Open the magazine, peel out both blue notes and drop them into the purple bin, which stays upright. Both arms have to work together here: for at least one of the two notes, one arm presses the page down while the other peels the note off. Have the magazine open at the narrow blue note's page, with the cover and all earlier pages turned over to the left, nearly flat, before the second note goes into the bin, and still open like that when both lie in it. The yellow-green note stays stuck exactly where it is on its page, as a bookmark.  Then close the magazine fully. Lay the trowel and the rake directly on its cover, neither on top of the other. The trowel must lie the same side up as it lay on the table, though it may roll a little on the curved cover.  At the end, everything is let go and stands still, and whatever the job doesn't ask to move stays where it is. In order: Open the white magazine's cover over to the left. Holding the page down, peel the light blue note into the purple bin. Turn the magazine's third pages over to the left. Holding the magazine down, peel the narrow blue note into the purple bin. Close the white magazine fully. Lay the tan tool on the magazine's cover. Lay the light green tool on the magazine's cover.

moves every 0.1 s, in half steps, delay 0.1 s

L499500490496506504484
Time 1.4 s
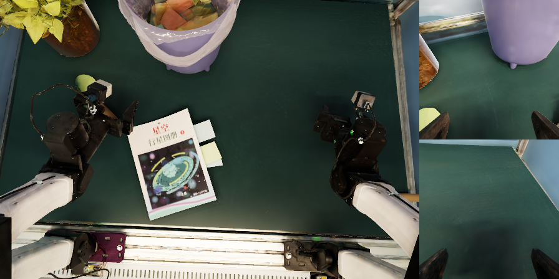C579 R594672303527554580596490475093 L444666311531537588593507464094

L499500480492512508484
L500496462485522515491
L501490450481530519500
L503494440475536523500
L507502436471540526500
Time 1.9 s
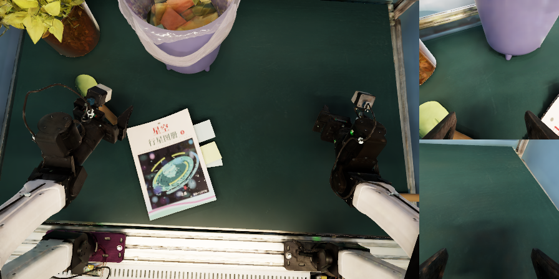C579 R594672303527554580596490475093 L443665306534545582589511457078

L506514430467542526500
L506520424463544526500
L506520420463544526500
L506516418465544524500
L506514416465544524500
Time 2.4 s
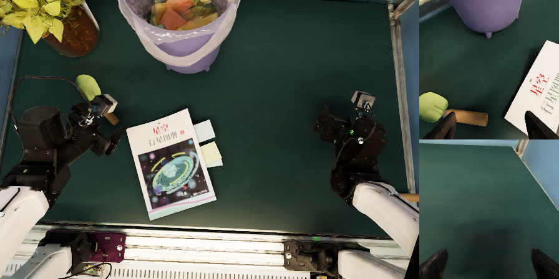C579 R594672303527554580596490475093 L443665296541564565575516436078

L504512416467544524500
L504510418467544524500
L502508418467544522500
L500508418467542522500
L500512420469540522500
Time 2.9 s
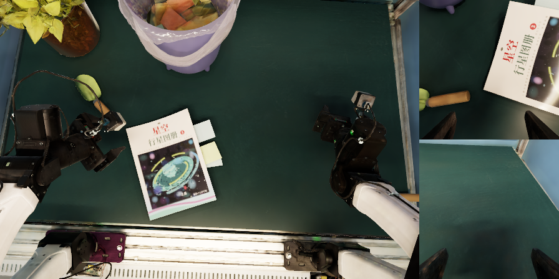C579 R594672303527554580596490475093 L443667285542579543557513419078

L498514434473530517500
L497512442477526515500
L497508452481524513500
L498504458483522513500
L500502464485518511500
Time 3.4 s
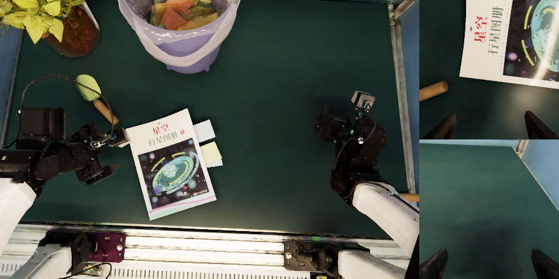C579 R594672303527554580596490475093 L442669274539589523540507409078

L498500468486516509500
L498500470486514509500
L499500472486514509500
L501500472486514509500
L499498476490510507500
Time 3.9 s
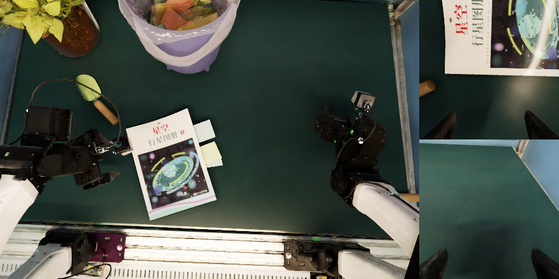C579 R594672303527554580596490475093 L442670270535593514532503405078

L499496482492506502500
L499496488494504500500
L501494490496504500500
L502494492
L502494492
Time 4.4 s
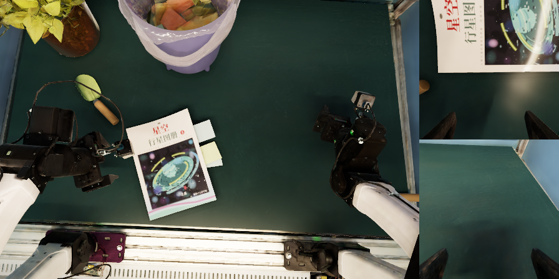C579 R594672303527554580596490475093 L442671268533594511529502404078

L502494494
L502496496
L502498496
hold
hold
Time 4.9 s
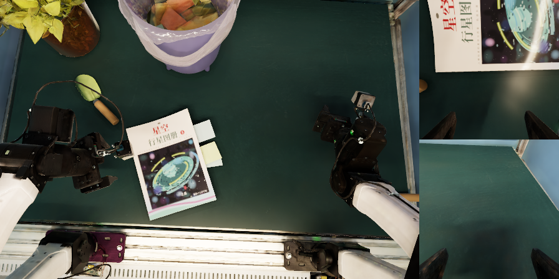C579 R594672303527554580596490475093 L442670267533594510528500404078

hold
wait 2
L506520508498500504500
L513540515496500508500
L517566523497498514500
L518582529497494518500
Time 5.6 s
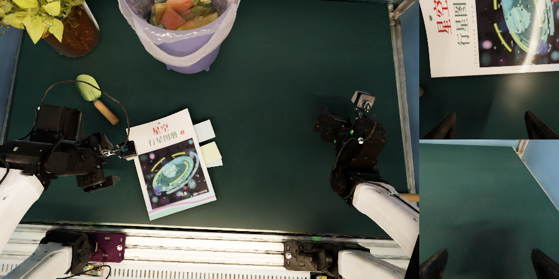C579 R594672303527554580596490475093 L444673268532595507525499403078

L507570524499492516500
L503562522503490512500
L501554520504490506500
L519544515504494504500
L537534512
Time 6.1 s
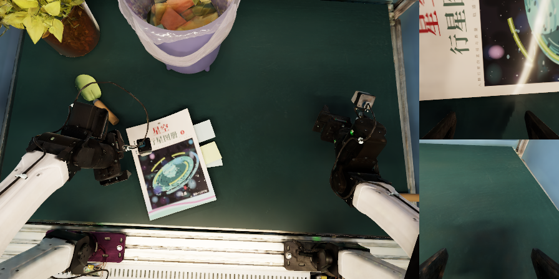C579 R594672303527554580596490475093 L447684271525597505525498403078

L561518513504504502500
L573512512502506502500
L563508511
L567508510500504500500
L571508508500506500500
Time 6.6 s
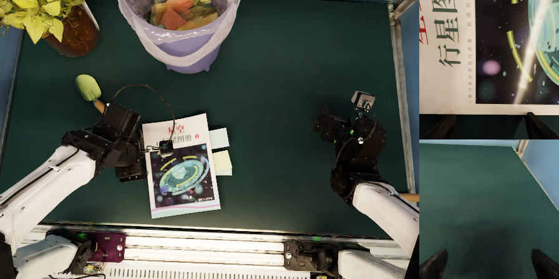C579 R594672303527554580596490475093 L459687272524597504517500401078

L563508511
L571506510502506498500
L573508510500506498500
L565508511
R492498498496496504460 L573508510500506498500
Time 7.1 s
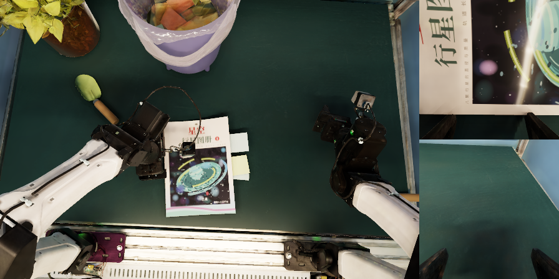C579 R594672303527554580596490475093 L473687273524597502508500400078

R486496499493494510460 L575510508500508498500
R484494499493492510460 L564510507500506498500
R472482503491488519476 L560510507500506498500
R460476504485484527486 L552510505498504500500
R452476503480480533500 L524504505
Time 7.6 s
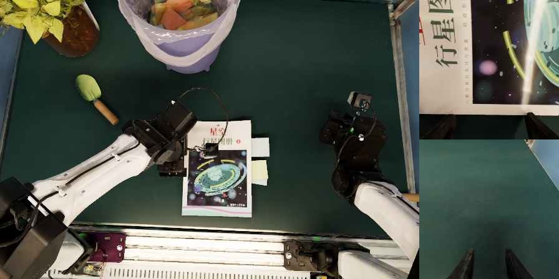C579 R590674302519561577598493481032 L486686274524597501500501400078

R448480497476478537500 L494498502
R445492487470476540500 L468474502496490498460
R441500481466476540500 L458448502492484498460
R439498481466474540500 L462446506488474495460
R437500481466474542500 L476456509483464491461
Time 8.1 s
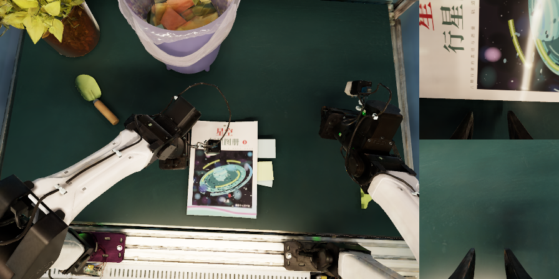C579 R582670303496573568599512494031 L485683275524597500502499400034

R439506479464474542500 L487474513479456489470
R439510475464474542500 L489486511475452489494
R437508475464474542500 L493488512473450487500
R437504475466472542500 L495492514473448487500
R437500477466472542500 L497496514473448487500
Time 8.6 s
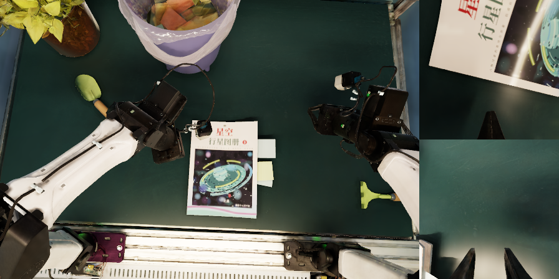C579 R572670302469580551594534503031 L483678279530595497526489404000

R437500477468472542500 L497500512471448490500
R437498475468472542500 L497502514471448490500
R436500473468472542500 L497502516471446490500
R436498473466472542500 L495502518471446490500
R434496473466470544500 L495502518471446490500
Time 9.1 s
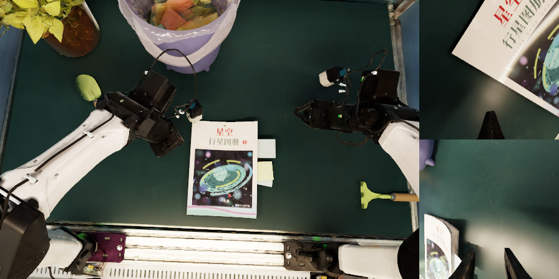C579 R563671301448579532584553508031 L482676282536593495549476416000

R434496473466472544500 L497504520473446487500
R434494469466472546500 L497504520473448487500
R430494468466472546500 L499504522473448487500
R432492470468472544500 L499508522475450487500
R446488471476478535500 L501506518481460489500
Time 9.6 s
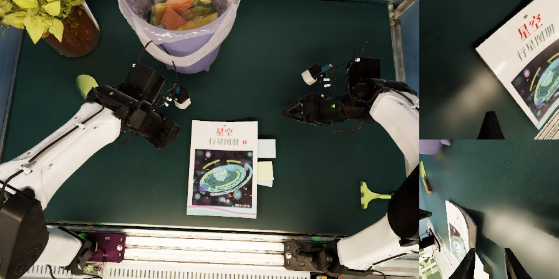C579 R555673301428569509569571508031 L480676285543590493570462440000

R456484472480484531500 L501506520481460489500
R462482472479486527500 L499508520479456489500
R471484480483490523500 L495512522477452489500
R477486481487494517500 L493514522475450489500
R483486481489496513500 L495516514479462491500
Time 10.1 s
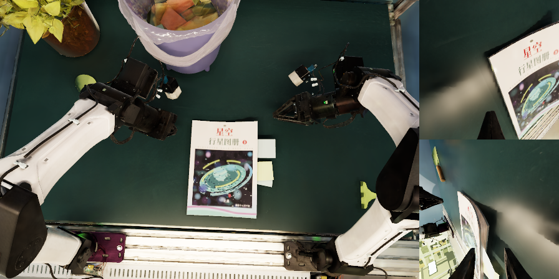C579 R548674299419558495557581507031 L480675289550587496581452465000

R485486485491498511500 L495518512479462491500
R487486485491498511500 L495518512477460491500
R487488487492498508500 L495520510480466493500
R489490489492498508500 L493518510482470493500
R492494492494500504500 L494518508484472493500
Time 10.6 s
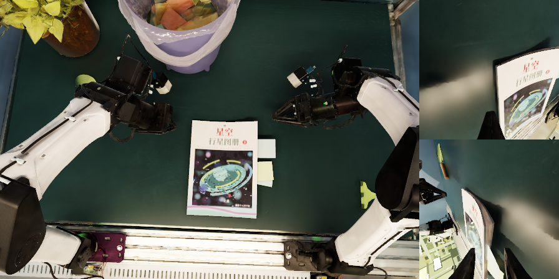C579 R547673297417555492555584506031 L479675292554584499584447488000

R496498496 L494518504488478495500
L494518502492484496500
L496516500494490496500
L496514500496494498500
L494514500496494498500
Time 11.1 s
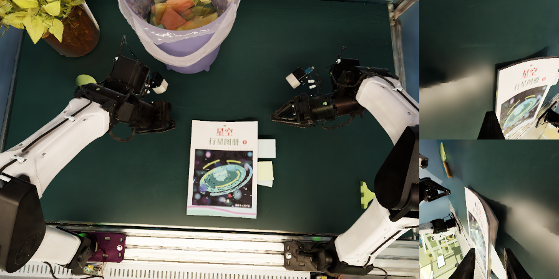C579 R546672297416553491553585505031 L479676293555583500583445497000

L494514498496496498500
L494514498
L496510500
L500506500
hold
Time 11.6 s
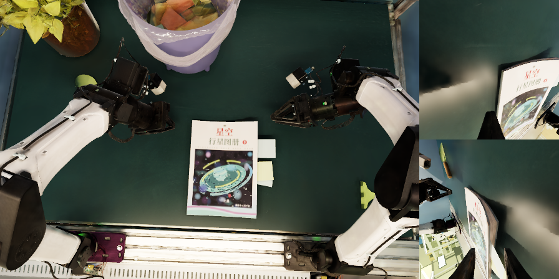C579 R546672297416553491553585504031 L479677293556583500583444500000

hold
hold
hold
R484526495501506490489 L522506499499494512500
R468550492503512482489 L546512500497488524500
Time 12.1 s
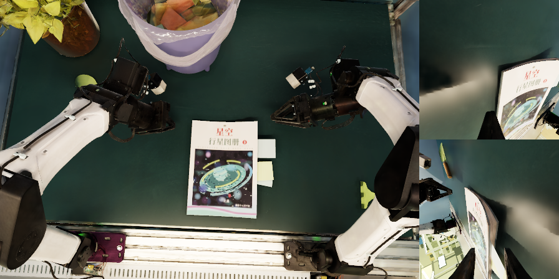C579 R546673296416553491553585503029 L479677293556583500583444500000

R468546494505512480494 L546512502499488526500
R479518515513508485500 L553508511504486530500
R494494534520508491500 L543506520504480532500
R502490530516506493500 L537506522504478534500
R503488518512504493500 L521516515503484526500
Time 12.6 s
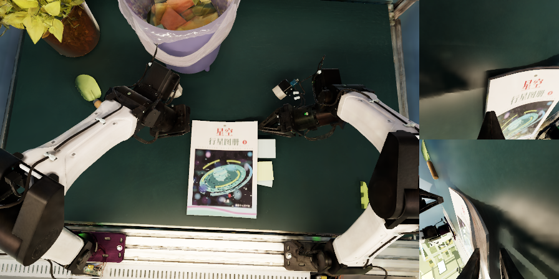C579 R539681292419558492559581499020 L489680292544590500589456505000

R505486516510504495500 L500524508503488518500
R507486514510502495500 L486526509503490514500
R507484512510502495500 L487524511503492510500
R507484512510500495500 L489524511504494508500
R505486510510500497500 L490524509504496506500
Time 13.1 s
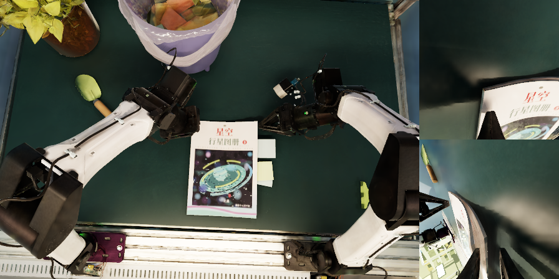C579 R539681294420560494560580499020 L492684292538593502592462509000

R502492506506500498500 L490522509504498506500
R502498504 L492526508504498506500
L492526508504498506500
L492524508504498506500
L494520508504498508500
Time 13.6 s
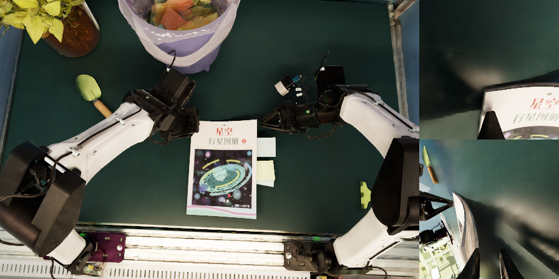C579 R540680295421561496561579502020 L492686292538592502592462510000

L494520508504498508500
L494520506502498506500
L494520508504498506500
L494520506504498506500
L494520506504500506500
L494520506504500508500
L494520506504500508500
L494520506504500506500
L492520508504498506500
L494520508502498506500
L494520506502498506500
R492500496500498502509 L496512504504500508500
R482500493500494502509 L498504502504500508500
R477500491500494502505 L498504502504500506500
R475500489500492502500 L496504504504498506500
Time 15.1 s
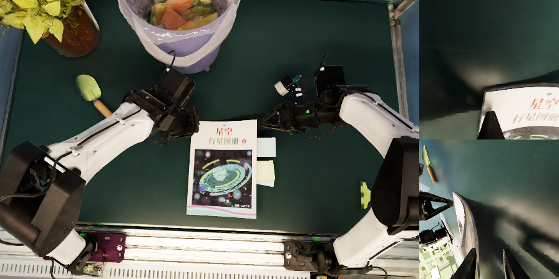C579 R539680294421561496561579502029 L492686292538592502592462510000

R479500491500494502500 L496504504504498508500
R484500493 L496504504504498506500
R484492493500498502500 L496504504504500506500
R482486493500502502500 L496504504504500508500
R476464493500502500509 L496504504504500508500
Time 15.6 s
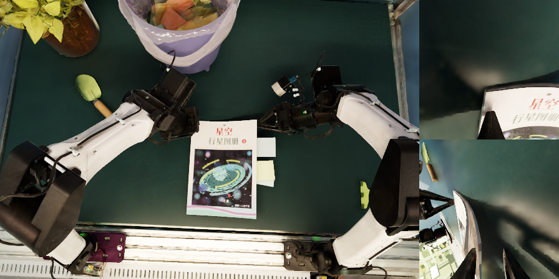C579 R538679294421561495561579503029 L492686292538592502592462511000

R468442494500502498509 L496504504504500506500
R454424496498502506500 L496504504504500506500
R446414499497504514500 L496506504504500508500
R456432502497504516500 L496506504504500508500
R446434503495504526491 L496506504504500508500
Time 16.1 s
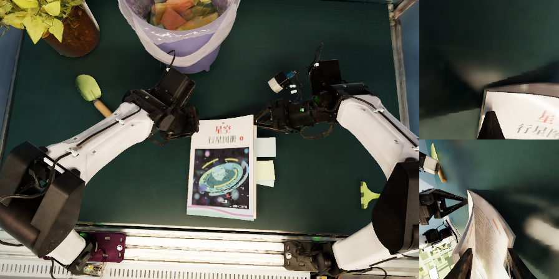C579 R533670293421562497561579503037 L492685292538592502592462511000

R434430506496504534491 L496508504504500506500
R430428506498504536495 L496508504504500506500
R422420506502508532494 L496508504504500506500
R420420506503510528494 L498510504504500506500
R428430506503510522500 L498512504504500506500
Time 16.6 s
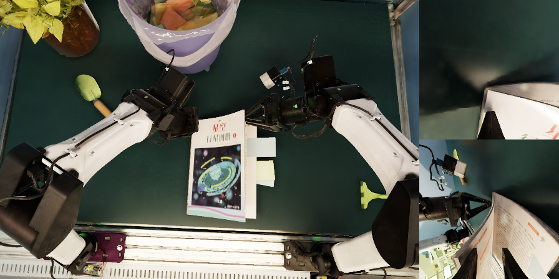C579 R523660293415552499552585498025 L492685292538592502592462511000

R434434510503510518519 L500512504504500506500
R446444509501512514520 L500514504504502506500
R454450508501512510511 L502514502502502506500
R464458510502510508500 L502510498
R473468511502510504500
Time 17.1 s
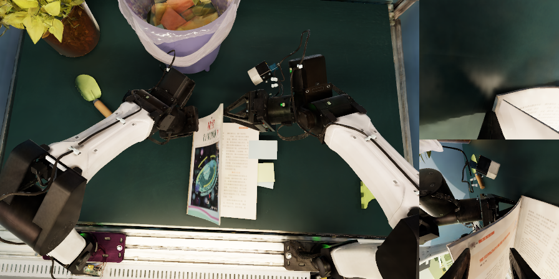C579 R512650293411546504546589495042 L491687293536593503592463511000

R479478513502510502500 L500494500
R483480513504510502500 L500492500
R483478513506508502500 L500492500
R483478511508508502500 L500492500
R483480511508506502500 L500492500
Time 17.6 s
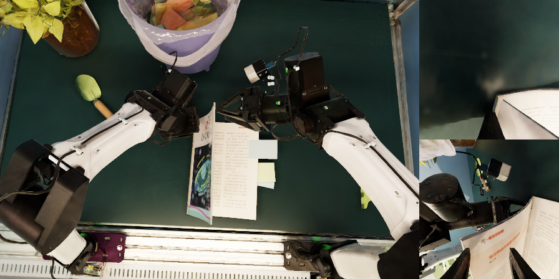C579 R509647293411546507545589491042 L491687292535593504593464511000

R485482511508504502500 L500492500
R491488511506504502500 L500492500
R493490512508504502500 L500492500
R493490510508502502500 L500492500
R493490510510502501500 L502492500
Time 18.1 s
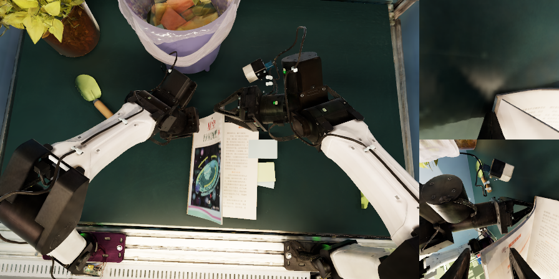C579 R508646293412546508545589490042 L491687292535594504593465511000

R495490510510502501500 L502492500
R494490508508502502500 L502492502
R496494506506500502500 L502494504
R498498504 L502494506
L502494506
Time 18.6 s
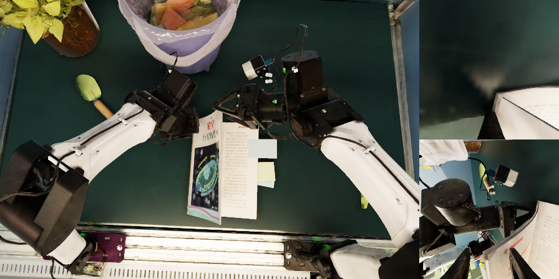C579 R507644294411545511545589493042 L491687292535594503593465511000

L502496506
L502496506
L502496506
L502496506
L502496506
L502498504
hold
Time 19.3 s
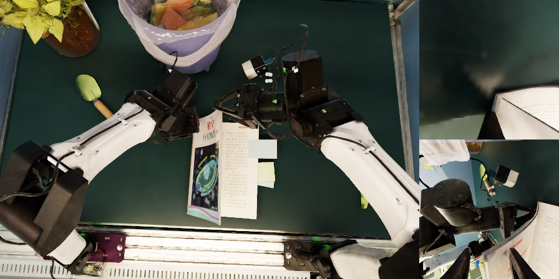C579 R507644295411545511544589494042 L491687292535594503593465511000

hold
hold
R480494497498514500500 L486486501502506492500
R460486494498528500500 L472470501501510486500
R441482491498526500500 L456456500501516478500
R436470499502522502500 L444456493497520476500
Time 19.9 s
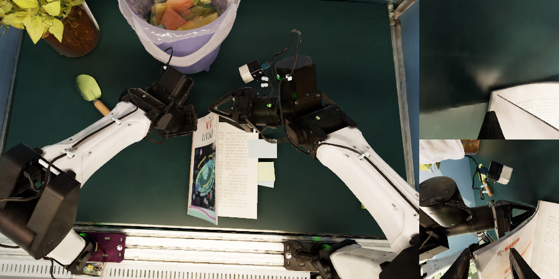C579 R503645292413546514545589490042 L490683294539592506592460507000

R439468513504516504500 L437460477493524476500
R439476513502514504500 L438462463489526479500
R435480515504512504494 L441454453487524481500
R431488516502510504494 L445446449487522485500
R453496519502510502500 L465466452485518489500
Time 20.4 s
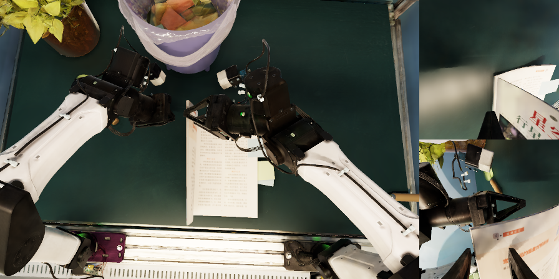C579 R492642289413546518545589489040 L479671297551586505586449498000

R455502518502510502500 L471460453488514493500
R451502519502510502500 L470450456488510495500
R457500518502508502500 L474460463488506497500
R451504515502508504500 L474454467490502497500
R449508515502508504500 L476458465488504497500
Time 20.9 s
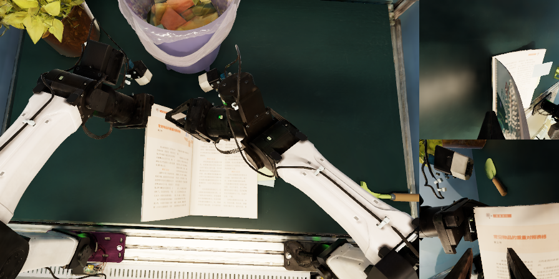C579 R481644288413547518545588488037 L471660292555584501583445493000

R445512517502508504494 L474480467486502497500
R445512519502508504494 L473496475488502497500
R455508522504508504500 L467520478488502497500
R461504526504508504500 L461532480488502497500
R487500521504506504500 L451546481488502497500
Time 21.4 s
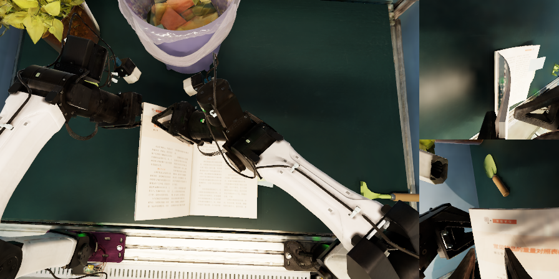C579 R473648288414547518545588488031 L465656291555584501583445493000

R513502515504506504500 L447554479488504497500
R547506510502504504500 L447562481488504497500
R572514498502500504500 L449570483488504495500
R570500502504500506500 L465566482486506495500
R568484500509498510500 L471568484486506495500
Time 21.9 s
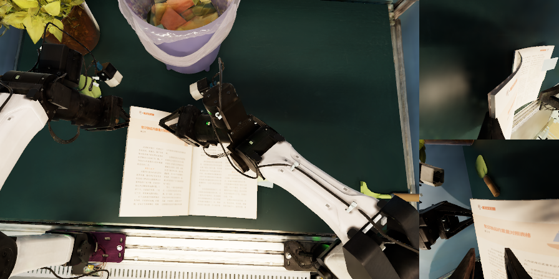C579 R478654287415549518547587485031 L453663291554584502584446494000

R566478494511494511500 L475566485488506495500
R560484491511492509500 L477560483490504495500
R568490492508492508500 L477564481488502495500
R572494490508492508500 L479564481488502495500
R565496488506492508500 L485560483488502495500
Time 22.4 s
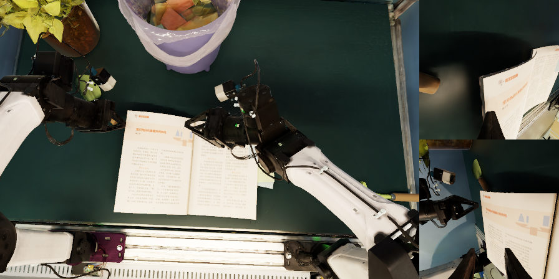C579 R492655287413546517544589487031 L447670292554584501584446492000

R569500486506492508500 L481556481488502495500
R571502484506490508500 L479550481488502495500
R567502482504492506500 L479544481488500495500
R571504480504490504500 L479536477486500495500
R573506476504490504500 L481526475486500495500
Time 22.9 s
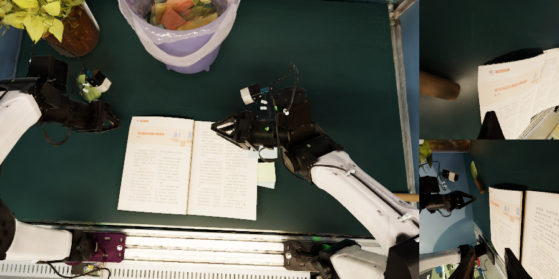C579 R506657286412544517542590489031 L443675293554584502584446491000

R567508476502490504500 L485522475484502495500
R571512472500490504500 L491508474484502495500
R573512470500488504500 L497496476484502495500
R567512470498488504500 L501490476484500495500
R570514466498488504500 L517474475484500495500
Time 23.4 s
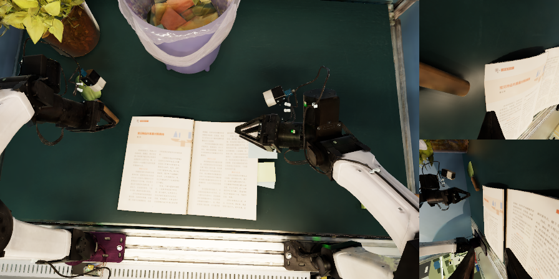C579 R522659285411542516541591492031 L440674293554584502584446490000

R572514464498486506500 L531458472484498495500
R564512469496488506500 L535452474486498495500
R561512473496488506500 L559462475488498495500
R556512469496488506500 L577480472486496495500
R562512469494488508500 L593494471482496495500
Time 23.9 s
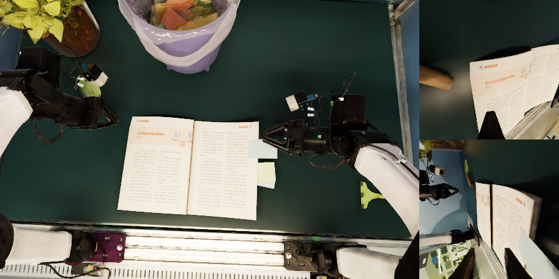C579 R535662282410542514542591495031 L443667293554584502584446489000

R543506474494492508500 L567502474484494495500
R541506472492490508500 L565508477484490495500
R542506470494490508500 L569512478486490495500
R557512471492492508500 L585514477486490495500
R543508474492496508500 L567514478488494495500
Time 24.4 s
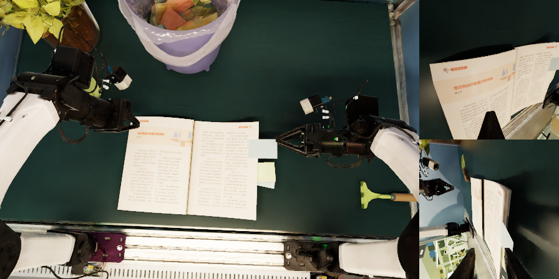C579 R548666281409541510541591499031 L460665290554584499583446489000

R524520471490494509500 L563516481488490497500
R512532471490492507500 L565520481488490497500
R513550477488494507500 L581522478490492497500
R511536479488496505500 L561520479490494499500
R503526486490498503500 L557526483490490501500
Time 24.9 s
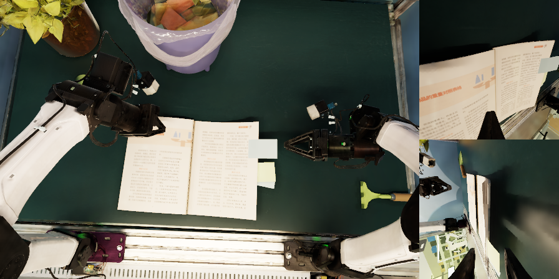C579 R553672278408538507539592500031 L476665287556583497582444489000

R495520488492498502500 L557532485490490503500
R489526489490500503500 L573538480490490503500
R491524486488500503500 L555538479488494503500
R491516484486502505500 L553546483488492505500
R493508484486502505500 L555554485486490507500
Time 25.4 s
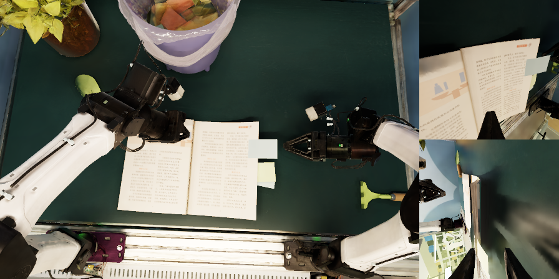C579 R554676279408539508539592503031 L490665284558581498581442488000

R493506484484502505500 L571558482488490507500
R493504482482502505500 L555550483488492507500
R493504484482502505500 L556544491492492504500
R493502484484502505500 L560540497492490504500
R495500486486500505500 L578542496494492504500
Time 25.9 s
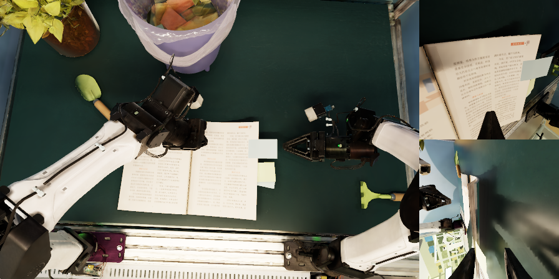C579 R554677278408539508539592501031 L501670281557582497581443491000

R495498490492500504500 L560538495494494504500
R498498496 L548552497494492504500
R500496500 L534562500494490506500
R500496502 L532570502494492506500
R500496502 L526570499494494506500
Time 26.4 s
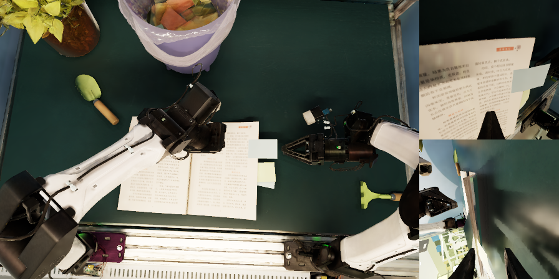C579 R553677276408538506538593496031 L512674279557582497582443492000

R500496504 L516564501496494504500
R500498504 L508558506496494504500
R500498504 L502558502496496504500
L496558496494496506500
L494558492492496506500
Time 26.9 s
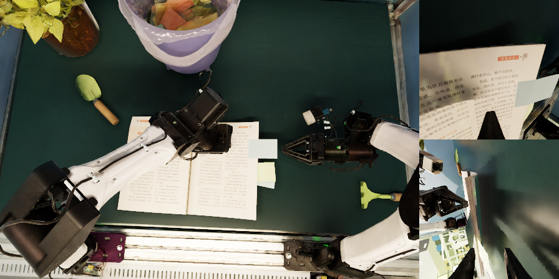C579 R553677276407537506537593496031 L516678280558581498581442492000

L489560491492496508500
L489566489490498509500
L487568487491498511500
L487564485491498511500
L487556485490498509500
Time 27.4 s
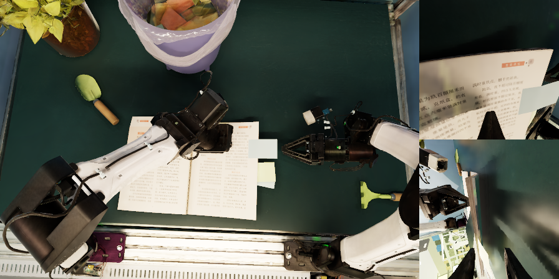C579 R553677276407537506537593496031 L517681281559581499581441492000

L487550485490498509500
L487548487490498509500
L487548485490498509500
L485550485490498509500
L487544485490498509500
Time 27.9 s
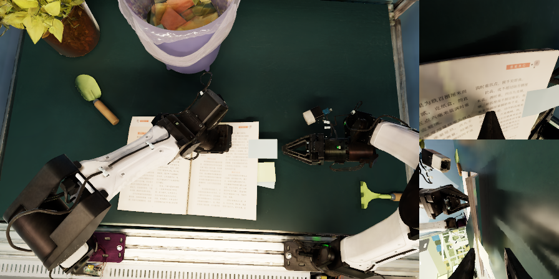C579 R553677277407537506537593496031 L517683281559581499581442492000

L491528488494498506500
L491516490496498506500
L492516492496500506500
L491516490496500506500
L493514490496500504500
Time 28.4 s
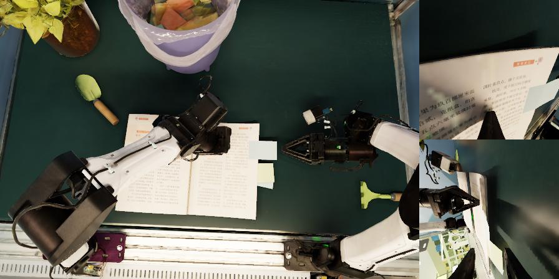C579 R553677277407537506537593497031 L516686280558582498581442494000

L493514490496500504500
L493514490496500504500
L493514490496500504500
L493514490496502504500
L493514490496502504500
L493514490496500504500
L493514490496500504500
L493514490496500504500
R488504495498502498500 L493514490496502504500
R475508489498506498500 L493514490496502504500
R461512490 L493514490496502504500
R456510498 L493514490496502504500
R463508512 L493514490496500506500
R467508516504506502500 L493514490496500506500
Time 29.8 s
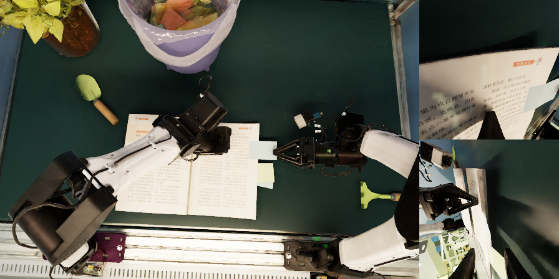C579 R546679274408539505538592495031 L516686280558582498581442494000

R477504513504506502500 L493514490496500504500
R483502511 L493514490496502504500
R491500511502504502469 L493514490496502504500
R496498506502504502469 L493514490496502506500
R498496502502502502488 L493514490496500504500
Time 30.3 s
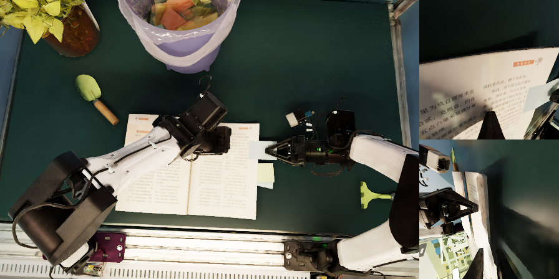C579 R542680276408537507537593495006 L516686280558582498581442494000

R502506500 L491514490496500506500
R504508500502500494500 L491514490496500506500
R504512500502500492500 L491514490496502506500
R504508500502500492500 L491514490496502506500
R502502500502500492500 L491514490496502506500
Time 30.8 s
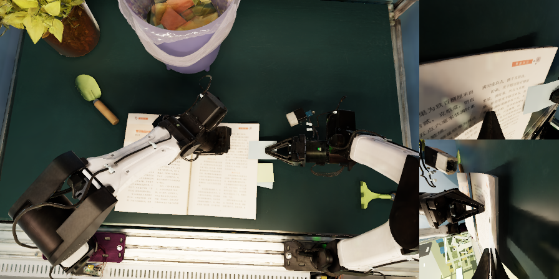C579 R541679276407535508534594494001 L516686280558582498581442494000

R500492500502500492500 L491514490496502506500
R498482500502500494500 L491514490496502506500
R500466500 L491512490496502506500
R502452500 L491514490496502506500
R508434498 L491514490496500506500
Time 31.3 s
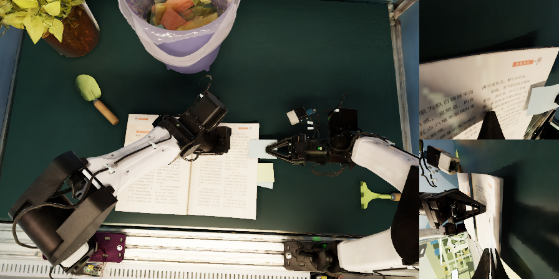C579 R541676277408538508538592497001 L516686280558582498581442494000

R514420497 L491514490496502506500
R520406495 L491514490496502506500
R524398491494500502500 L491514490496502506500
R519426487492500502500 L491514490496500506500
R509456481490500505500 L491514490496502506500
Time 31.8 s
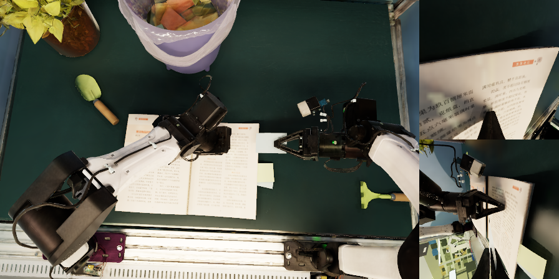C579 R544661278409539510539592500001 L516686280558582498581442494000

R503482480490498505500 L491514490496502506500
R501490486492500504500 L491514490496502506500
R504490492 L491514490496502506500
R504492496 L491514490496502506500
R502492498 L491514490496500506500
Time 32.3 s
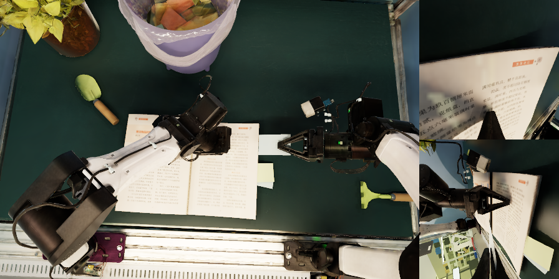C579 R544658276408539508539592497001 L516686280558582498581442494000

R500492500 L491514490496502506500
R500492502 L491514490496502506500
R500494504 L491514490496502506500
R500494504 L491514490496502506500
R498496502 L491514490496502506500
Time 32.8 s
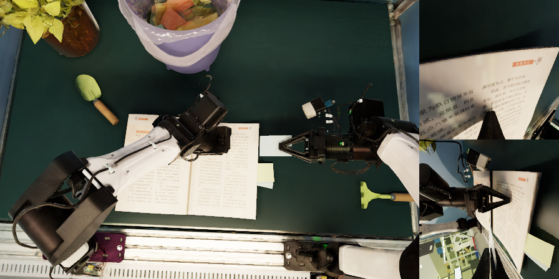C579 R545658276408539507539592495001 L516686280558582498581442494000

R498496502 L491514490496502506500
L491514490496502506500
L491512490496502506500
L491514490496502506500
L491514490496502506500
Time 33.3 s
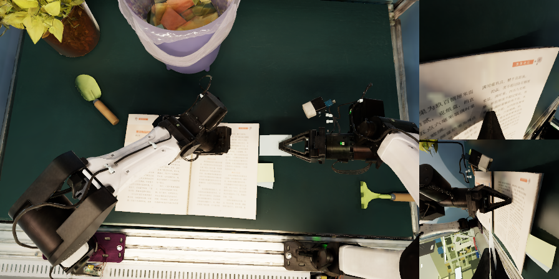C579 R545657276408538508538593496001 L516686280558582498581442494000

L491514490496500506500
R491474515506502498500 L491504490496500506500
R482450529512504493500 L491492490496502506500
R476436535518506493500 L491486490496502506500
R470430542518506491500 L492476492
R472436544514508491500 L492468494
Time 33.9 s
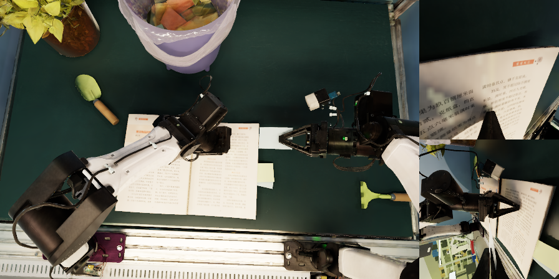C579 R542649279408538512539592502001 L516686280557582498582443495000

R473436550513510489500 L492458496
R482458539509508489500 L494460500
R482456541511510489500 L483444511
R480454543513510487500 L471430522
R475440551517512487500 L464416530506504496500
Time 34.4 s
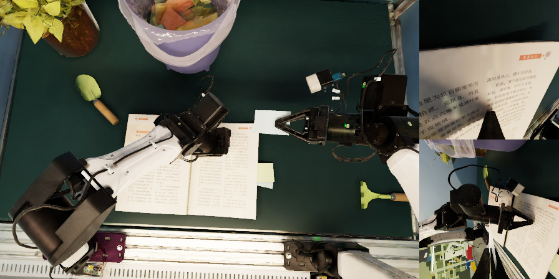C579 R538638285410539517541591507001 L515686279554584495584445496000

R482450543517510489500 L474420533508502492500
R484448545517512489500 L464414542509504489500
R484450547517512487500 L456408546511506487500
R477438553521512485500 L445396555511506485500
R482448547519510487500 L461398550513506481500
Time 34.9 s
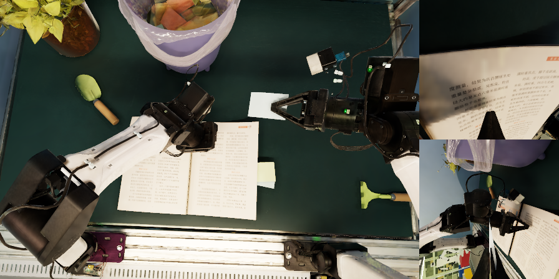C579 R533625291412541524545588514001 L504683282549587491587451498000

R483452551519512489500 L456412542513508481500
R481458555517514489500 L450428535513508483500
R473448564521514487500 L436436537513508483500
R477460559519512489500 L446438535513506485500
R478468567519514487500 L444442531513506485500
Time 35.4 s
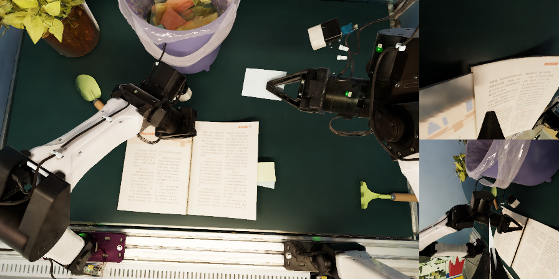C579 R527612297415542531549584523001 L491678289550586492586449499000

R474474573519516487500 L441446527513508485500
R464468584521516487500 L432446532513508485500
R472474574519516489500 L442446531513506485500
R470476580523516489500 L451456527513506485500
R467482588525518489500 L463468524513508485500
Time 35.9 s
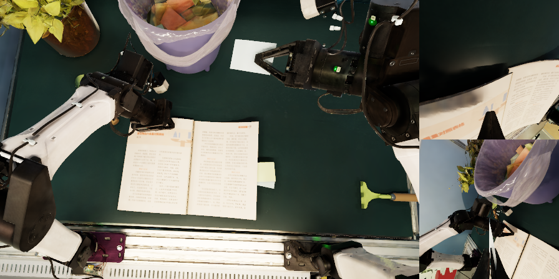C579 R521604306418543538554579529001 L477679293551586492586449499000

R455478601529518486500 L461478526513508485500
R468486582523516489500 L471478522511506487500
R469490586526518491500 L485492515509504489500
R467494590528518491500 L500504508507504490500
R454494605532518490500 L507512510507504490500
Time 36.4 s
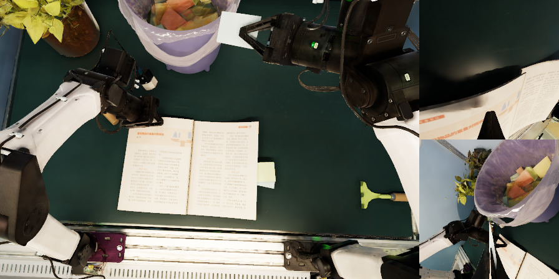C579 R514601316422543546560572535001 L470680295552585492585448496000

R463498586526516491500 L509502518509502489500
R465502586528516491500 L511492523513502487500
R463502590530516490500 L507498522511502489500
R452498605536516490500 L505506520512502491500
R463502586530514492500 L503506518510502493500
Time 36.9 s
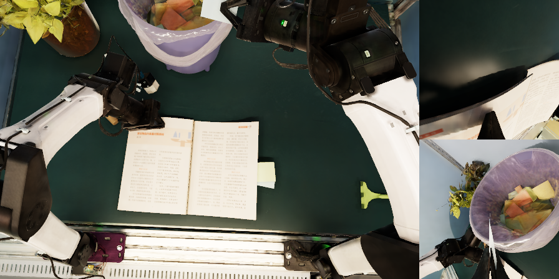C579 R506602329426541554565565539001 L471683295554583492584445496000

R462508584528516491500 L499506516510502497500
R463504588530516490500 L497504514508500500500
R451496601536518490500 L497504514508500500500
R449504597534516490500 L497504514508500500500
R455512591530516490500 L495504514508500500500
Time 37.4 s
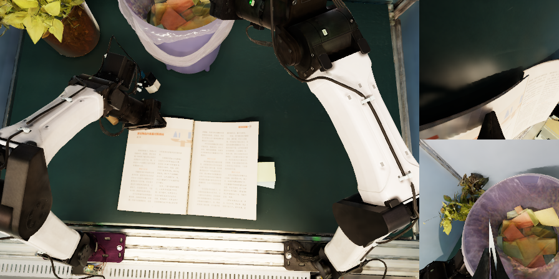C579 R497603341430537561569556545001 L472683295557582492582443495000

R470512572524514493500 L495504514506500502500
R483508555518514495500 L495504514506500502500
R492508538512512497536 L495504512506500502500
R492504532510510499536 L495504512506500502500
R493506526508508498524 L495504514506500502500
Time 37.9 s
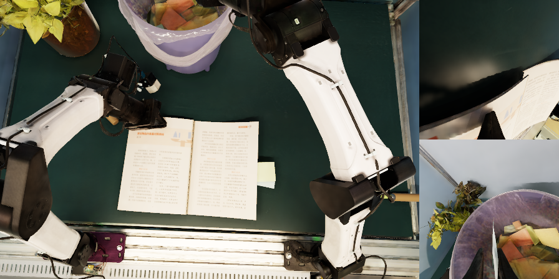C579 R492603349433534566572551547024 L472683295557582493582443495000

R495508522508508498500 L495504512506500502500
R514512495498506498495 L495504514506500502500
R530512470490504499494 L495504512506500502500
R536502462490504499500 L495504512506500502500
R543464446494502504500 L495504514506500502500
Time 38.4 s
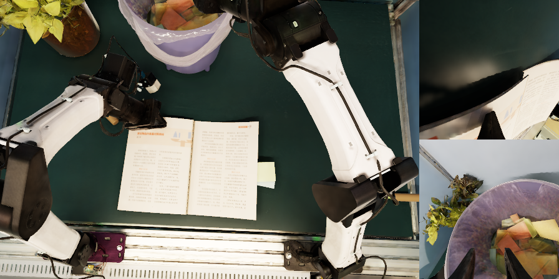C579 R493609346433540563573552545031 L472683295557582493582443495000

R553446441494500508500 L495504514506500502500
R561456435490500507500 L495504514506500502500
R546470456492502504500 L495504514506500502500
R542486454488500503500 L495504514506500502500
R541498448482498503500 L495504514506500502500
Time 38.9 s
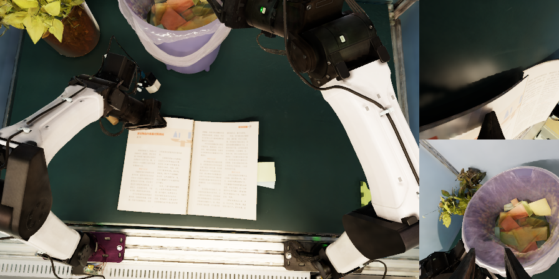C579 R502601334431542559571557543031 L472683295557582493582443495000

R553506437478498503500 L495504512506500502500
R545496452484500503500 L495504512506500502500
R545496450486500503500 L495504514506500502500
R545506446484498503500 L495504512506500502500
R553522437478496501500 L495504512506500502500
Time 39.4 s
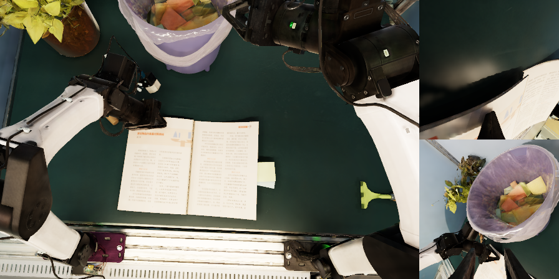C579 R511601323428548551568563537031 L472683295557582493582443495000

R544518454482498501500 L495504514506500502500
R540526458484496501490 L495504514506500502500
R540542458482494501490 L495504514506500502500
R549558451478492499494 L495504512506500502500
R538544466484494499500 L495504512506500502500
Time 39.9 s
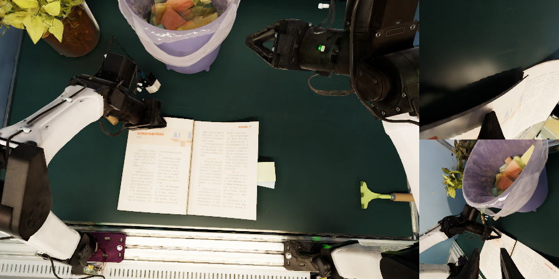C579 R520606312426554541566570528021 L472683295557582493582443495000

R533548472488494499500 L495504512506500502500
R529556472488492501500 L495504512506500502500
R536572470484492501500 L495504512506500502500
R531558482490494501500 L495504514506500502500
R527560487492494498500 L495504514506500502500
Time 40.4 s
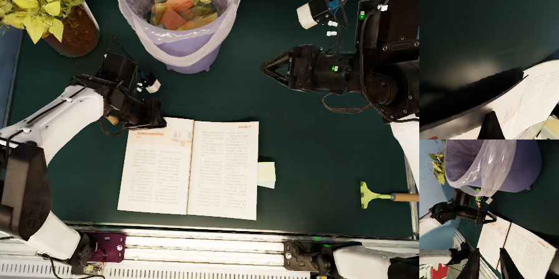C579 R528618305424558530564574520021 L472683295557582493582443495000

R523564489492492500500 L495504514506500502500
R529580488490492501500 L495504514506500502500
R524566493492494498500 L495504514506500502500
R522574493490494499500 L495504514506500502500
R522582495488492499500 L495504512506500502500
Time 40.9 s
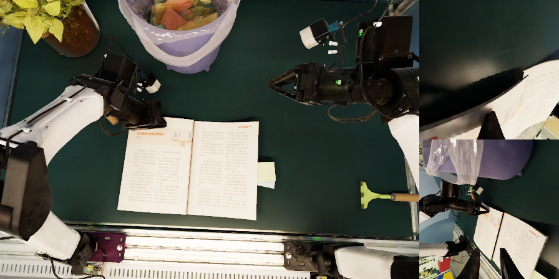C579 R534628302423559523563576516021 L472683295557582493582443495000

R530604492482492499500 L495504512506500502500
R526592497484494499500 L495504512506500502500
R524592493484494499500 L495504512506500502500
R523590489486492499500 L495504514506500502500
R529602486482492501500 L495504514506500502500
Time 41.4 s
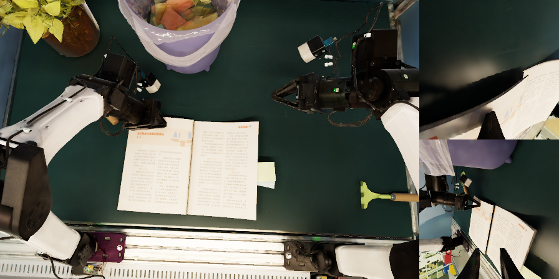C579 R538641300422560516562578511021 L472683295557582493582443495000

R523590489484492499500 L495504514506500502500
R523592485482492499500 L495504514506500502500
R523590483482492501500 L495504512506500502500
R529602480480492501500 L495504514506500502500
R525590481482494501500 L495504514506500502500
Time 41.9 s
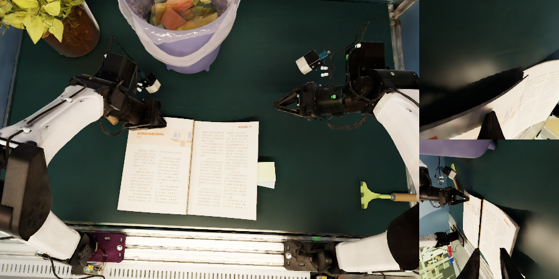C579 R543653299421560509561579507021 L472683295557582493582443495000

R515592477482492499500 L495504512506500502500
R507588476486492501500 L495504512506500502500
R503588476486492501500 L495504514506500502500
R497584476488496501500 L495504512506500502500
R489570483494498498500 L495504514506500502500
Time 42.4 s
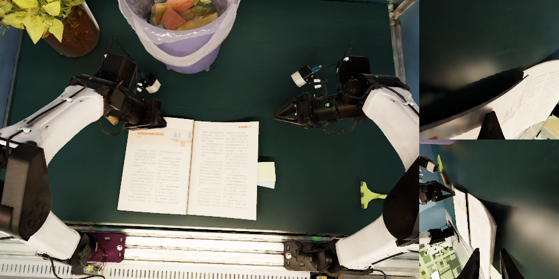C579 R546669296420560500560580501021 L472683295557582493582443495000

R485558487 L495504512506500502500
R486552493 L495504514506500502500
R486548493 L495504512506500502500
R488542493 L495504512506500502500
R487540489492498498500 L495504512506500502500
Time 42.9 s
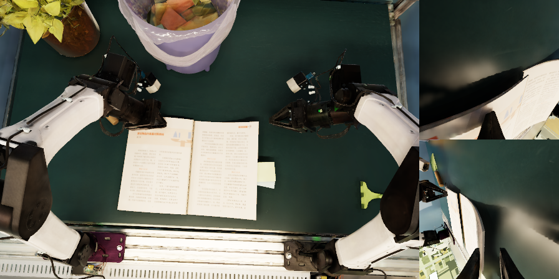C579 R545674295420560501560580502021 L472683295557582493582443495000

R485540487492498498500 L495504514506500502500
R483542483492498498500 L495504514506500502500
R481542481490500499500 L495504512506500502500
R485540483490500499500 L495504514506500502500
R489534487492500498500 L495504514506500502500
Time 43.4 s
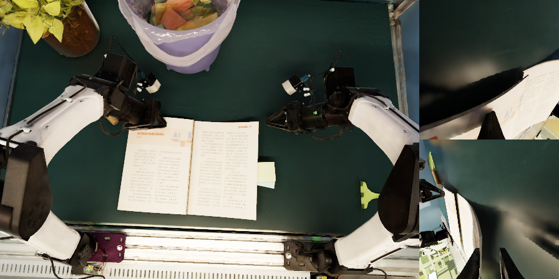C579 R543677295420560501560580502021 L472683295557582493582443495000

R493530488492500498500 L495504514506500502500
R495530486492500498500 L495504512506500502500
R495528486492498498500 L495504512506500502500
R495528484492498498500 L495504514506500502500
R495524486492498498500 L495504514506500502500
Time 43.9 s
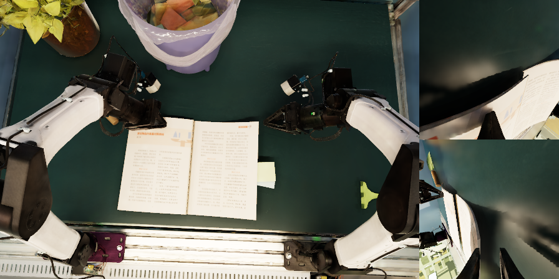C579 R542679295420560501560580502021 L472683295557582493582443495000

R497516490 L495504512506500502500
R500508498 L495504512506500502500
L495504512506500502500
L495504512506500502500
L495504514506500502500
L495504514506500502500
L495504512506500502500
R492500496500498500507 L495504514506500502500
R484500493500494500507 L495504512506500502500
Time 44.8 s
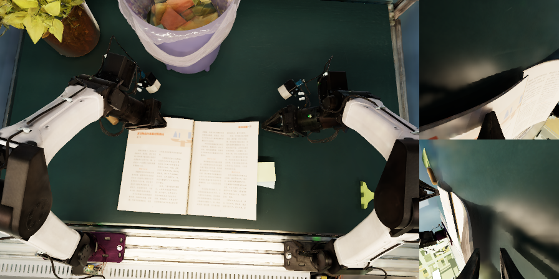C579 R541681293420560498560580500022 L472683295557582493582443495000

R477500491500492500505 L495504514506500502500
R477500489500492500500 L495504514506500502500
R486500493 L495504512506500502500
R484498493 L493504512506500502500
R484492493500498500500 L495504512506500502500
R482484493500502500500 L495504512506500502500
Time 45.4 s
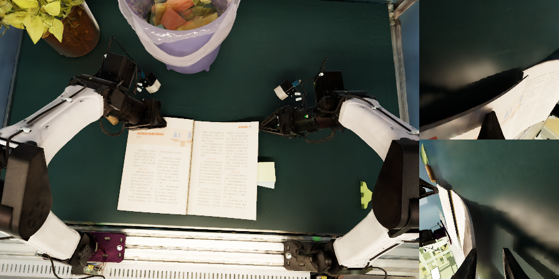C579 R540681292421561497561579501028 L472683295557582493582443495000

R476460493502502498509 L493504512506500502500
R470436494502500498509 L493504512506500502500
R454410496504500508500 L493504512506500502500
R448392503505504516500 L493504512506500502500
R433376512504508530492 L493504512506500502500
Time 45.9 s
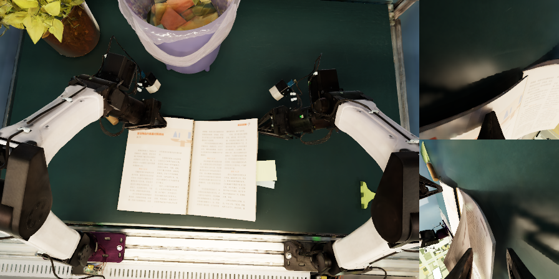C579 R535676291421562496562579499036 L472683295557582493582442495000

R413364517504510542492 L495504512506500502500
R391364516506510542489 L497504510506500502500
R383370514510512536493 L494504506
R397370514507522524517 L492504500
R403364519507532516520 L492504496
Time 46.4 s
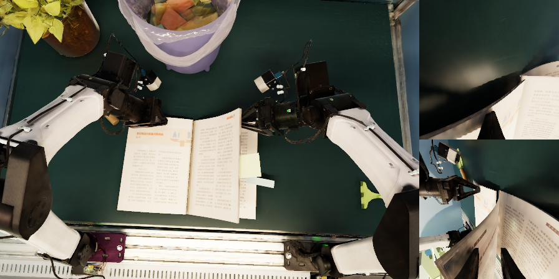C579 R518659291414550500550586495027 L473683297558581495581441492000

R435392523507528512511 L492504496
R467426526508522508500 L492504496
R495458528506516506500 L494504496
R507474526508512504500 L494502498
R507474520510508503500 L494502498
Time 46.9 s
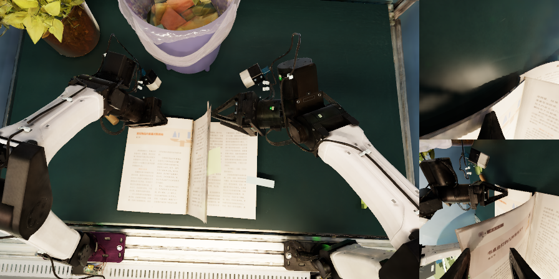C579 R507647291412547507546588490042 L473683297558581495581441492000

R507474518512506503500 L494502498
R505476514512504503500 L494502498
R502478508510502501500 L494502498
R500484502506500502500 L494502498
R500492500 L494502498
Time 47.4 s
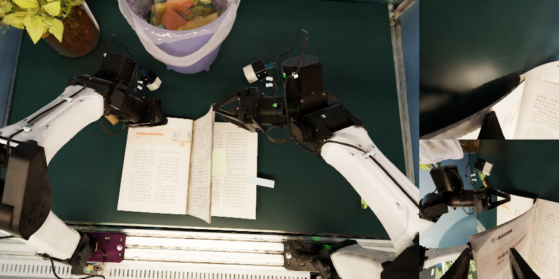C579 R507645293412545512544589491042 L473683297558581495581441492000

L494502498
L494502498
L494502498
R480492501500514500500 L492486494
R460484502500528500500 L491470490
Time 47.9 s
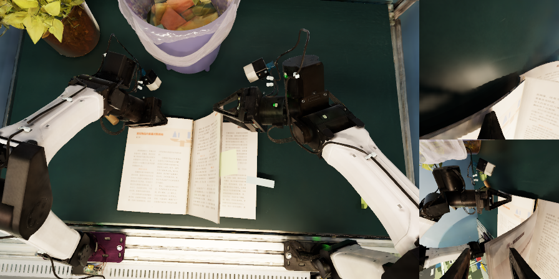C579 R507644293412545513544589491042 L473683297558581495581441492000

R442480499502526500500 L489448485
R428478498502516502500 L491428480
R430486506500512502500 L499408480
R434492510500510500500 L509390485503502488500
R428498510500508500494 L520376495509502481500
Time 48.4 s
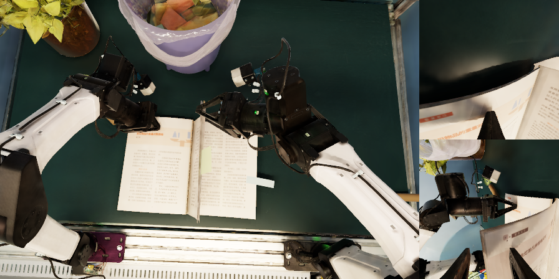C579 R497641291413545521544589488042 L467681292548587491587451496000

R424506510500506500494 L524368501513502477500
R424516508498506500495 L526366499513502475500
R426522508 L528370495513502475500
R426522510 L528378495511502475500
R426524510 L528384495511502475500
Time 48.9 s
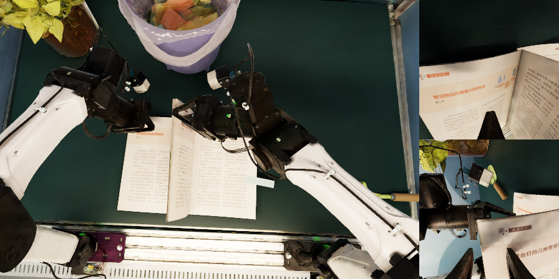C579 R484642290414546522544589487035 L466669289547588491588453495000

R435524512 L522408501511502475500
R443524513 L514428505513502475500
R453522515 L501448510513502475500
R455520516 L491458515515502475500
R486520503502500502519 L481472513513502475500
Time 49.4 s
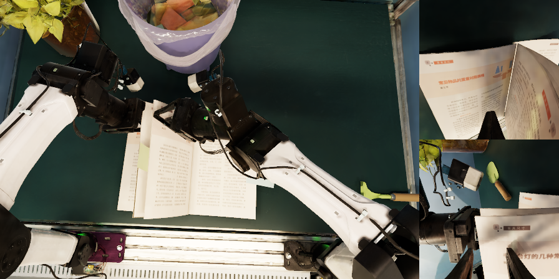C579 R474646290414546523544589487035 L463665289547588491588453496000

R516520491502498502519 L477482511513502475500
R547522475502498502511 L481488515513504475500
R566520462502494502500 L485494517515504475500
R574500464506494506500 L491496523517506475500
R570490466508492508500 L495500522515506475500
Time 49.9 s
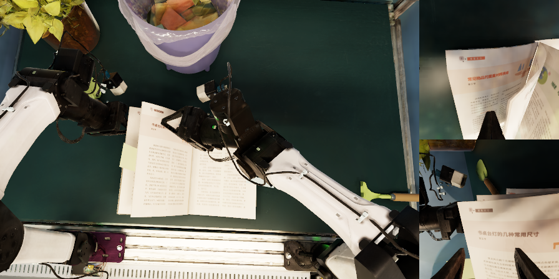C579 R481652286415548522545588484054 L452670288547588490588452497000

R568494462508490508500 L499500528517504475500
R568504458506488506500 L502500530517504475500
R570508456506486506500 L504498530517502477500
R572510456504486506500 L506498530517502477500
R570508454504486506500 L508498530519502477500
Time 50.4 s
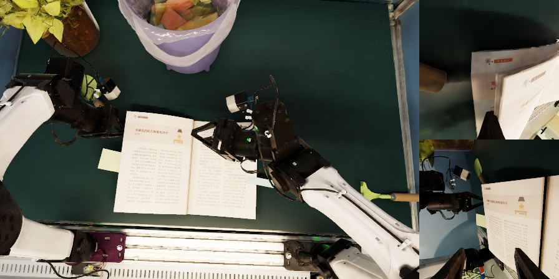C579 R498653280413545521543589486054 L446678287548587489587451497000

R571510450504486504500 L508494532519500477500
R571514446502484504500 L506488534519500477500
R573520444500484502500 L504484536517500479500
R573524442498484502500 L504474536517500479500
R573526440496482502500 L504464534517500479500
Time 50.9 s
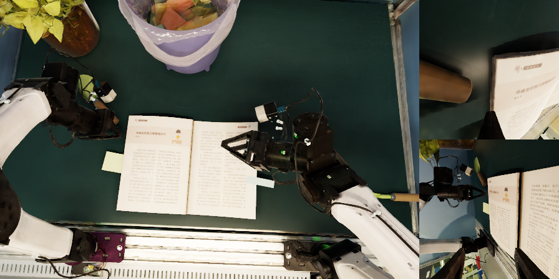C579 R514653274411541521540591491054 L441683287549587489587451496000

R571526436496482502500 L504456536517498479500
R571526434496482502500 L510442536517498479500
R570526428494480502500 L516434535517498479500
R570524426492480504500 L522426533515500479500
R570524424492480506500 L538412530515498479500
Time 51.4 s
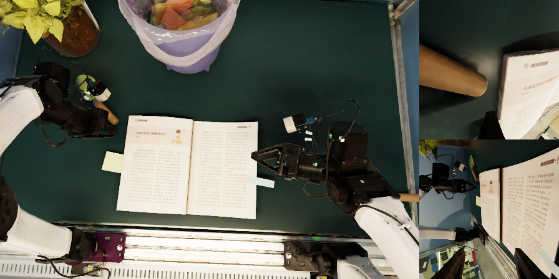C579 R531657268411542520541591494054 L438682288549587489587450495000

R566516426492480508500 L552398527517498479500
R564510426495478510500 L565388525517496481500
R548518429495478510500 L589396521517496479500
R532528430497480512500 L607412520517494479500
R522536433497482512500 L619428518515494477500
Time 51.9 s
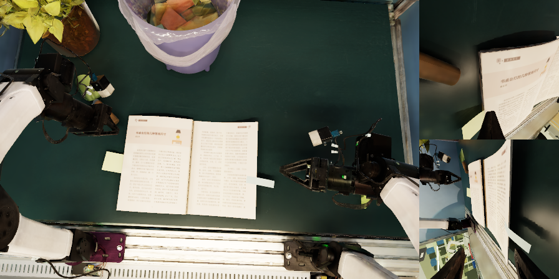C579 R547662261411543516542590494054 L442675288548587488587451493000

R513528445497484510500 L601438521515492477500
R498528454492488508500 L601444517515490475500
R482524465492488508500 L605446512515490473500
R476530469488492509500 L617448508515490473500
R481526477488496507500 L605444512517492473500
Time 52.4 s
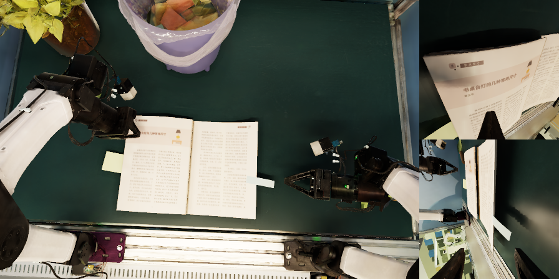C579 R551669255409540512540592500054 L458674286546588488588453493000

R485514481488498507500 L605448508514492471500
R487504485488500507500 L604454502514492471500
R487500485486498507500 L614460494514492471500
R487498481484498509500 L600454497514496471500
R487496481482498509500 L600454501514494471500
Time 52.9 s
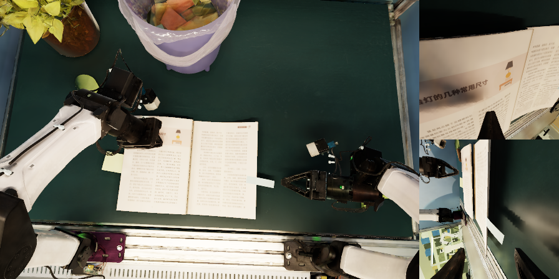C579 R551672255409541511541591503054 L470677281545589488589454494000

R489496481484500509500 L602456501514494471500
R491494484488500507500 L612462488512494471500
R493494490492500506500 L602456489512496471500
R496494496496500504500 L592468499512496469500
R498496500 L585476508512496469500
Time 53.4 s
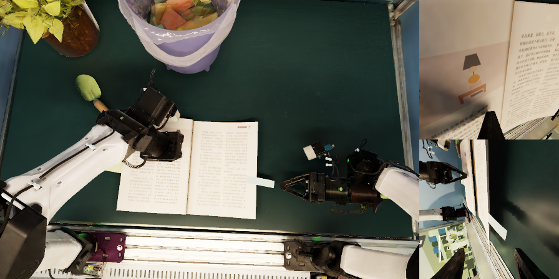C579 R549672252408539508538592496054 L484682273544589490589456493000

R500496502 L581482508510496469500
R500498504 L573488508508500470500
R500498504 L558496507503500472500
R502500504 L546502506501502476500
L540498502499502478500
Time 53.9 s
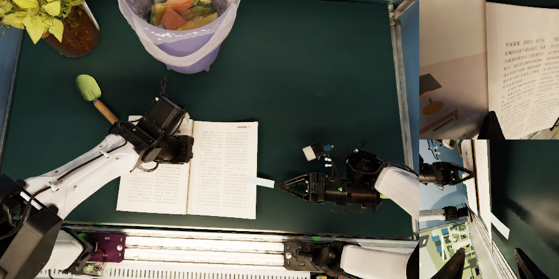C579 R549672252408537508537593495054 L491686274549587496587451493000

L534492500499502482500
L528492499497502484500
L524496499497502484500
L524502499497502486500
L524508497497504486500
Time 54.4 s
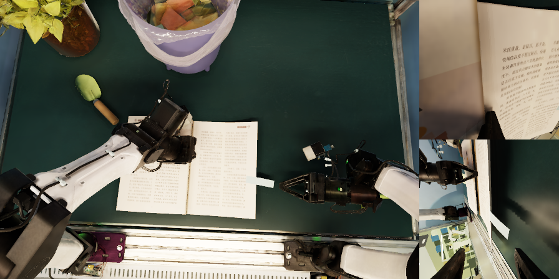C579 R549672252408537508537593496054 L493687274551586496586449492000

L522510497497504486500
L520510497495502488500
L518510493495502490500
L516510493496502492500
L516510493496502492500
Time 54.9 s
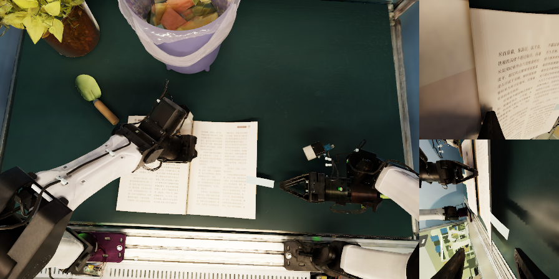C579 R549672252408538508537593496054 L493687275553585497584447492000

L514510493496502492500
L514510493496502492500
L514510493496502492500
L514510493496502492500
L514510493496502494500
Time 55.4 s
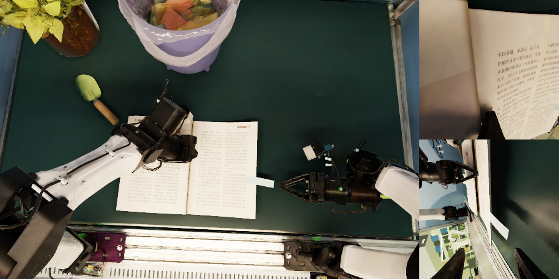C579 R549672252408538508537593496054 L494687275554584497584446492000

L514510493496502494500
L514510493496502494500
L514510493496502494500
L514510493496502494500
R480508505 L514510493496502494500
R460514508 L514510493496502494500
R444520509 L514510493496502494500
R443520513498506502500 L514510493496502494500
R451518521498510504500 L514510493496502494500
R457514526500510504500 L514510493496502494500
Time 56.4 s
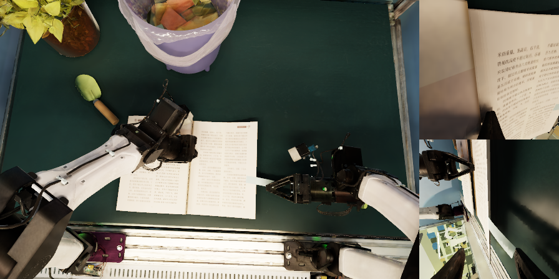C579 R541676251408540504540592497054 L494687275554584497584446492000

R467506526502510506500 L514510493496502494500
R475500525504508506500 L514510493496502494500
R485496521504508506460 L514510493496502494500
R491494515504506506460 L514510493496502494500
R494492508504504504464 L514510493496502494500
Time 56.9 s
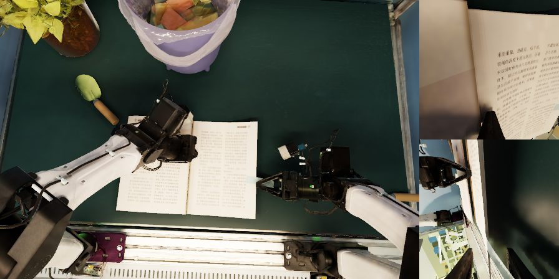C579 R536679253409540506540592495026 L494687275554584497584446492000

R494492504502502504485 L514510493496502494500
R494494502 L512510493496502494500
L512510493494502494500
L512510493496502494500
L512510493496502494500
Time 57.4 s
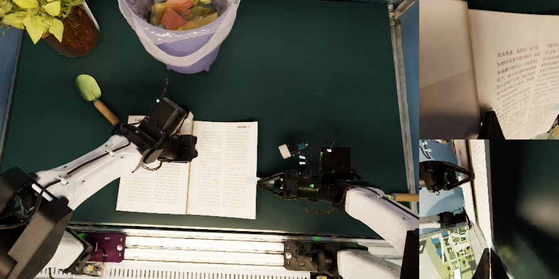C579 R535678254408538508538592494000 L494687275554584497584446492000

R498494502 L512510493496502494500
R496490502 L512510493496502494500
R494480502 L512510493496502494500
R494470502 L512510493496502494500
R494456502 L512510493496502494500
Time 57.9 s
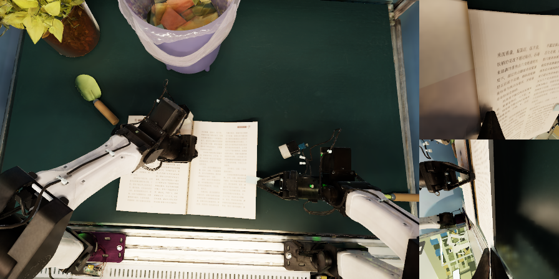C579 R535676254408539508539592495000 L494687275554584497584446492000

R500446502 L512510493496502494500
R508434500 L512510493496502494500
R514426495494500502500 L512510493496502494500
R521414489492500502500 L512510493496502494500
R525406485490500503500 L512510493496502494500
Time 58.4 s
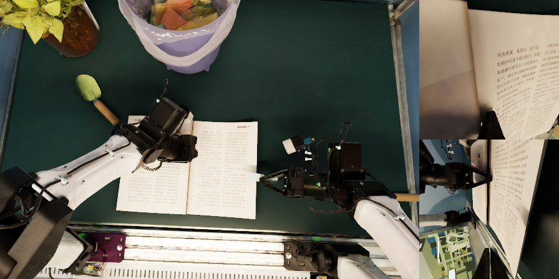C579 R534666256408539509539592500000 L494687275554584497584446492000

R517432481490498503500 L512510493494502494500
R507462478488496505500 L512510493496502494500
R503488476486496505500 L512510493496502494500
R501492484490500505500 L512510493496502494500
R502490494494500504500 L512510493496502494500
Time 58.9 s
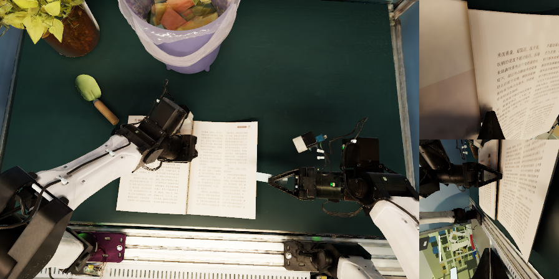C579 R537656255409540508540592498000 L494687275554584497584446492000

R502490498 L512510493496502494500
R502490500 L512510493496502494500
R502492502 L512510493496502494500
R500494502 L512510493496502494500
L512510493496502494500
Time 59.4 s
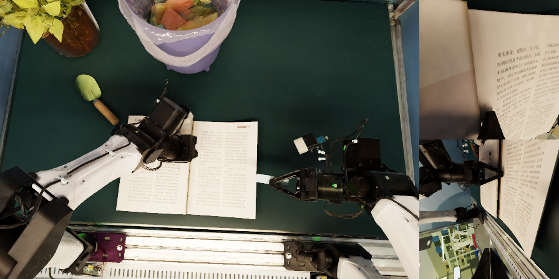C579 R537655254408538507538592496000 L494687275554584497584446492000

L512510493496502494500
L512510493496502494500
L512510493496502494500
R491478521506502498500 L512500493496502494500
R482458539512504495500 L512490493496502494500
R478446547514506493500 L512486493496502494500
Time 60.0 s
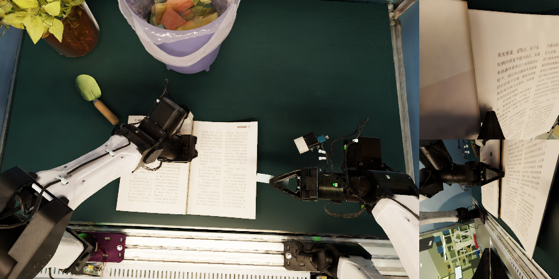C579 R537653255408538508538593496000 L494687275554584497584446492000

R475440555518508491500 L512476493496502494500
R477442559515510489500 L512468493496502494500
R475442565517512489500 L514460495496502494500
R476438571519514487500 L518444499496502492500
R476436571521516487500 L524430501497502490500
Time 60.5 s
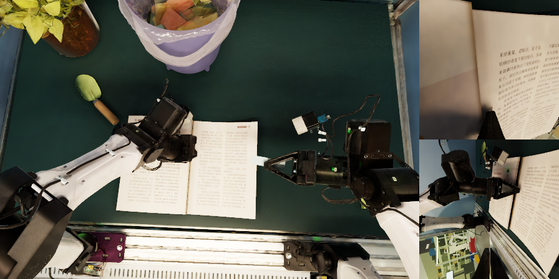C579 R531641264409539512540592505000 L493687275552585497585448493000

R476434575521516487500 L530416502497502486500
R473424586525518487500 L535378514499502482540
R467416596527518487500 L539340526503502478540
R478440575521516489500 L541352524505504474540
R482448569520516491500 L509376518503504472540
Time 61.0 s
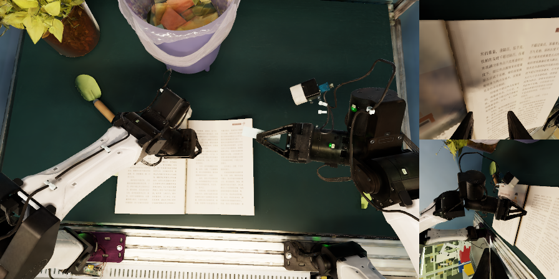C579 R525625276412542521545588515000 L493678278547588496588453495042

R483454565517516489500 L474406509497504474540
R476442573519516489500 L457410512497506472526
R472436580523516489500 L457404516500508466510
R474440579523516489500 L461400516506512462500
R474446579523518489500 L463400518508514460500
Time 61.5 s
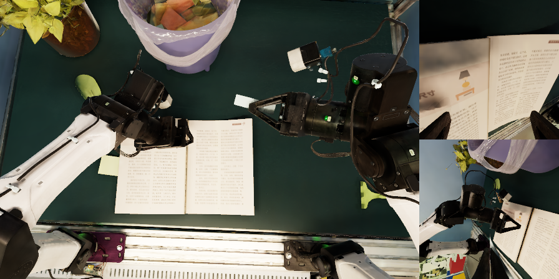C579 R519614288414543529550584522000 L479672282546589495589454501091

R474452583523518489500 L463402520510514459500
R473456586525518489500 L463404520510514459500
R473458592525518489500 L463404522512514459500
R471466596527518489500 L463408522514514459500
R469470598529518488500 L461412524514514461500
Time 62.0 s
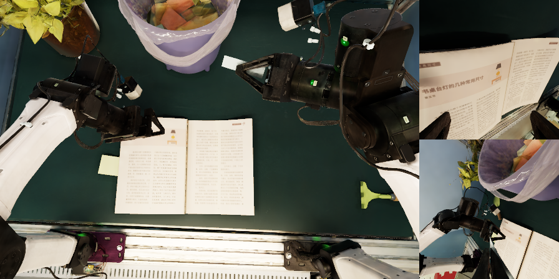C579 R513605302418543538555578529000 L462667286551586494586449501091

R467472598531518488500 L461420524512512461500
R467474602533518488500 L473442519510512463500
R468476606538518490500 L485462517510510465500
R468478608538518490500 L493474516512508467500
R466482610538518490500 L507478520514506469500
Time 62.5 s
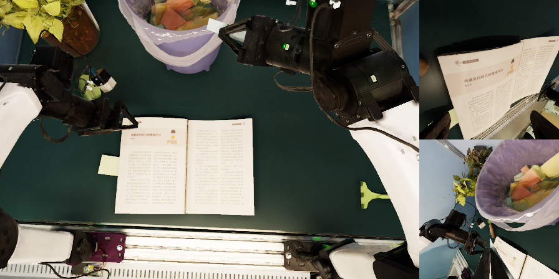C579 R506604317424544547562570535000 L448665288555583491583445499091

R466482610540518492500 L515482521516504469500
R466484608540518492500 L523486521516502471500
R466486606540518492500 L527480523516500471500
R466482606540518492500 L530468528516498471500
R465482604540516492500 L532458532519498473500
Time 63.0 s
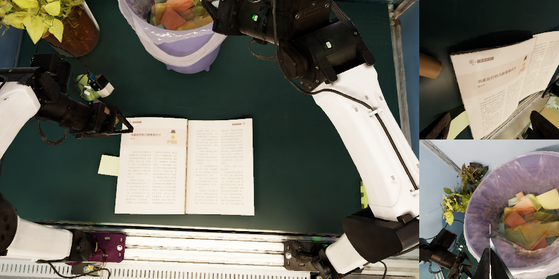C579 R498606335429541557568560542000 L445671287556582488582443497091

R471480596536516494500 L534454530517496473500
R473482588534516494500 L534454530517496473500
R481482563526514497500 L534454530517496473500
R486484545520512499500 L531456526515496473500
R492486528514510499536 L527458525513496477500
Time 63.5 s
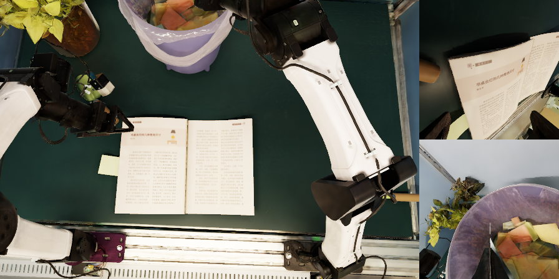C579 R492607349433536565572551547000 L446670288558581490581441496091

R491486524512510501536 L523462519511498479500
R495488518510508501523 L519468513509498483500
R499490512508508500500 L512476505505498488500
R511490485500508500495 L508486502504498494500
R524486459492506502495 L504494500
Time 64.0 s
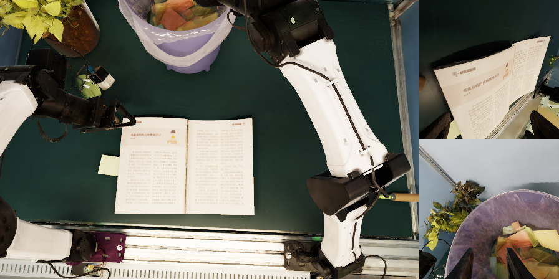C579 R492606350433534566573550548035 L449666291565576495575435494091

R527482450492506502500
R533448436494506506500 L500504496
R536426428499506510500 L498504496
R542432418493504510500 L498504496
R531446438496504508500 L498504496
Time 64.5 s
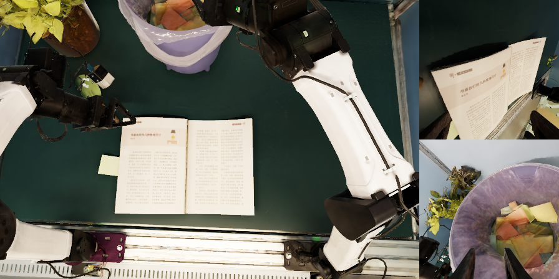C579 R496609341434543562574553542031 L449665291566575496575434493091

R529458440492504508500 L500504496
R535474438488506507500 L500504496
R542482424482506505500 L498504496
R537474444488506505500 L498504496
R539470444490506507500 L500504498
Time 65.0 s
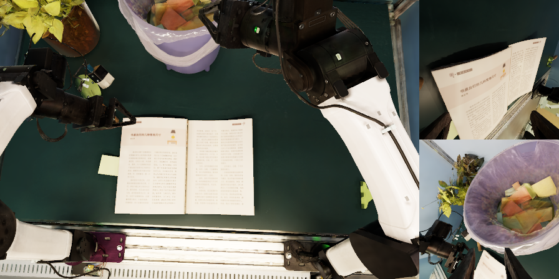C579 R501605325432549555572559537031 L449665291566575496575434493091

R543482440486504507500 L498504498
R550498425480504505500
R537492446486504505500
R537502448486504505469
R537516448484504505469
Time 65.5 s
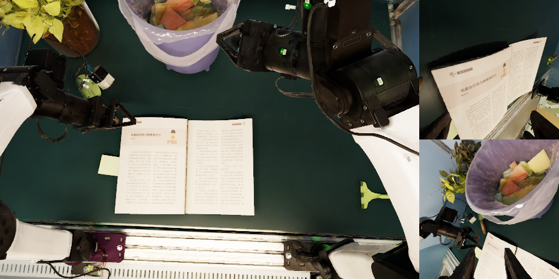C579 R508605313431554548571564530031 L449665291566575495575434494091

R549536439478504505488
R538518456486504505500
R534520464488504505500
R532532468488502505500
R540554462482502505500
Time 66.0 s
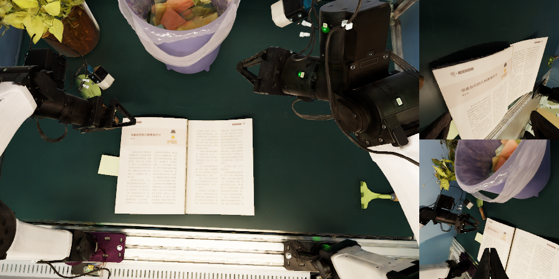C579 R515612303430559539569569521000 L449665291566575495575434494091

R531538474488502503500
R527538481492500502500
R525542483494498504500
R533562480490498503500
R524542491
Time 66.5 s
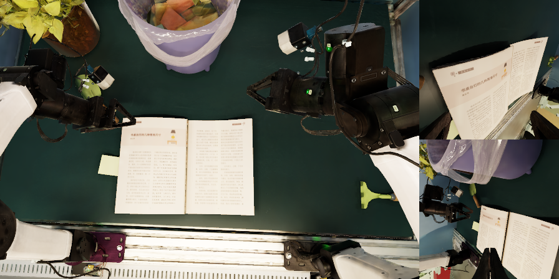C579 R521623297429563531569572511000 L449665291566575495575434494091

R520540493500500502500
R522546493498498504500
R530566490494498502500
R524544497
R520548497498498502500
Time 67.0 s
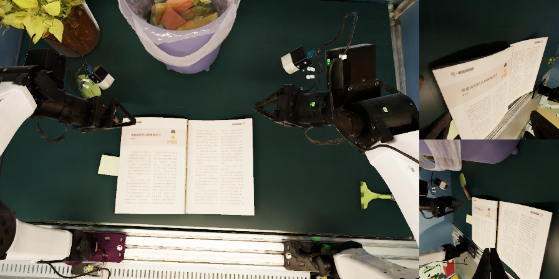C579 R527637293428566522568574502000 L449665291566575495575434494091

R522560497496498502500
R530582492490498503500
R522566497492498500500
R520568497492496500500
R520568495494496500500
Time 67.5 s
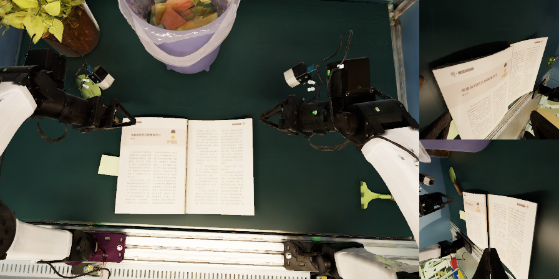C579 R532648290426566515566575496000 L449665291566575495575434494091

R527586489490496501500
R522570491492498500500
R508572496496498500500
R496574500500498500500
R492580500500498500500
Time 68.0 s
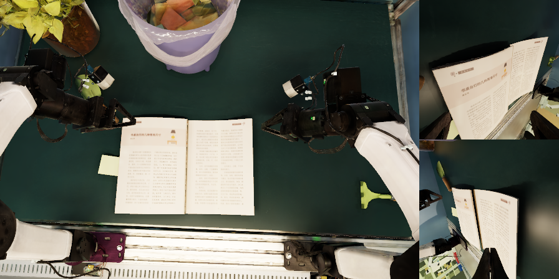C579 R535659288426566509566575491000 L449665291566575495575434494091

R484588505
R476582509
R473568511506500500500
R481558511506500498500
R491552513506502498500
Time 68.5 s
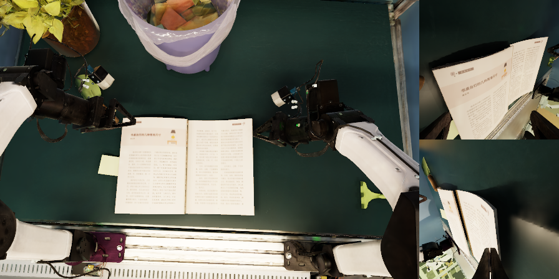C579 R532675287425566506565575490000 L449665291566575495575434494091

R497538510506504498500
R498540504
R498540500
R500544500
R500540496
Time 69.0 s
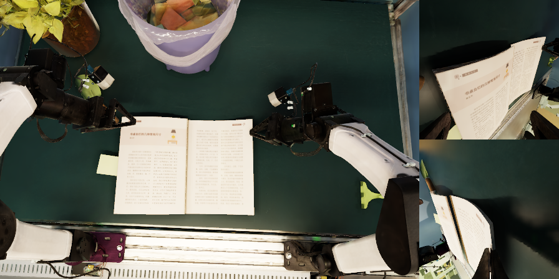C579 R532680289424565508564576491000 L449665291566575495575434494091

R500536496
R500534496
R502540496
R504544494498502494500
R506546492496502492500
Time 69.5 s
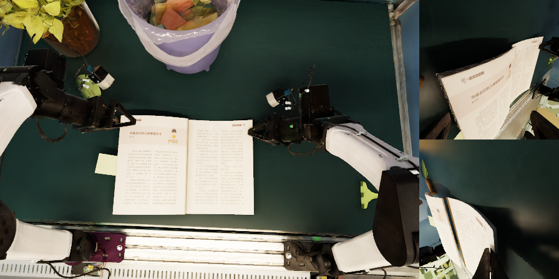C579 R531682290423563509563578493000 L449665291566575495575434494091

R507544490495502490500
R509538487495504488500
R509534487497504488500
R509534487497504488500
R509532487495504488500
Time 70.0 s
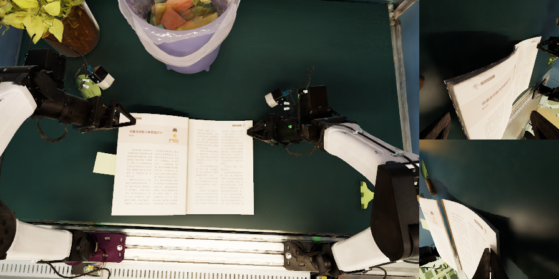C579 R530684290422562509562578493000 L449665291566575495575434494091

R509532487495504488500
R509528487493502488500
R507526488493502490500
R507522488492502492500
R507518490492502494500
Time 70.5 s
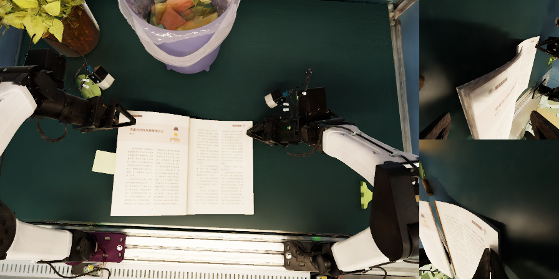C579 R531686290423563510563577494000 L449665291566575495575434494091

R507518490494502494500
R507518490494502494500
R507518490494502494500
R507518490494502494500
R507516490494502494500
R507516490494502494500
R507516490494502494500
R507516490494502494500
R507516490494502494500
R507516490494500494500 L506510496500496498500
R507516490494500494500 L511520489500490498500
R507516490494500494500 L531520488498490498500
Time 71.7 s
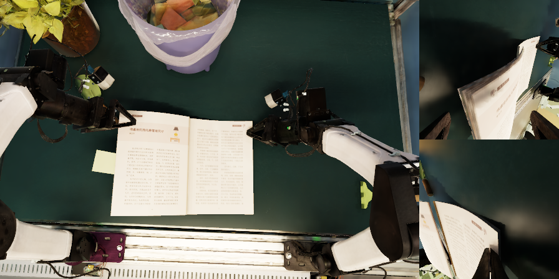C579 R531686290423563510563578494000 L449667290566575495575434494091

R507516490494500494500 L550506497502494498500
R507516490494500494500 L557484511508496500500
R507516490494500494500 L555476513508496498500
R507516490494500494500 L539462510506494498500
R507516490494502494500 L528450506504494498500
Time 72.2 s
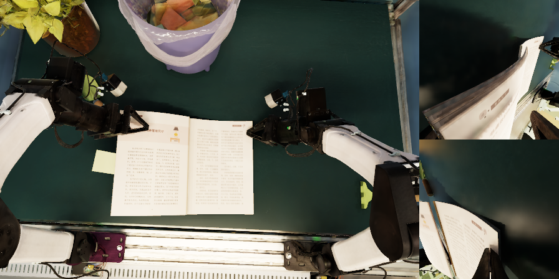C579 R531686290423563510563578494000 L456670288565576495576435497091

R507516490494500494500 L534432504504496496500
R507516490494500494500 L544414506506498496500
R507516490494500494500 L556406505
R507516490494500494500 L566404500
R507516490494500494500 L574412496
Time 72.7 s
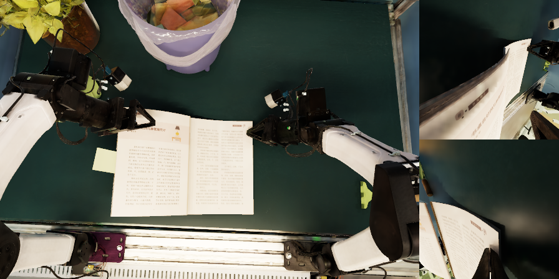C579 R531686290423563510563577494000 L462660289565576497576435497091

R507516490494500494500 L576416494
R500502500494496494500 L564438495498496496480
R493488510494490494500 L548456495498496496480
R492462508496492494500 L538476496500494498476
R494440506500492496500 L536484500502496498487
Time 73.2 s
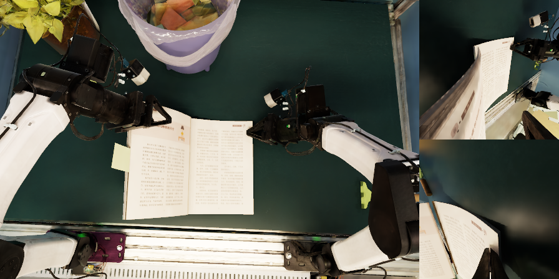C579 R530686290424564508564577492000 L473651289565576495576435497072

R486412505 L532484502506498498493
R474386509506496504500 L526484505506498498500
R463368514510496507500 L520486507506498498500
R443366519513500517500 L520482507506498498500
R429374522515506527500 L522480507506498498500
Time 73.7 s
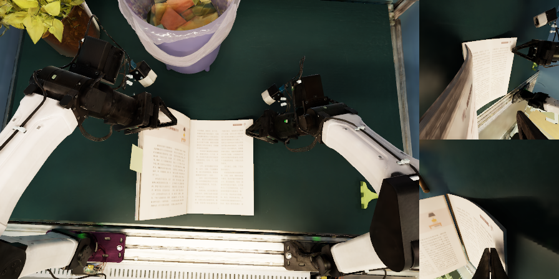C579 R528677289429570502570571490000 L477651288565576495576435499059

R427388520514508531500 L522478507508498498500
R421386524516508537500 L522478507508498498500
R419384526518508541500 L520478507508500498500
R421382526518506541500 L520476507508500498500
R437392525520504537500 L517476509508500498500
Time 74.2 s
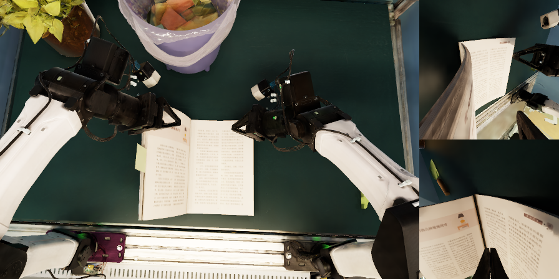C579 R518669290425566506565575485000 L479651287565576495576435500059

R445394525520502535500 L515476509508500498500
R451396521520502533500 L513478511508500498500
R449396517520498533500 L513478509508500498500
R453398515522496531500 L513478509508500498500
R459402514522496531500 L513480509508500498500
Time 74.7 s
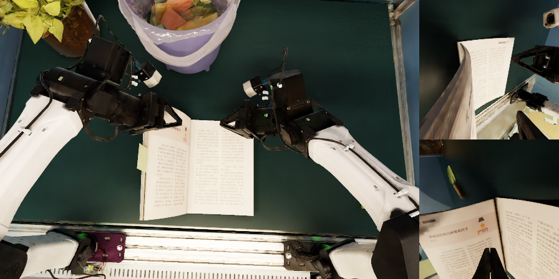C579 R510663291420559512557580482000 L480650287565576495576435500059

R463404514522496529500 L509482510508500498500
R465404512522494529500 L504488508506498500500
R465404512523494527500 L502492506
R466404510523494527500 L500492504
R468406510523494527500 L500492502
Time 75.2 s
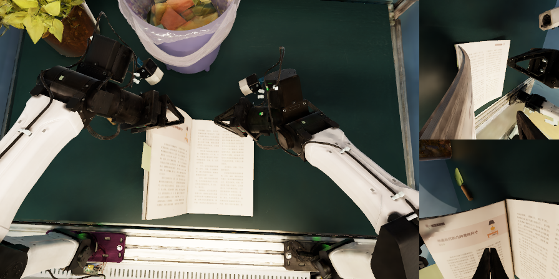C579 R506660292418556514553583480000 L481649288565576496576435499059

R474412509523492525500 L500494502
R478416509521492523500
R482418507521492521500
R482420505521490521500
R482420505523490521500
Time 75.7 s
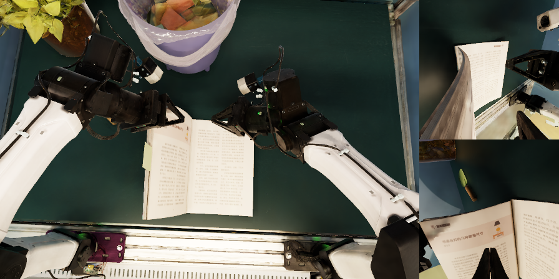C579 R505659293417554515551584480000 L482648288565576498576434498059

R482420505523490521500
R484428505521490519500
R488448505515492513500
R492472504506496508500
R496488506
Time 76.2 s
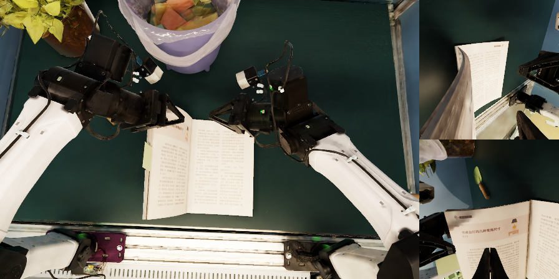C579 R503651293413546516545589489000 L482648288565576498576434498059

R498492506
R500496504
hold
hold
R502504502
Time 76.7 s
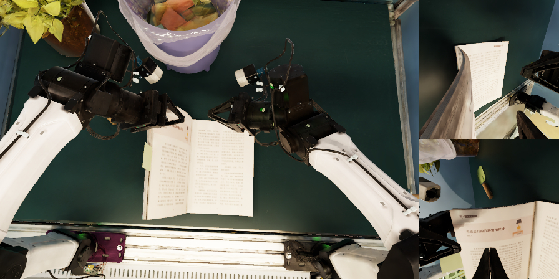C579 R502649293412544516543590490000 L482648288565576498576435498059

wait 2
R498502502 L516494497
R496502502 L532488496
R498502502 L550486497
R502506500 L556488499
R510510499 L558498501
R518514499 L556508505496496500500
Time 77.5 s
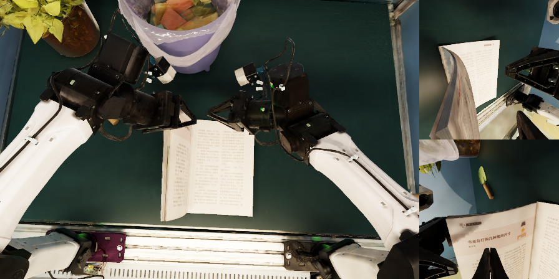C579 R502648294412544516543590491000 L490644287566575498575434495059

R532520496 L554518507494494502500
R544526494 L553526509494494502500
R559534489 L515502513494494504512
R567534482 L477478515496494504512
R549526477496494498500 L465476514496494504507
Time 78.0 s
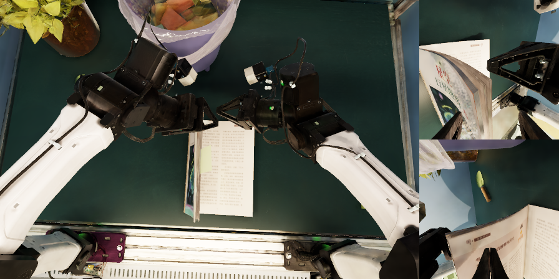C579 R507650295412544518543590491000 L499643285567575497574433494064

R547538477498494498500 L449502513497488512482
R547552477498492500500 L442524505497484520482
R555572475496492500500 L432530508501478526490
R559584477494494500500 L423534512502472530500
R545584478492494500500 L429536512501472528500
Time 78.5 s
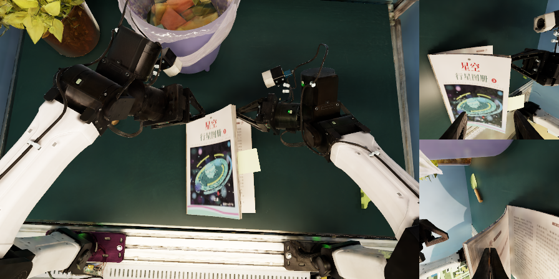C579 R520656296413545520544590492000 L492640290562578505578438499053

R539590474492492500500 L425540516502470530500
R537590476496492502500 L419544516502468532500
R529574478498492504500 L431538516501472528500
R529570476496492504500 L423540518502468530500
R527564477498492504500 L417542520504466534500
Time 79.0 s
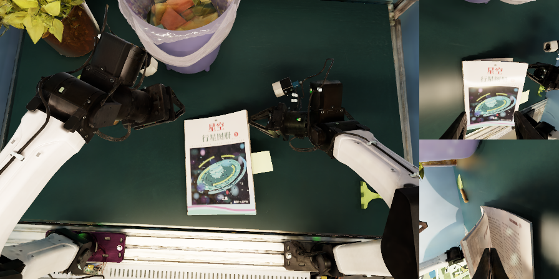C579 R528670295413546519545589490000 L481644293548586518586450509053

R527558477498492504500 L405550523506460538500
R527554473494494504500 L401550525508458540500
R529538472494494504500 L399552527510458540500
R530528470492496504500 L398550531512458539500
R536518468490496505500 L396552532512456539500
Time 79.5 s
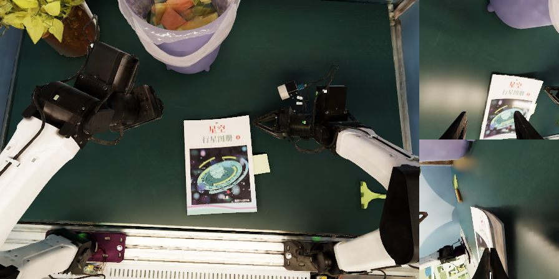C579 R534675295413545520545589494000 L467650296525592529591467525053

R538512468488496503500 L396552532512456539500
R542508460484504497540 L396554532514456539500
R546504454481512491540 L396556532514456541500
R553500443477522483538 L395560530512456541500
R561500437477530477514 L395564530512456541500
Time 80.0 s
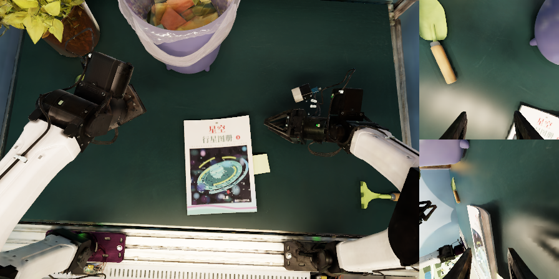C579 R543675293415548523547588491042 L451658301498592540588483544053

R547508447477526481507 L419556522508466532500
R549516447473528479500 L417560518506466534500
R555520445471532478500 L415558519508466534500
R545522448471526482500 L427552512504470530500
R551518445473530479500 L430550506501474528500
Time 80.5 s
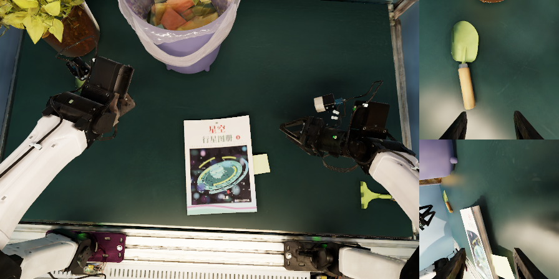C579 R554671288427559535556580479052 L439666306475586544581493559053

R557520443471534478500 L438542505503476524500
R568520432467540476500 L448536501501482520500
R574516432467542474500 L458534494497486516500
R574518430466542472500 L467528490495490514500
R572524424464544472500 L471526488495492512500
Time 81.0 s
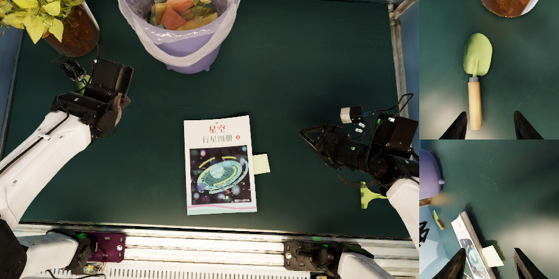C579 R566667283446571545560570462052 L434669309465582545576496565053

R572528422462544472500 L473528485493492510500
R574528422463544474500 L475530485491492511500
R576530422463546474500 L477526485492494508500
R576530422465546474500 L483516489494496506500
R574528424466546472500 L492504492
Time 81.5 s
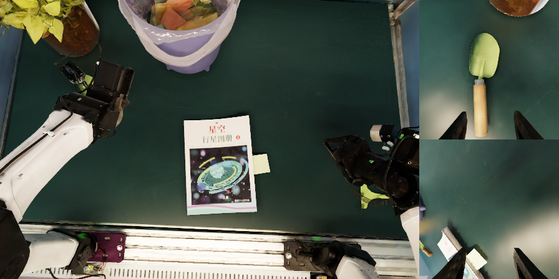C579 R581665275473583549558554440052 L431672307461582542574501567053

R574530424466546472500
R574532424466546472500
R576532422467546474500
R578532422467546474500
R578532422468546472500
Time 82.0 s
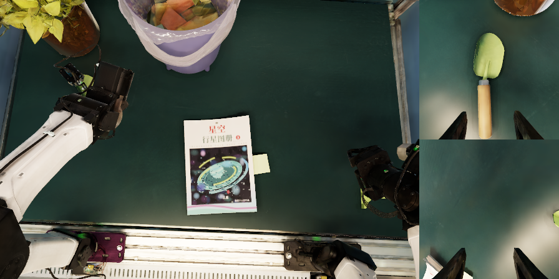C579 R594665268498589545550540423052 L430672307459582541573502568053

R576532424468546472500
R576530424470546472500
R576530424470548470500 L502498502
R578530424470548470500 L502498504
R578528426472546469500 L502498504
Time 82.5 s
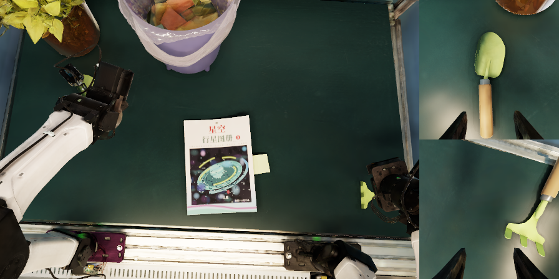C579 R609666258527591531531522407052 L430672307459582541573503568053

R576526432474544469500 L502498504
R557524443477534475500
R547522449479530479500
R543520452481528481500
R541520452481528483500
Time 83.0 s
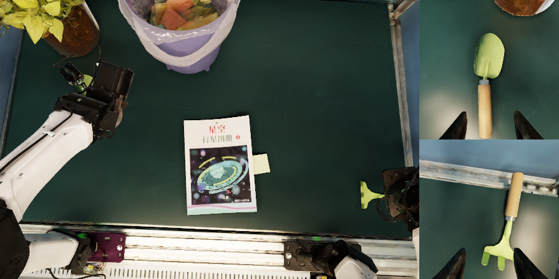C579 R621667252545588517514512402052 L430672307459582541573502568053

R534522454481524487500
R526520459483520489500
R522520461483518491500
R520520461483518491500
R518522461483518491500
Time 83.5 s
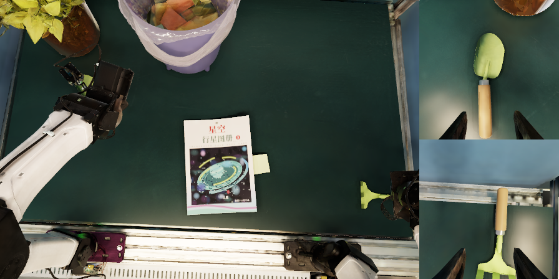C579 R627668249553584509504508400052 L430672307459582541573502568053

R518520461483516491500
R514520461486514493500
R508520464486512497500
R502520468486510499500
R500520470486508499500
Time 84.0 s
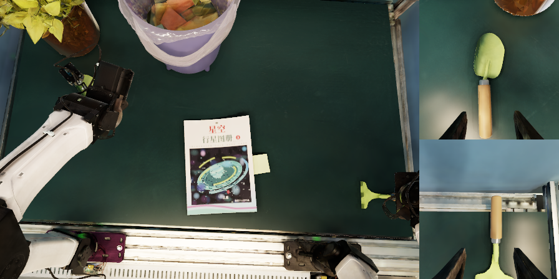C579 R630668247557582505499507400052 L430672307459582541573502568053

R498520470486506499500
R499520472486506499500
R497518474488506501500
R499510482492504500500
R499504490
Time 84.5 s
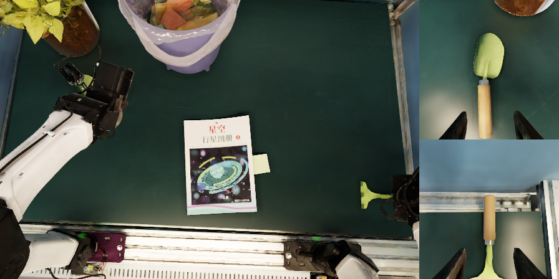C579 R630670245557582500497502400052 L430672307459582541573502568053

R498502492
R498502496
R496504496
R498502498
hold
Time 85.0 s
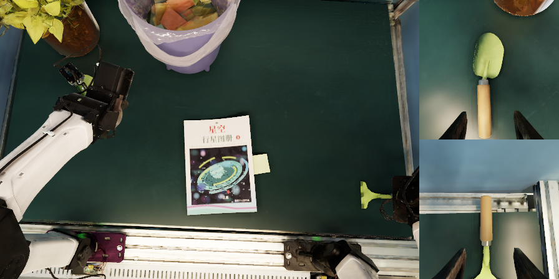C579 R630670244558582499496501400052 L430672307460582541573502568053

hold
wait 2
R514520505500498496500 L494520496500498500500
R530540508500498492500 L488542493500496500500
R543558512499498488500 L483564491500494500500
R553558519503496484500 L479578487496494502500
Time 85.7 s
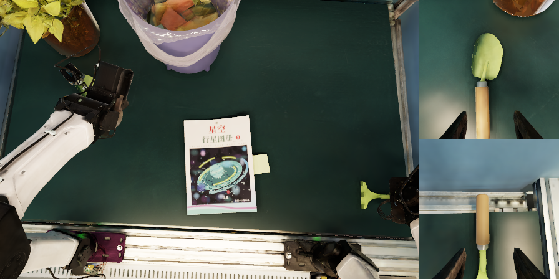C579 R631676242557582496495498400052 L430674307460582541573501569053

R553546525509496483500 L482570497
R550534527511496483500 L484558505
R540514528511496485460 L490534507504498500460
R527500527509496487460 L494518500504500500460
R519490523509496489466 L498508496502500500465
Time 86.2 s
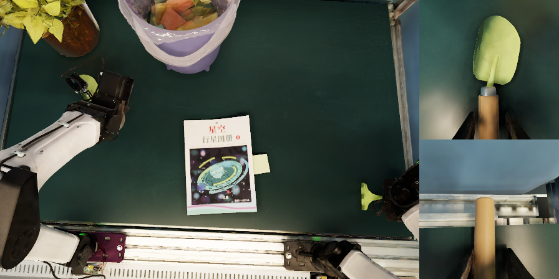C579 R636686242559580495495497400028 L427686308458582539571502571028

R513492517508496492479 L496506492500500500479
R511494511506498494479 L495506490498500502479
R509494512504498496479 L495508490498500502480
R507486510 L495498490
R504480508 L495490490
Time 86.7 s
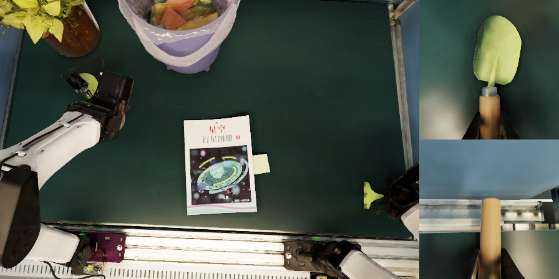C579 R638686244562579497496500400021 L427686308459582540571501571021

R504460506 L495468490
R504438506 L495448490
R504410508 L496416492
R502398504 L498388502
R496428496 L500404506
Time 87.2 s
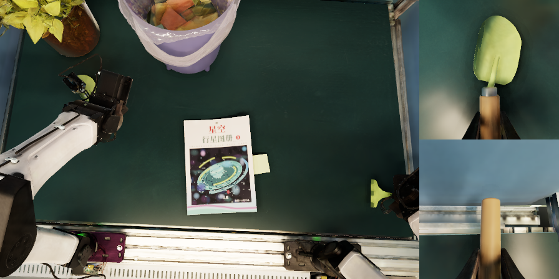C579 R639677246564577500497503400021 L427681307458582538571503571021

R489464489494500504490 L498438500
R487494485492500506490 L495474490
R489498489494500506490 L495486490
R494494494 L496484496
R496492496 L498484500
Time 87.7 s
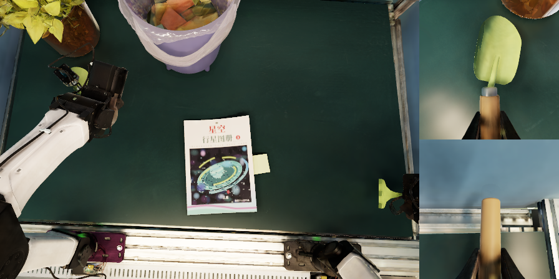C579 R639671245563578499497501400021 L427673307458582539571502571021

R500490500 L498482504
R502490504 L500482506
R504490506 L500484506
R504494504 L500488504
R502496502 L500494502
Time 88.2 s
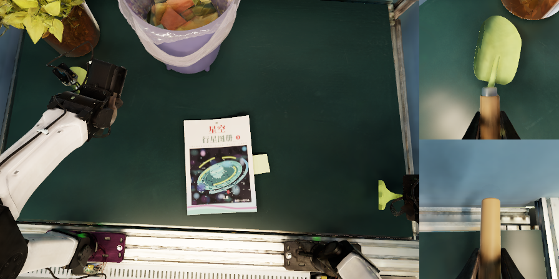C579 R638670244562579498497500400021 L427672307458582539571503571021

hold
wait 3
R471498514500488498490
R443496525498476498490
R441498523498476498490
R431508514492476498490
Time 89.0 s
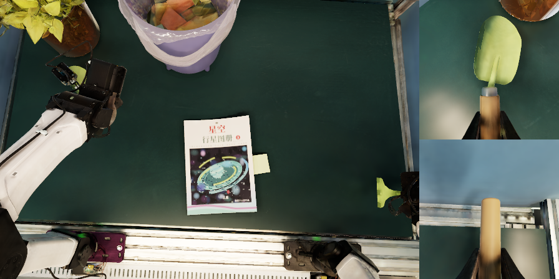C579 R635667249564577505505503400021 L427671307458582539571502571021

R424514506490478501490
R414514509488474499490
R414510511490474497490
R416510506490476497490
R420512504488476495490
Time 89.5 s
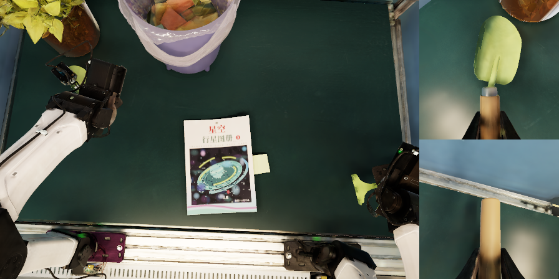C579 R618665256561576520528503404021 L426671307458582539571502571021

R422510502488478495490
R424508502490478493490
R428506504492478492490
R430500508493478490490
R430498510493478490490
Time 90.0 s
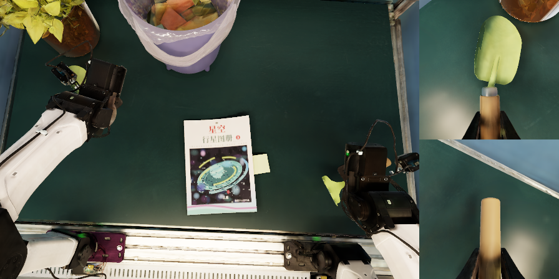C579 R600666261556577531550499413021 L426671307458582539571502571021

R433496514495478490490
R431498512495478488490
R430500510495476488490
R432500510495476488490
R434498510497476488490
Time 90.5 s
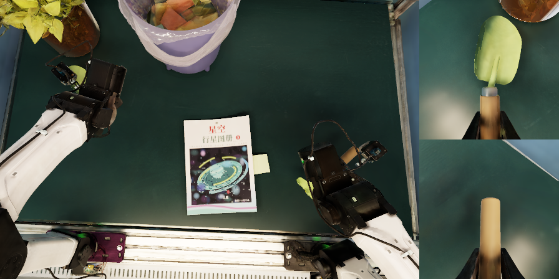C579 R582665266549576542568497427021 L426671307458582539571502571021

R432498510497474488490
R434500508497474488490
R432502508497474488490
R430504508499472486490
R430504508499472486490
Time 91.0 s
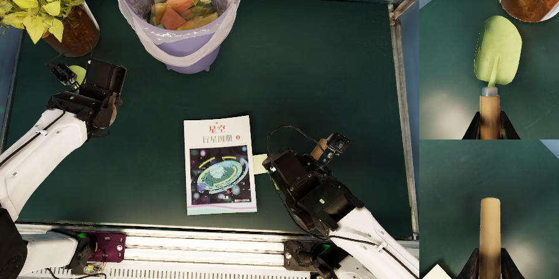C579 R565665269540576551582495443021 L426671307458582539571502571021

R428504508501472488490
R427504512501470488490
R427504512501470490490
R425504512501468488490
R421506512501466488490
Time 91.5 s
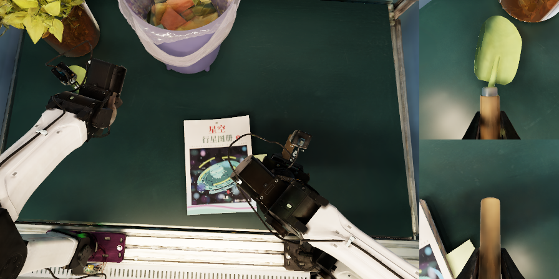C579 R548666270530576557592492462021 L426671307458582539571502571021

R423506512501466488490
R421508512501466490490
R417508512501464490490
R416510510499466490490
R414520509499464490490
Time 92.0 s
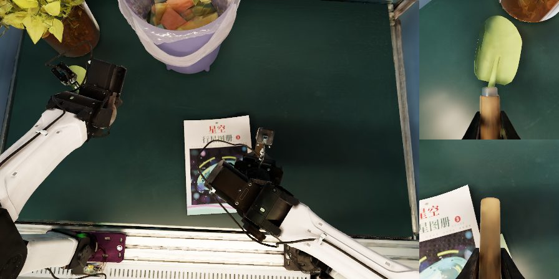C579 R532666272519575563598489483021 L426671307458582539571502571021

R416532506500464492490
R424538504498466492490
R446548503498476494490
R466550504500486496490
R482552501500492498490
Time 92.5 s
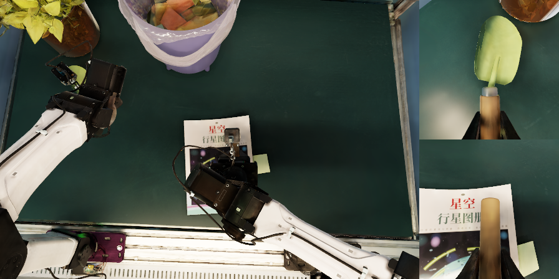C579 R518670274510575565599486502021 L426671307458582539571502571021

R492552496
R500552492498496496490
R502548492498498494490
R503544490498498494490
R505544490498498494490
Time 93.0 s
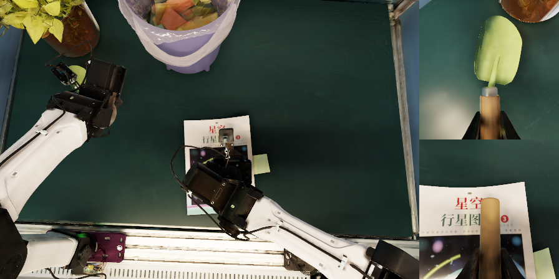C579 R516675275508575566599487504021 L426671307458582539571502571021

R507544488498498494490
R507544488498498494490
R507540488498498494490
R507534490498498494490
R507528490498498494490
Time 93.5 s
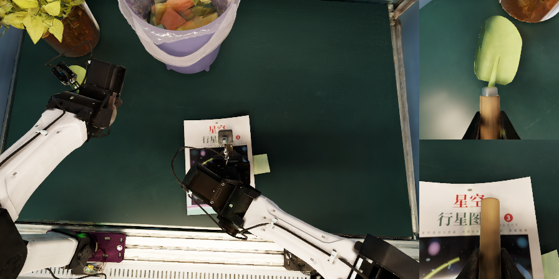C579 R516678275507575566599487504021 L426671307458582539571502571021

R507528488498498494490
R509528487498498492490
R511528487496498492490
R509524489498498492490
R506512494
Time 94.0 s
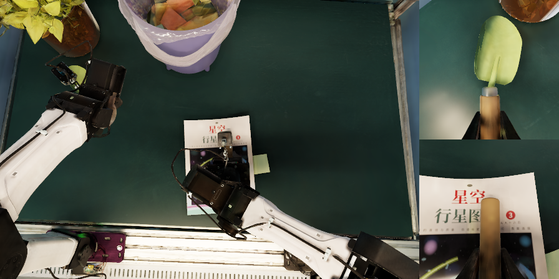C579 R516680274507575566599486504021 L426671307458582539571502571021

R506510494
R508510496
R508510496
R508510496
R508508496
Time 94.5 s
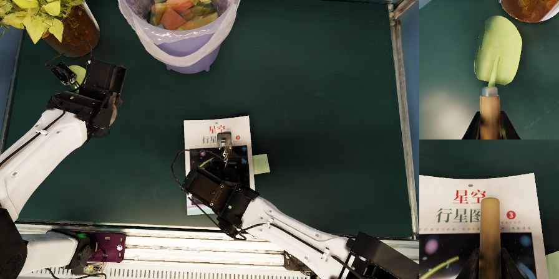C579 R516681274507574567599486505021 L426671307458582539571502571021

R508508496
R508508496
R508508496
R508508496
R508508496
R508510496
R508510496
R508510496496500496522 L523498481500506500490
R508508496496500496522 L546494463500512500490
R506506496498500496519 L550492457498514500490
R496488498 L551488443498514500490
R496484496 L547486437498512502490
R496478496 L552488427498514502490
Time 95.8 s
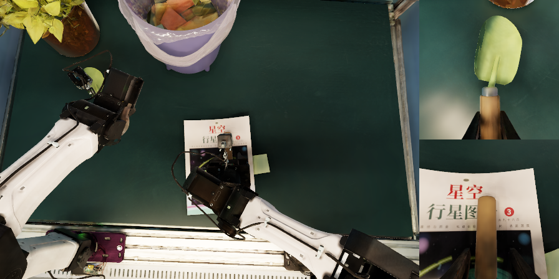C579 R517683274510574566598483505042 L436670303463582544577501563021

R494478496 L537494440496510504490
R493458488 L533496440496508504490
R491438482 L533496438496508504490
R489418479498500506500 L542494430496510504490
R485422491503502512500 L531494440496508504490
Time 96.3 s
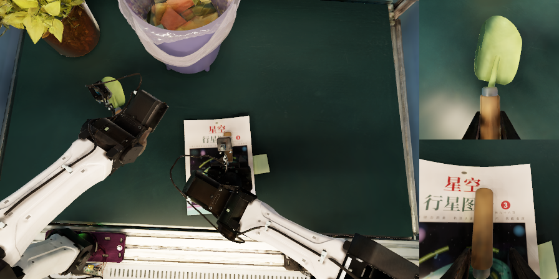C579 R518681271512576564598479507042 L449668294468582548584501554021

R498412502503500516500 L527496442498506504490
R516410507501494514500 L529498440498508506490
R529400510501490514500 L542498432498512506490
R523418511501492512500 L527498442498508506490
R539440520499486510500 L521498447498506506490
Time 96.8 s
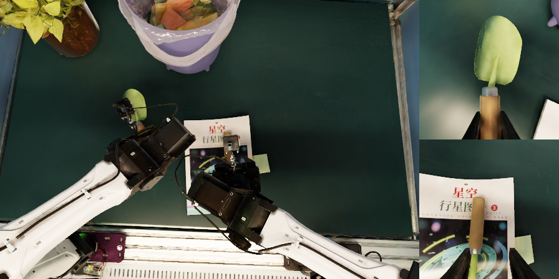C579 R520668270506577564598484509042 L461667284473582551590502544021

R552460527494480508500 L523496447498506506490
R568458538495476512500 L539496440498510506490
R538452534501476516500 L531496450498508504490
R524446537503470518500 L532500454498506506490
R526448541503466518500 L532504452498506508490
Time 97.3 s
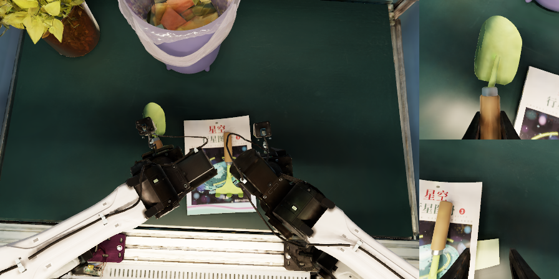C579 R535664274502581558598486516042 L472667275479582554594501535021

R542446546501466518500 L543508446499510510490
R530448540505470518500 L532506454498510508490
R524446537505466518500 L528504456498508508490
R528446539505464518500 L530504454498508508490
R542438546505464518500 L541506448499512510490
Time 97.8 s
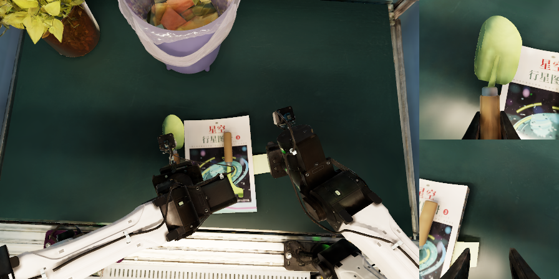C579 R547662279491585551596493529042 L483667266484582555596501527021

R526432541511468517500 L530506454498510508490
R512430537513466515500 L524518459501508510490
R510440534513468513500 L524528459501508510490
R512444533511472513500 L528534458501508510490
R507450528513480509500 L516554469500506508490
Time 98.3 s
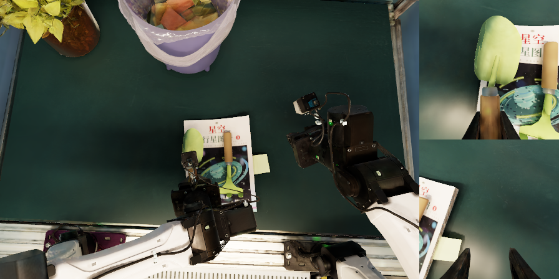C579 R557658284480586547592500540042 L493670257488582556598502517021

R491454521513484509500 L501570488
R485456517514488507500 L490558499
R487456519514492507500 L480554501500496506490
R489454523516494507500 L484542501500498506490
R491454523516496507500 L484532501
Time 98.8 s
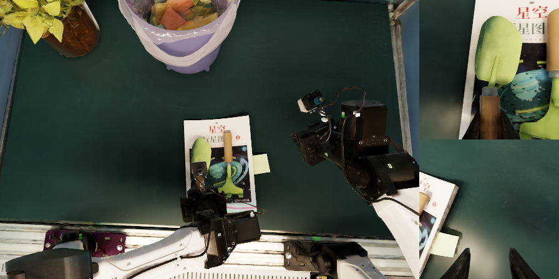C579 R558658285476586544589502545042 L497680254490582557599502514021

R491458521514496505500 L478526499500498508490
R495470514512498503500 L476516499500498508522
R498480508508500502500 L474510499501498510522
R500488506506500502500 L474502495501498510519
R502492506 L474496493501498510500
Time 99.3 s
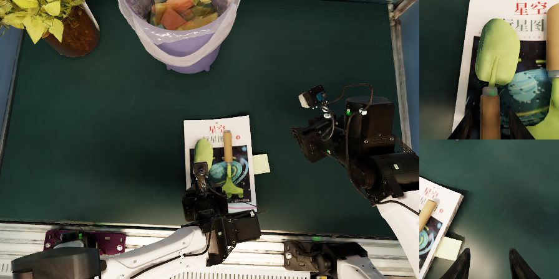C579 R556653287473584548588502547042 L498682254491582557599501514042

R502496504 L475468485499498510500
R502498504 L475438479499498510500
L481418473498498508500
L481414473500498508500
L473428475499498510500
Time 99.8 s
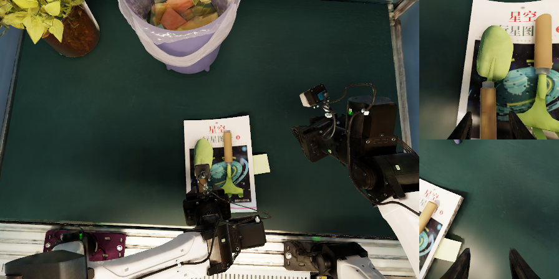C579 R557652287472583549588502547042 L499674252491582557599500515042

L463446480499496514500
L459464486499496514500
L463466486499498512500
L469468488499498510500
L475466487498498508500
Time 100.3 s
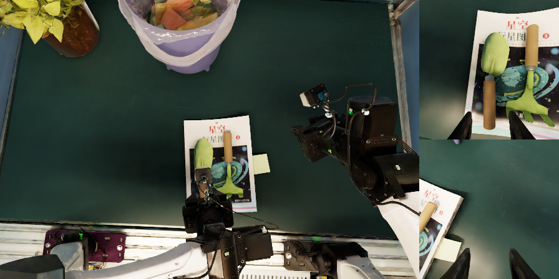C579 R557652287472583549588502547042 L499666249489581557599502515042

L477466489500498506500
L475468487498498508500
L473470489498500508500
L473470489498500508500
L473474489498498506500
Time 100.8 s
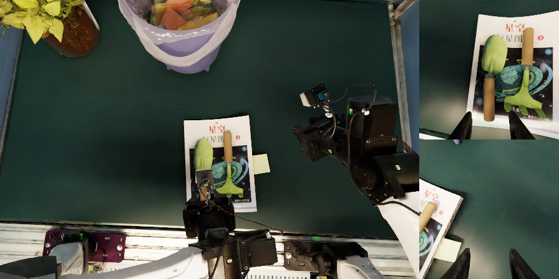C579 R557652288472583549588502547042 L499662248489581557599502515042

L474480491498498506500
L476484493498498506500
L476488493498500506500
L478488493498500506500
L478488493
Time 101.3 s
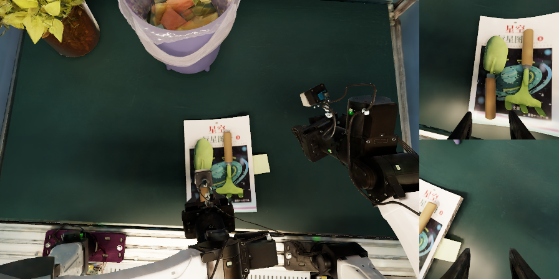C579 R557652288472583549588502547042 L499661248489581557599503515042

L480490495
L484494497
L490500497
L494504498
L498506498
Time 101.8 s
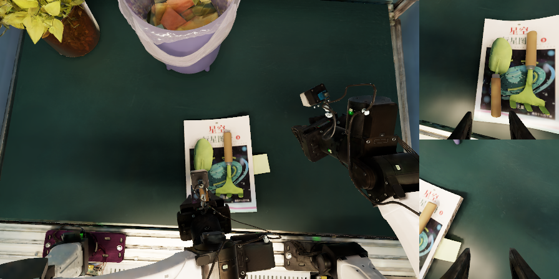C579 R557652288472583549588502547042 L496659247487581557599505515042

L500506498
L500506498
L500506498
L500506498
L500506498
L500504498
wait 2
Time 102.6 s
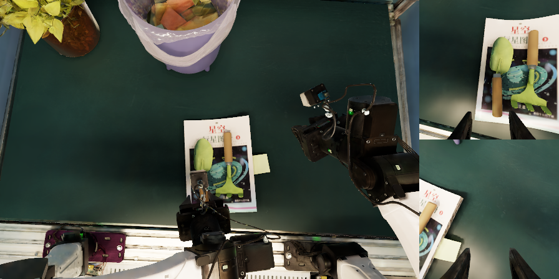C579 R557652288472583549588502547042 L496659247487581557599505515042

hold
hold
hold
hold
hold
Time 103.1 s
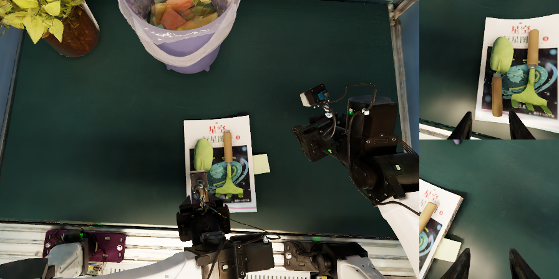C579 R557652288472583549588502547042 L496659247487581557599505515042

hold
hold
hold
hold
hold
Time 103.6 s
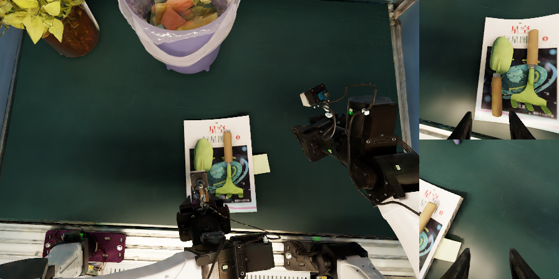C579 R557652288472583549588502547042 L496659247487581557599505515042

done
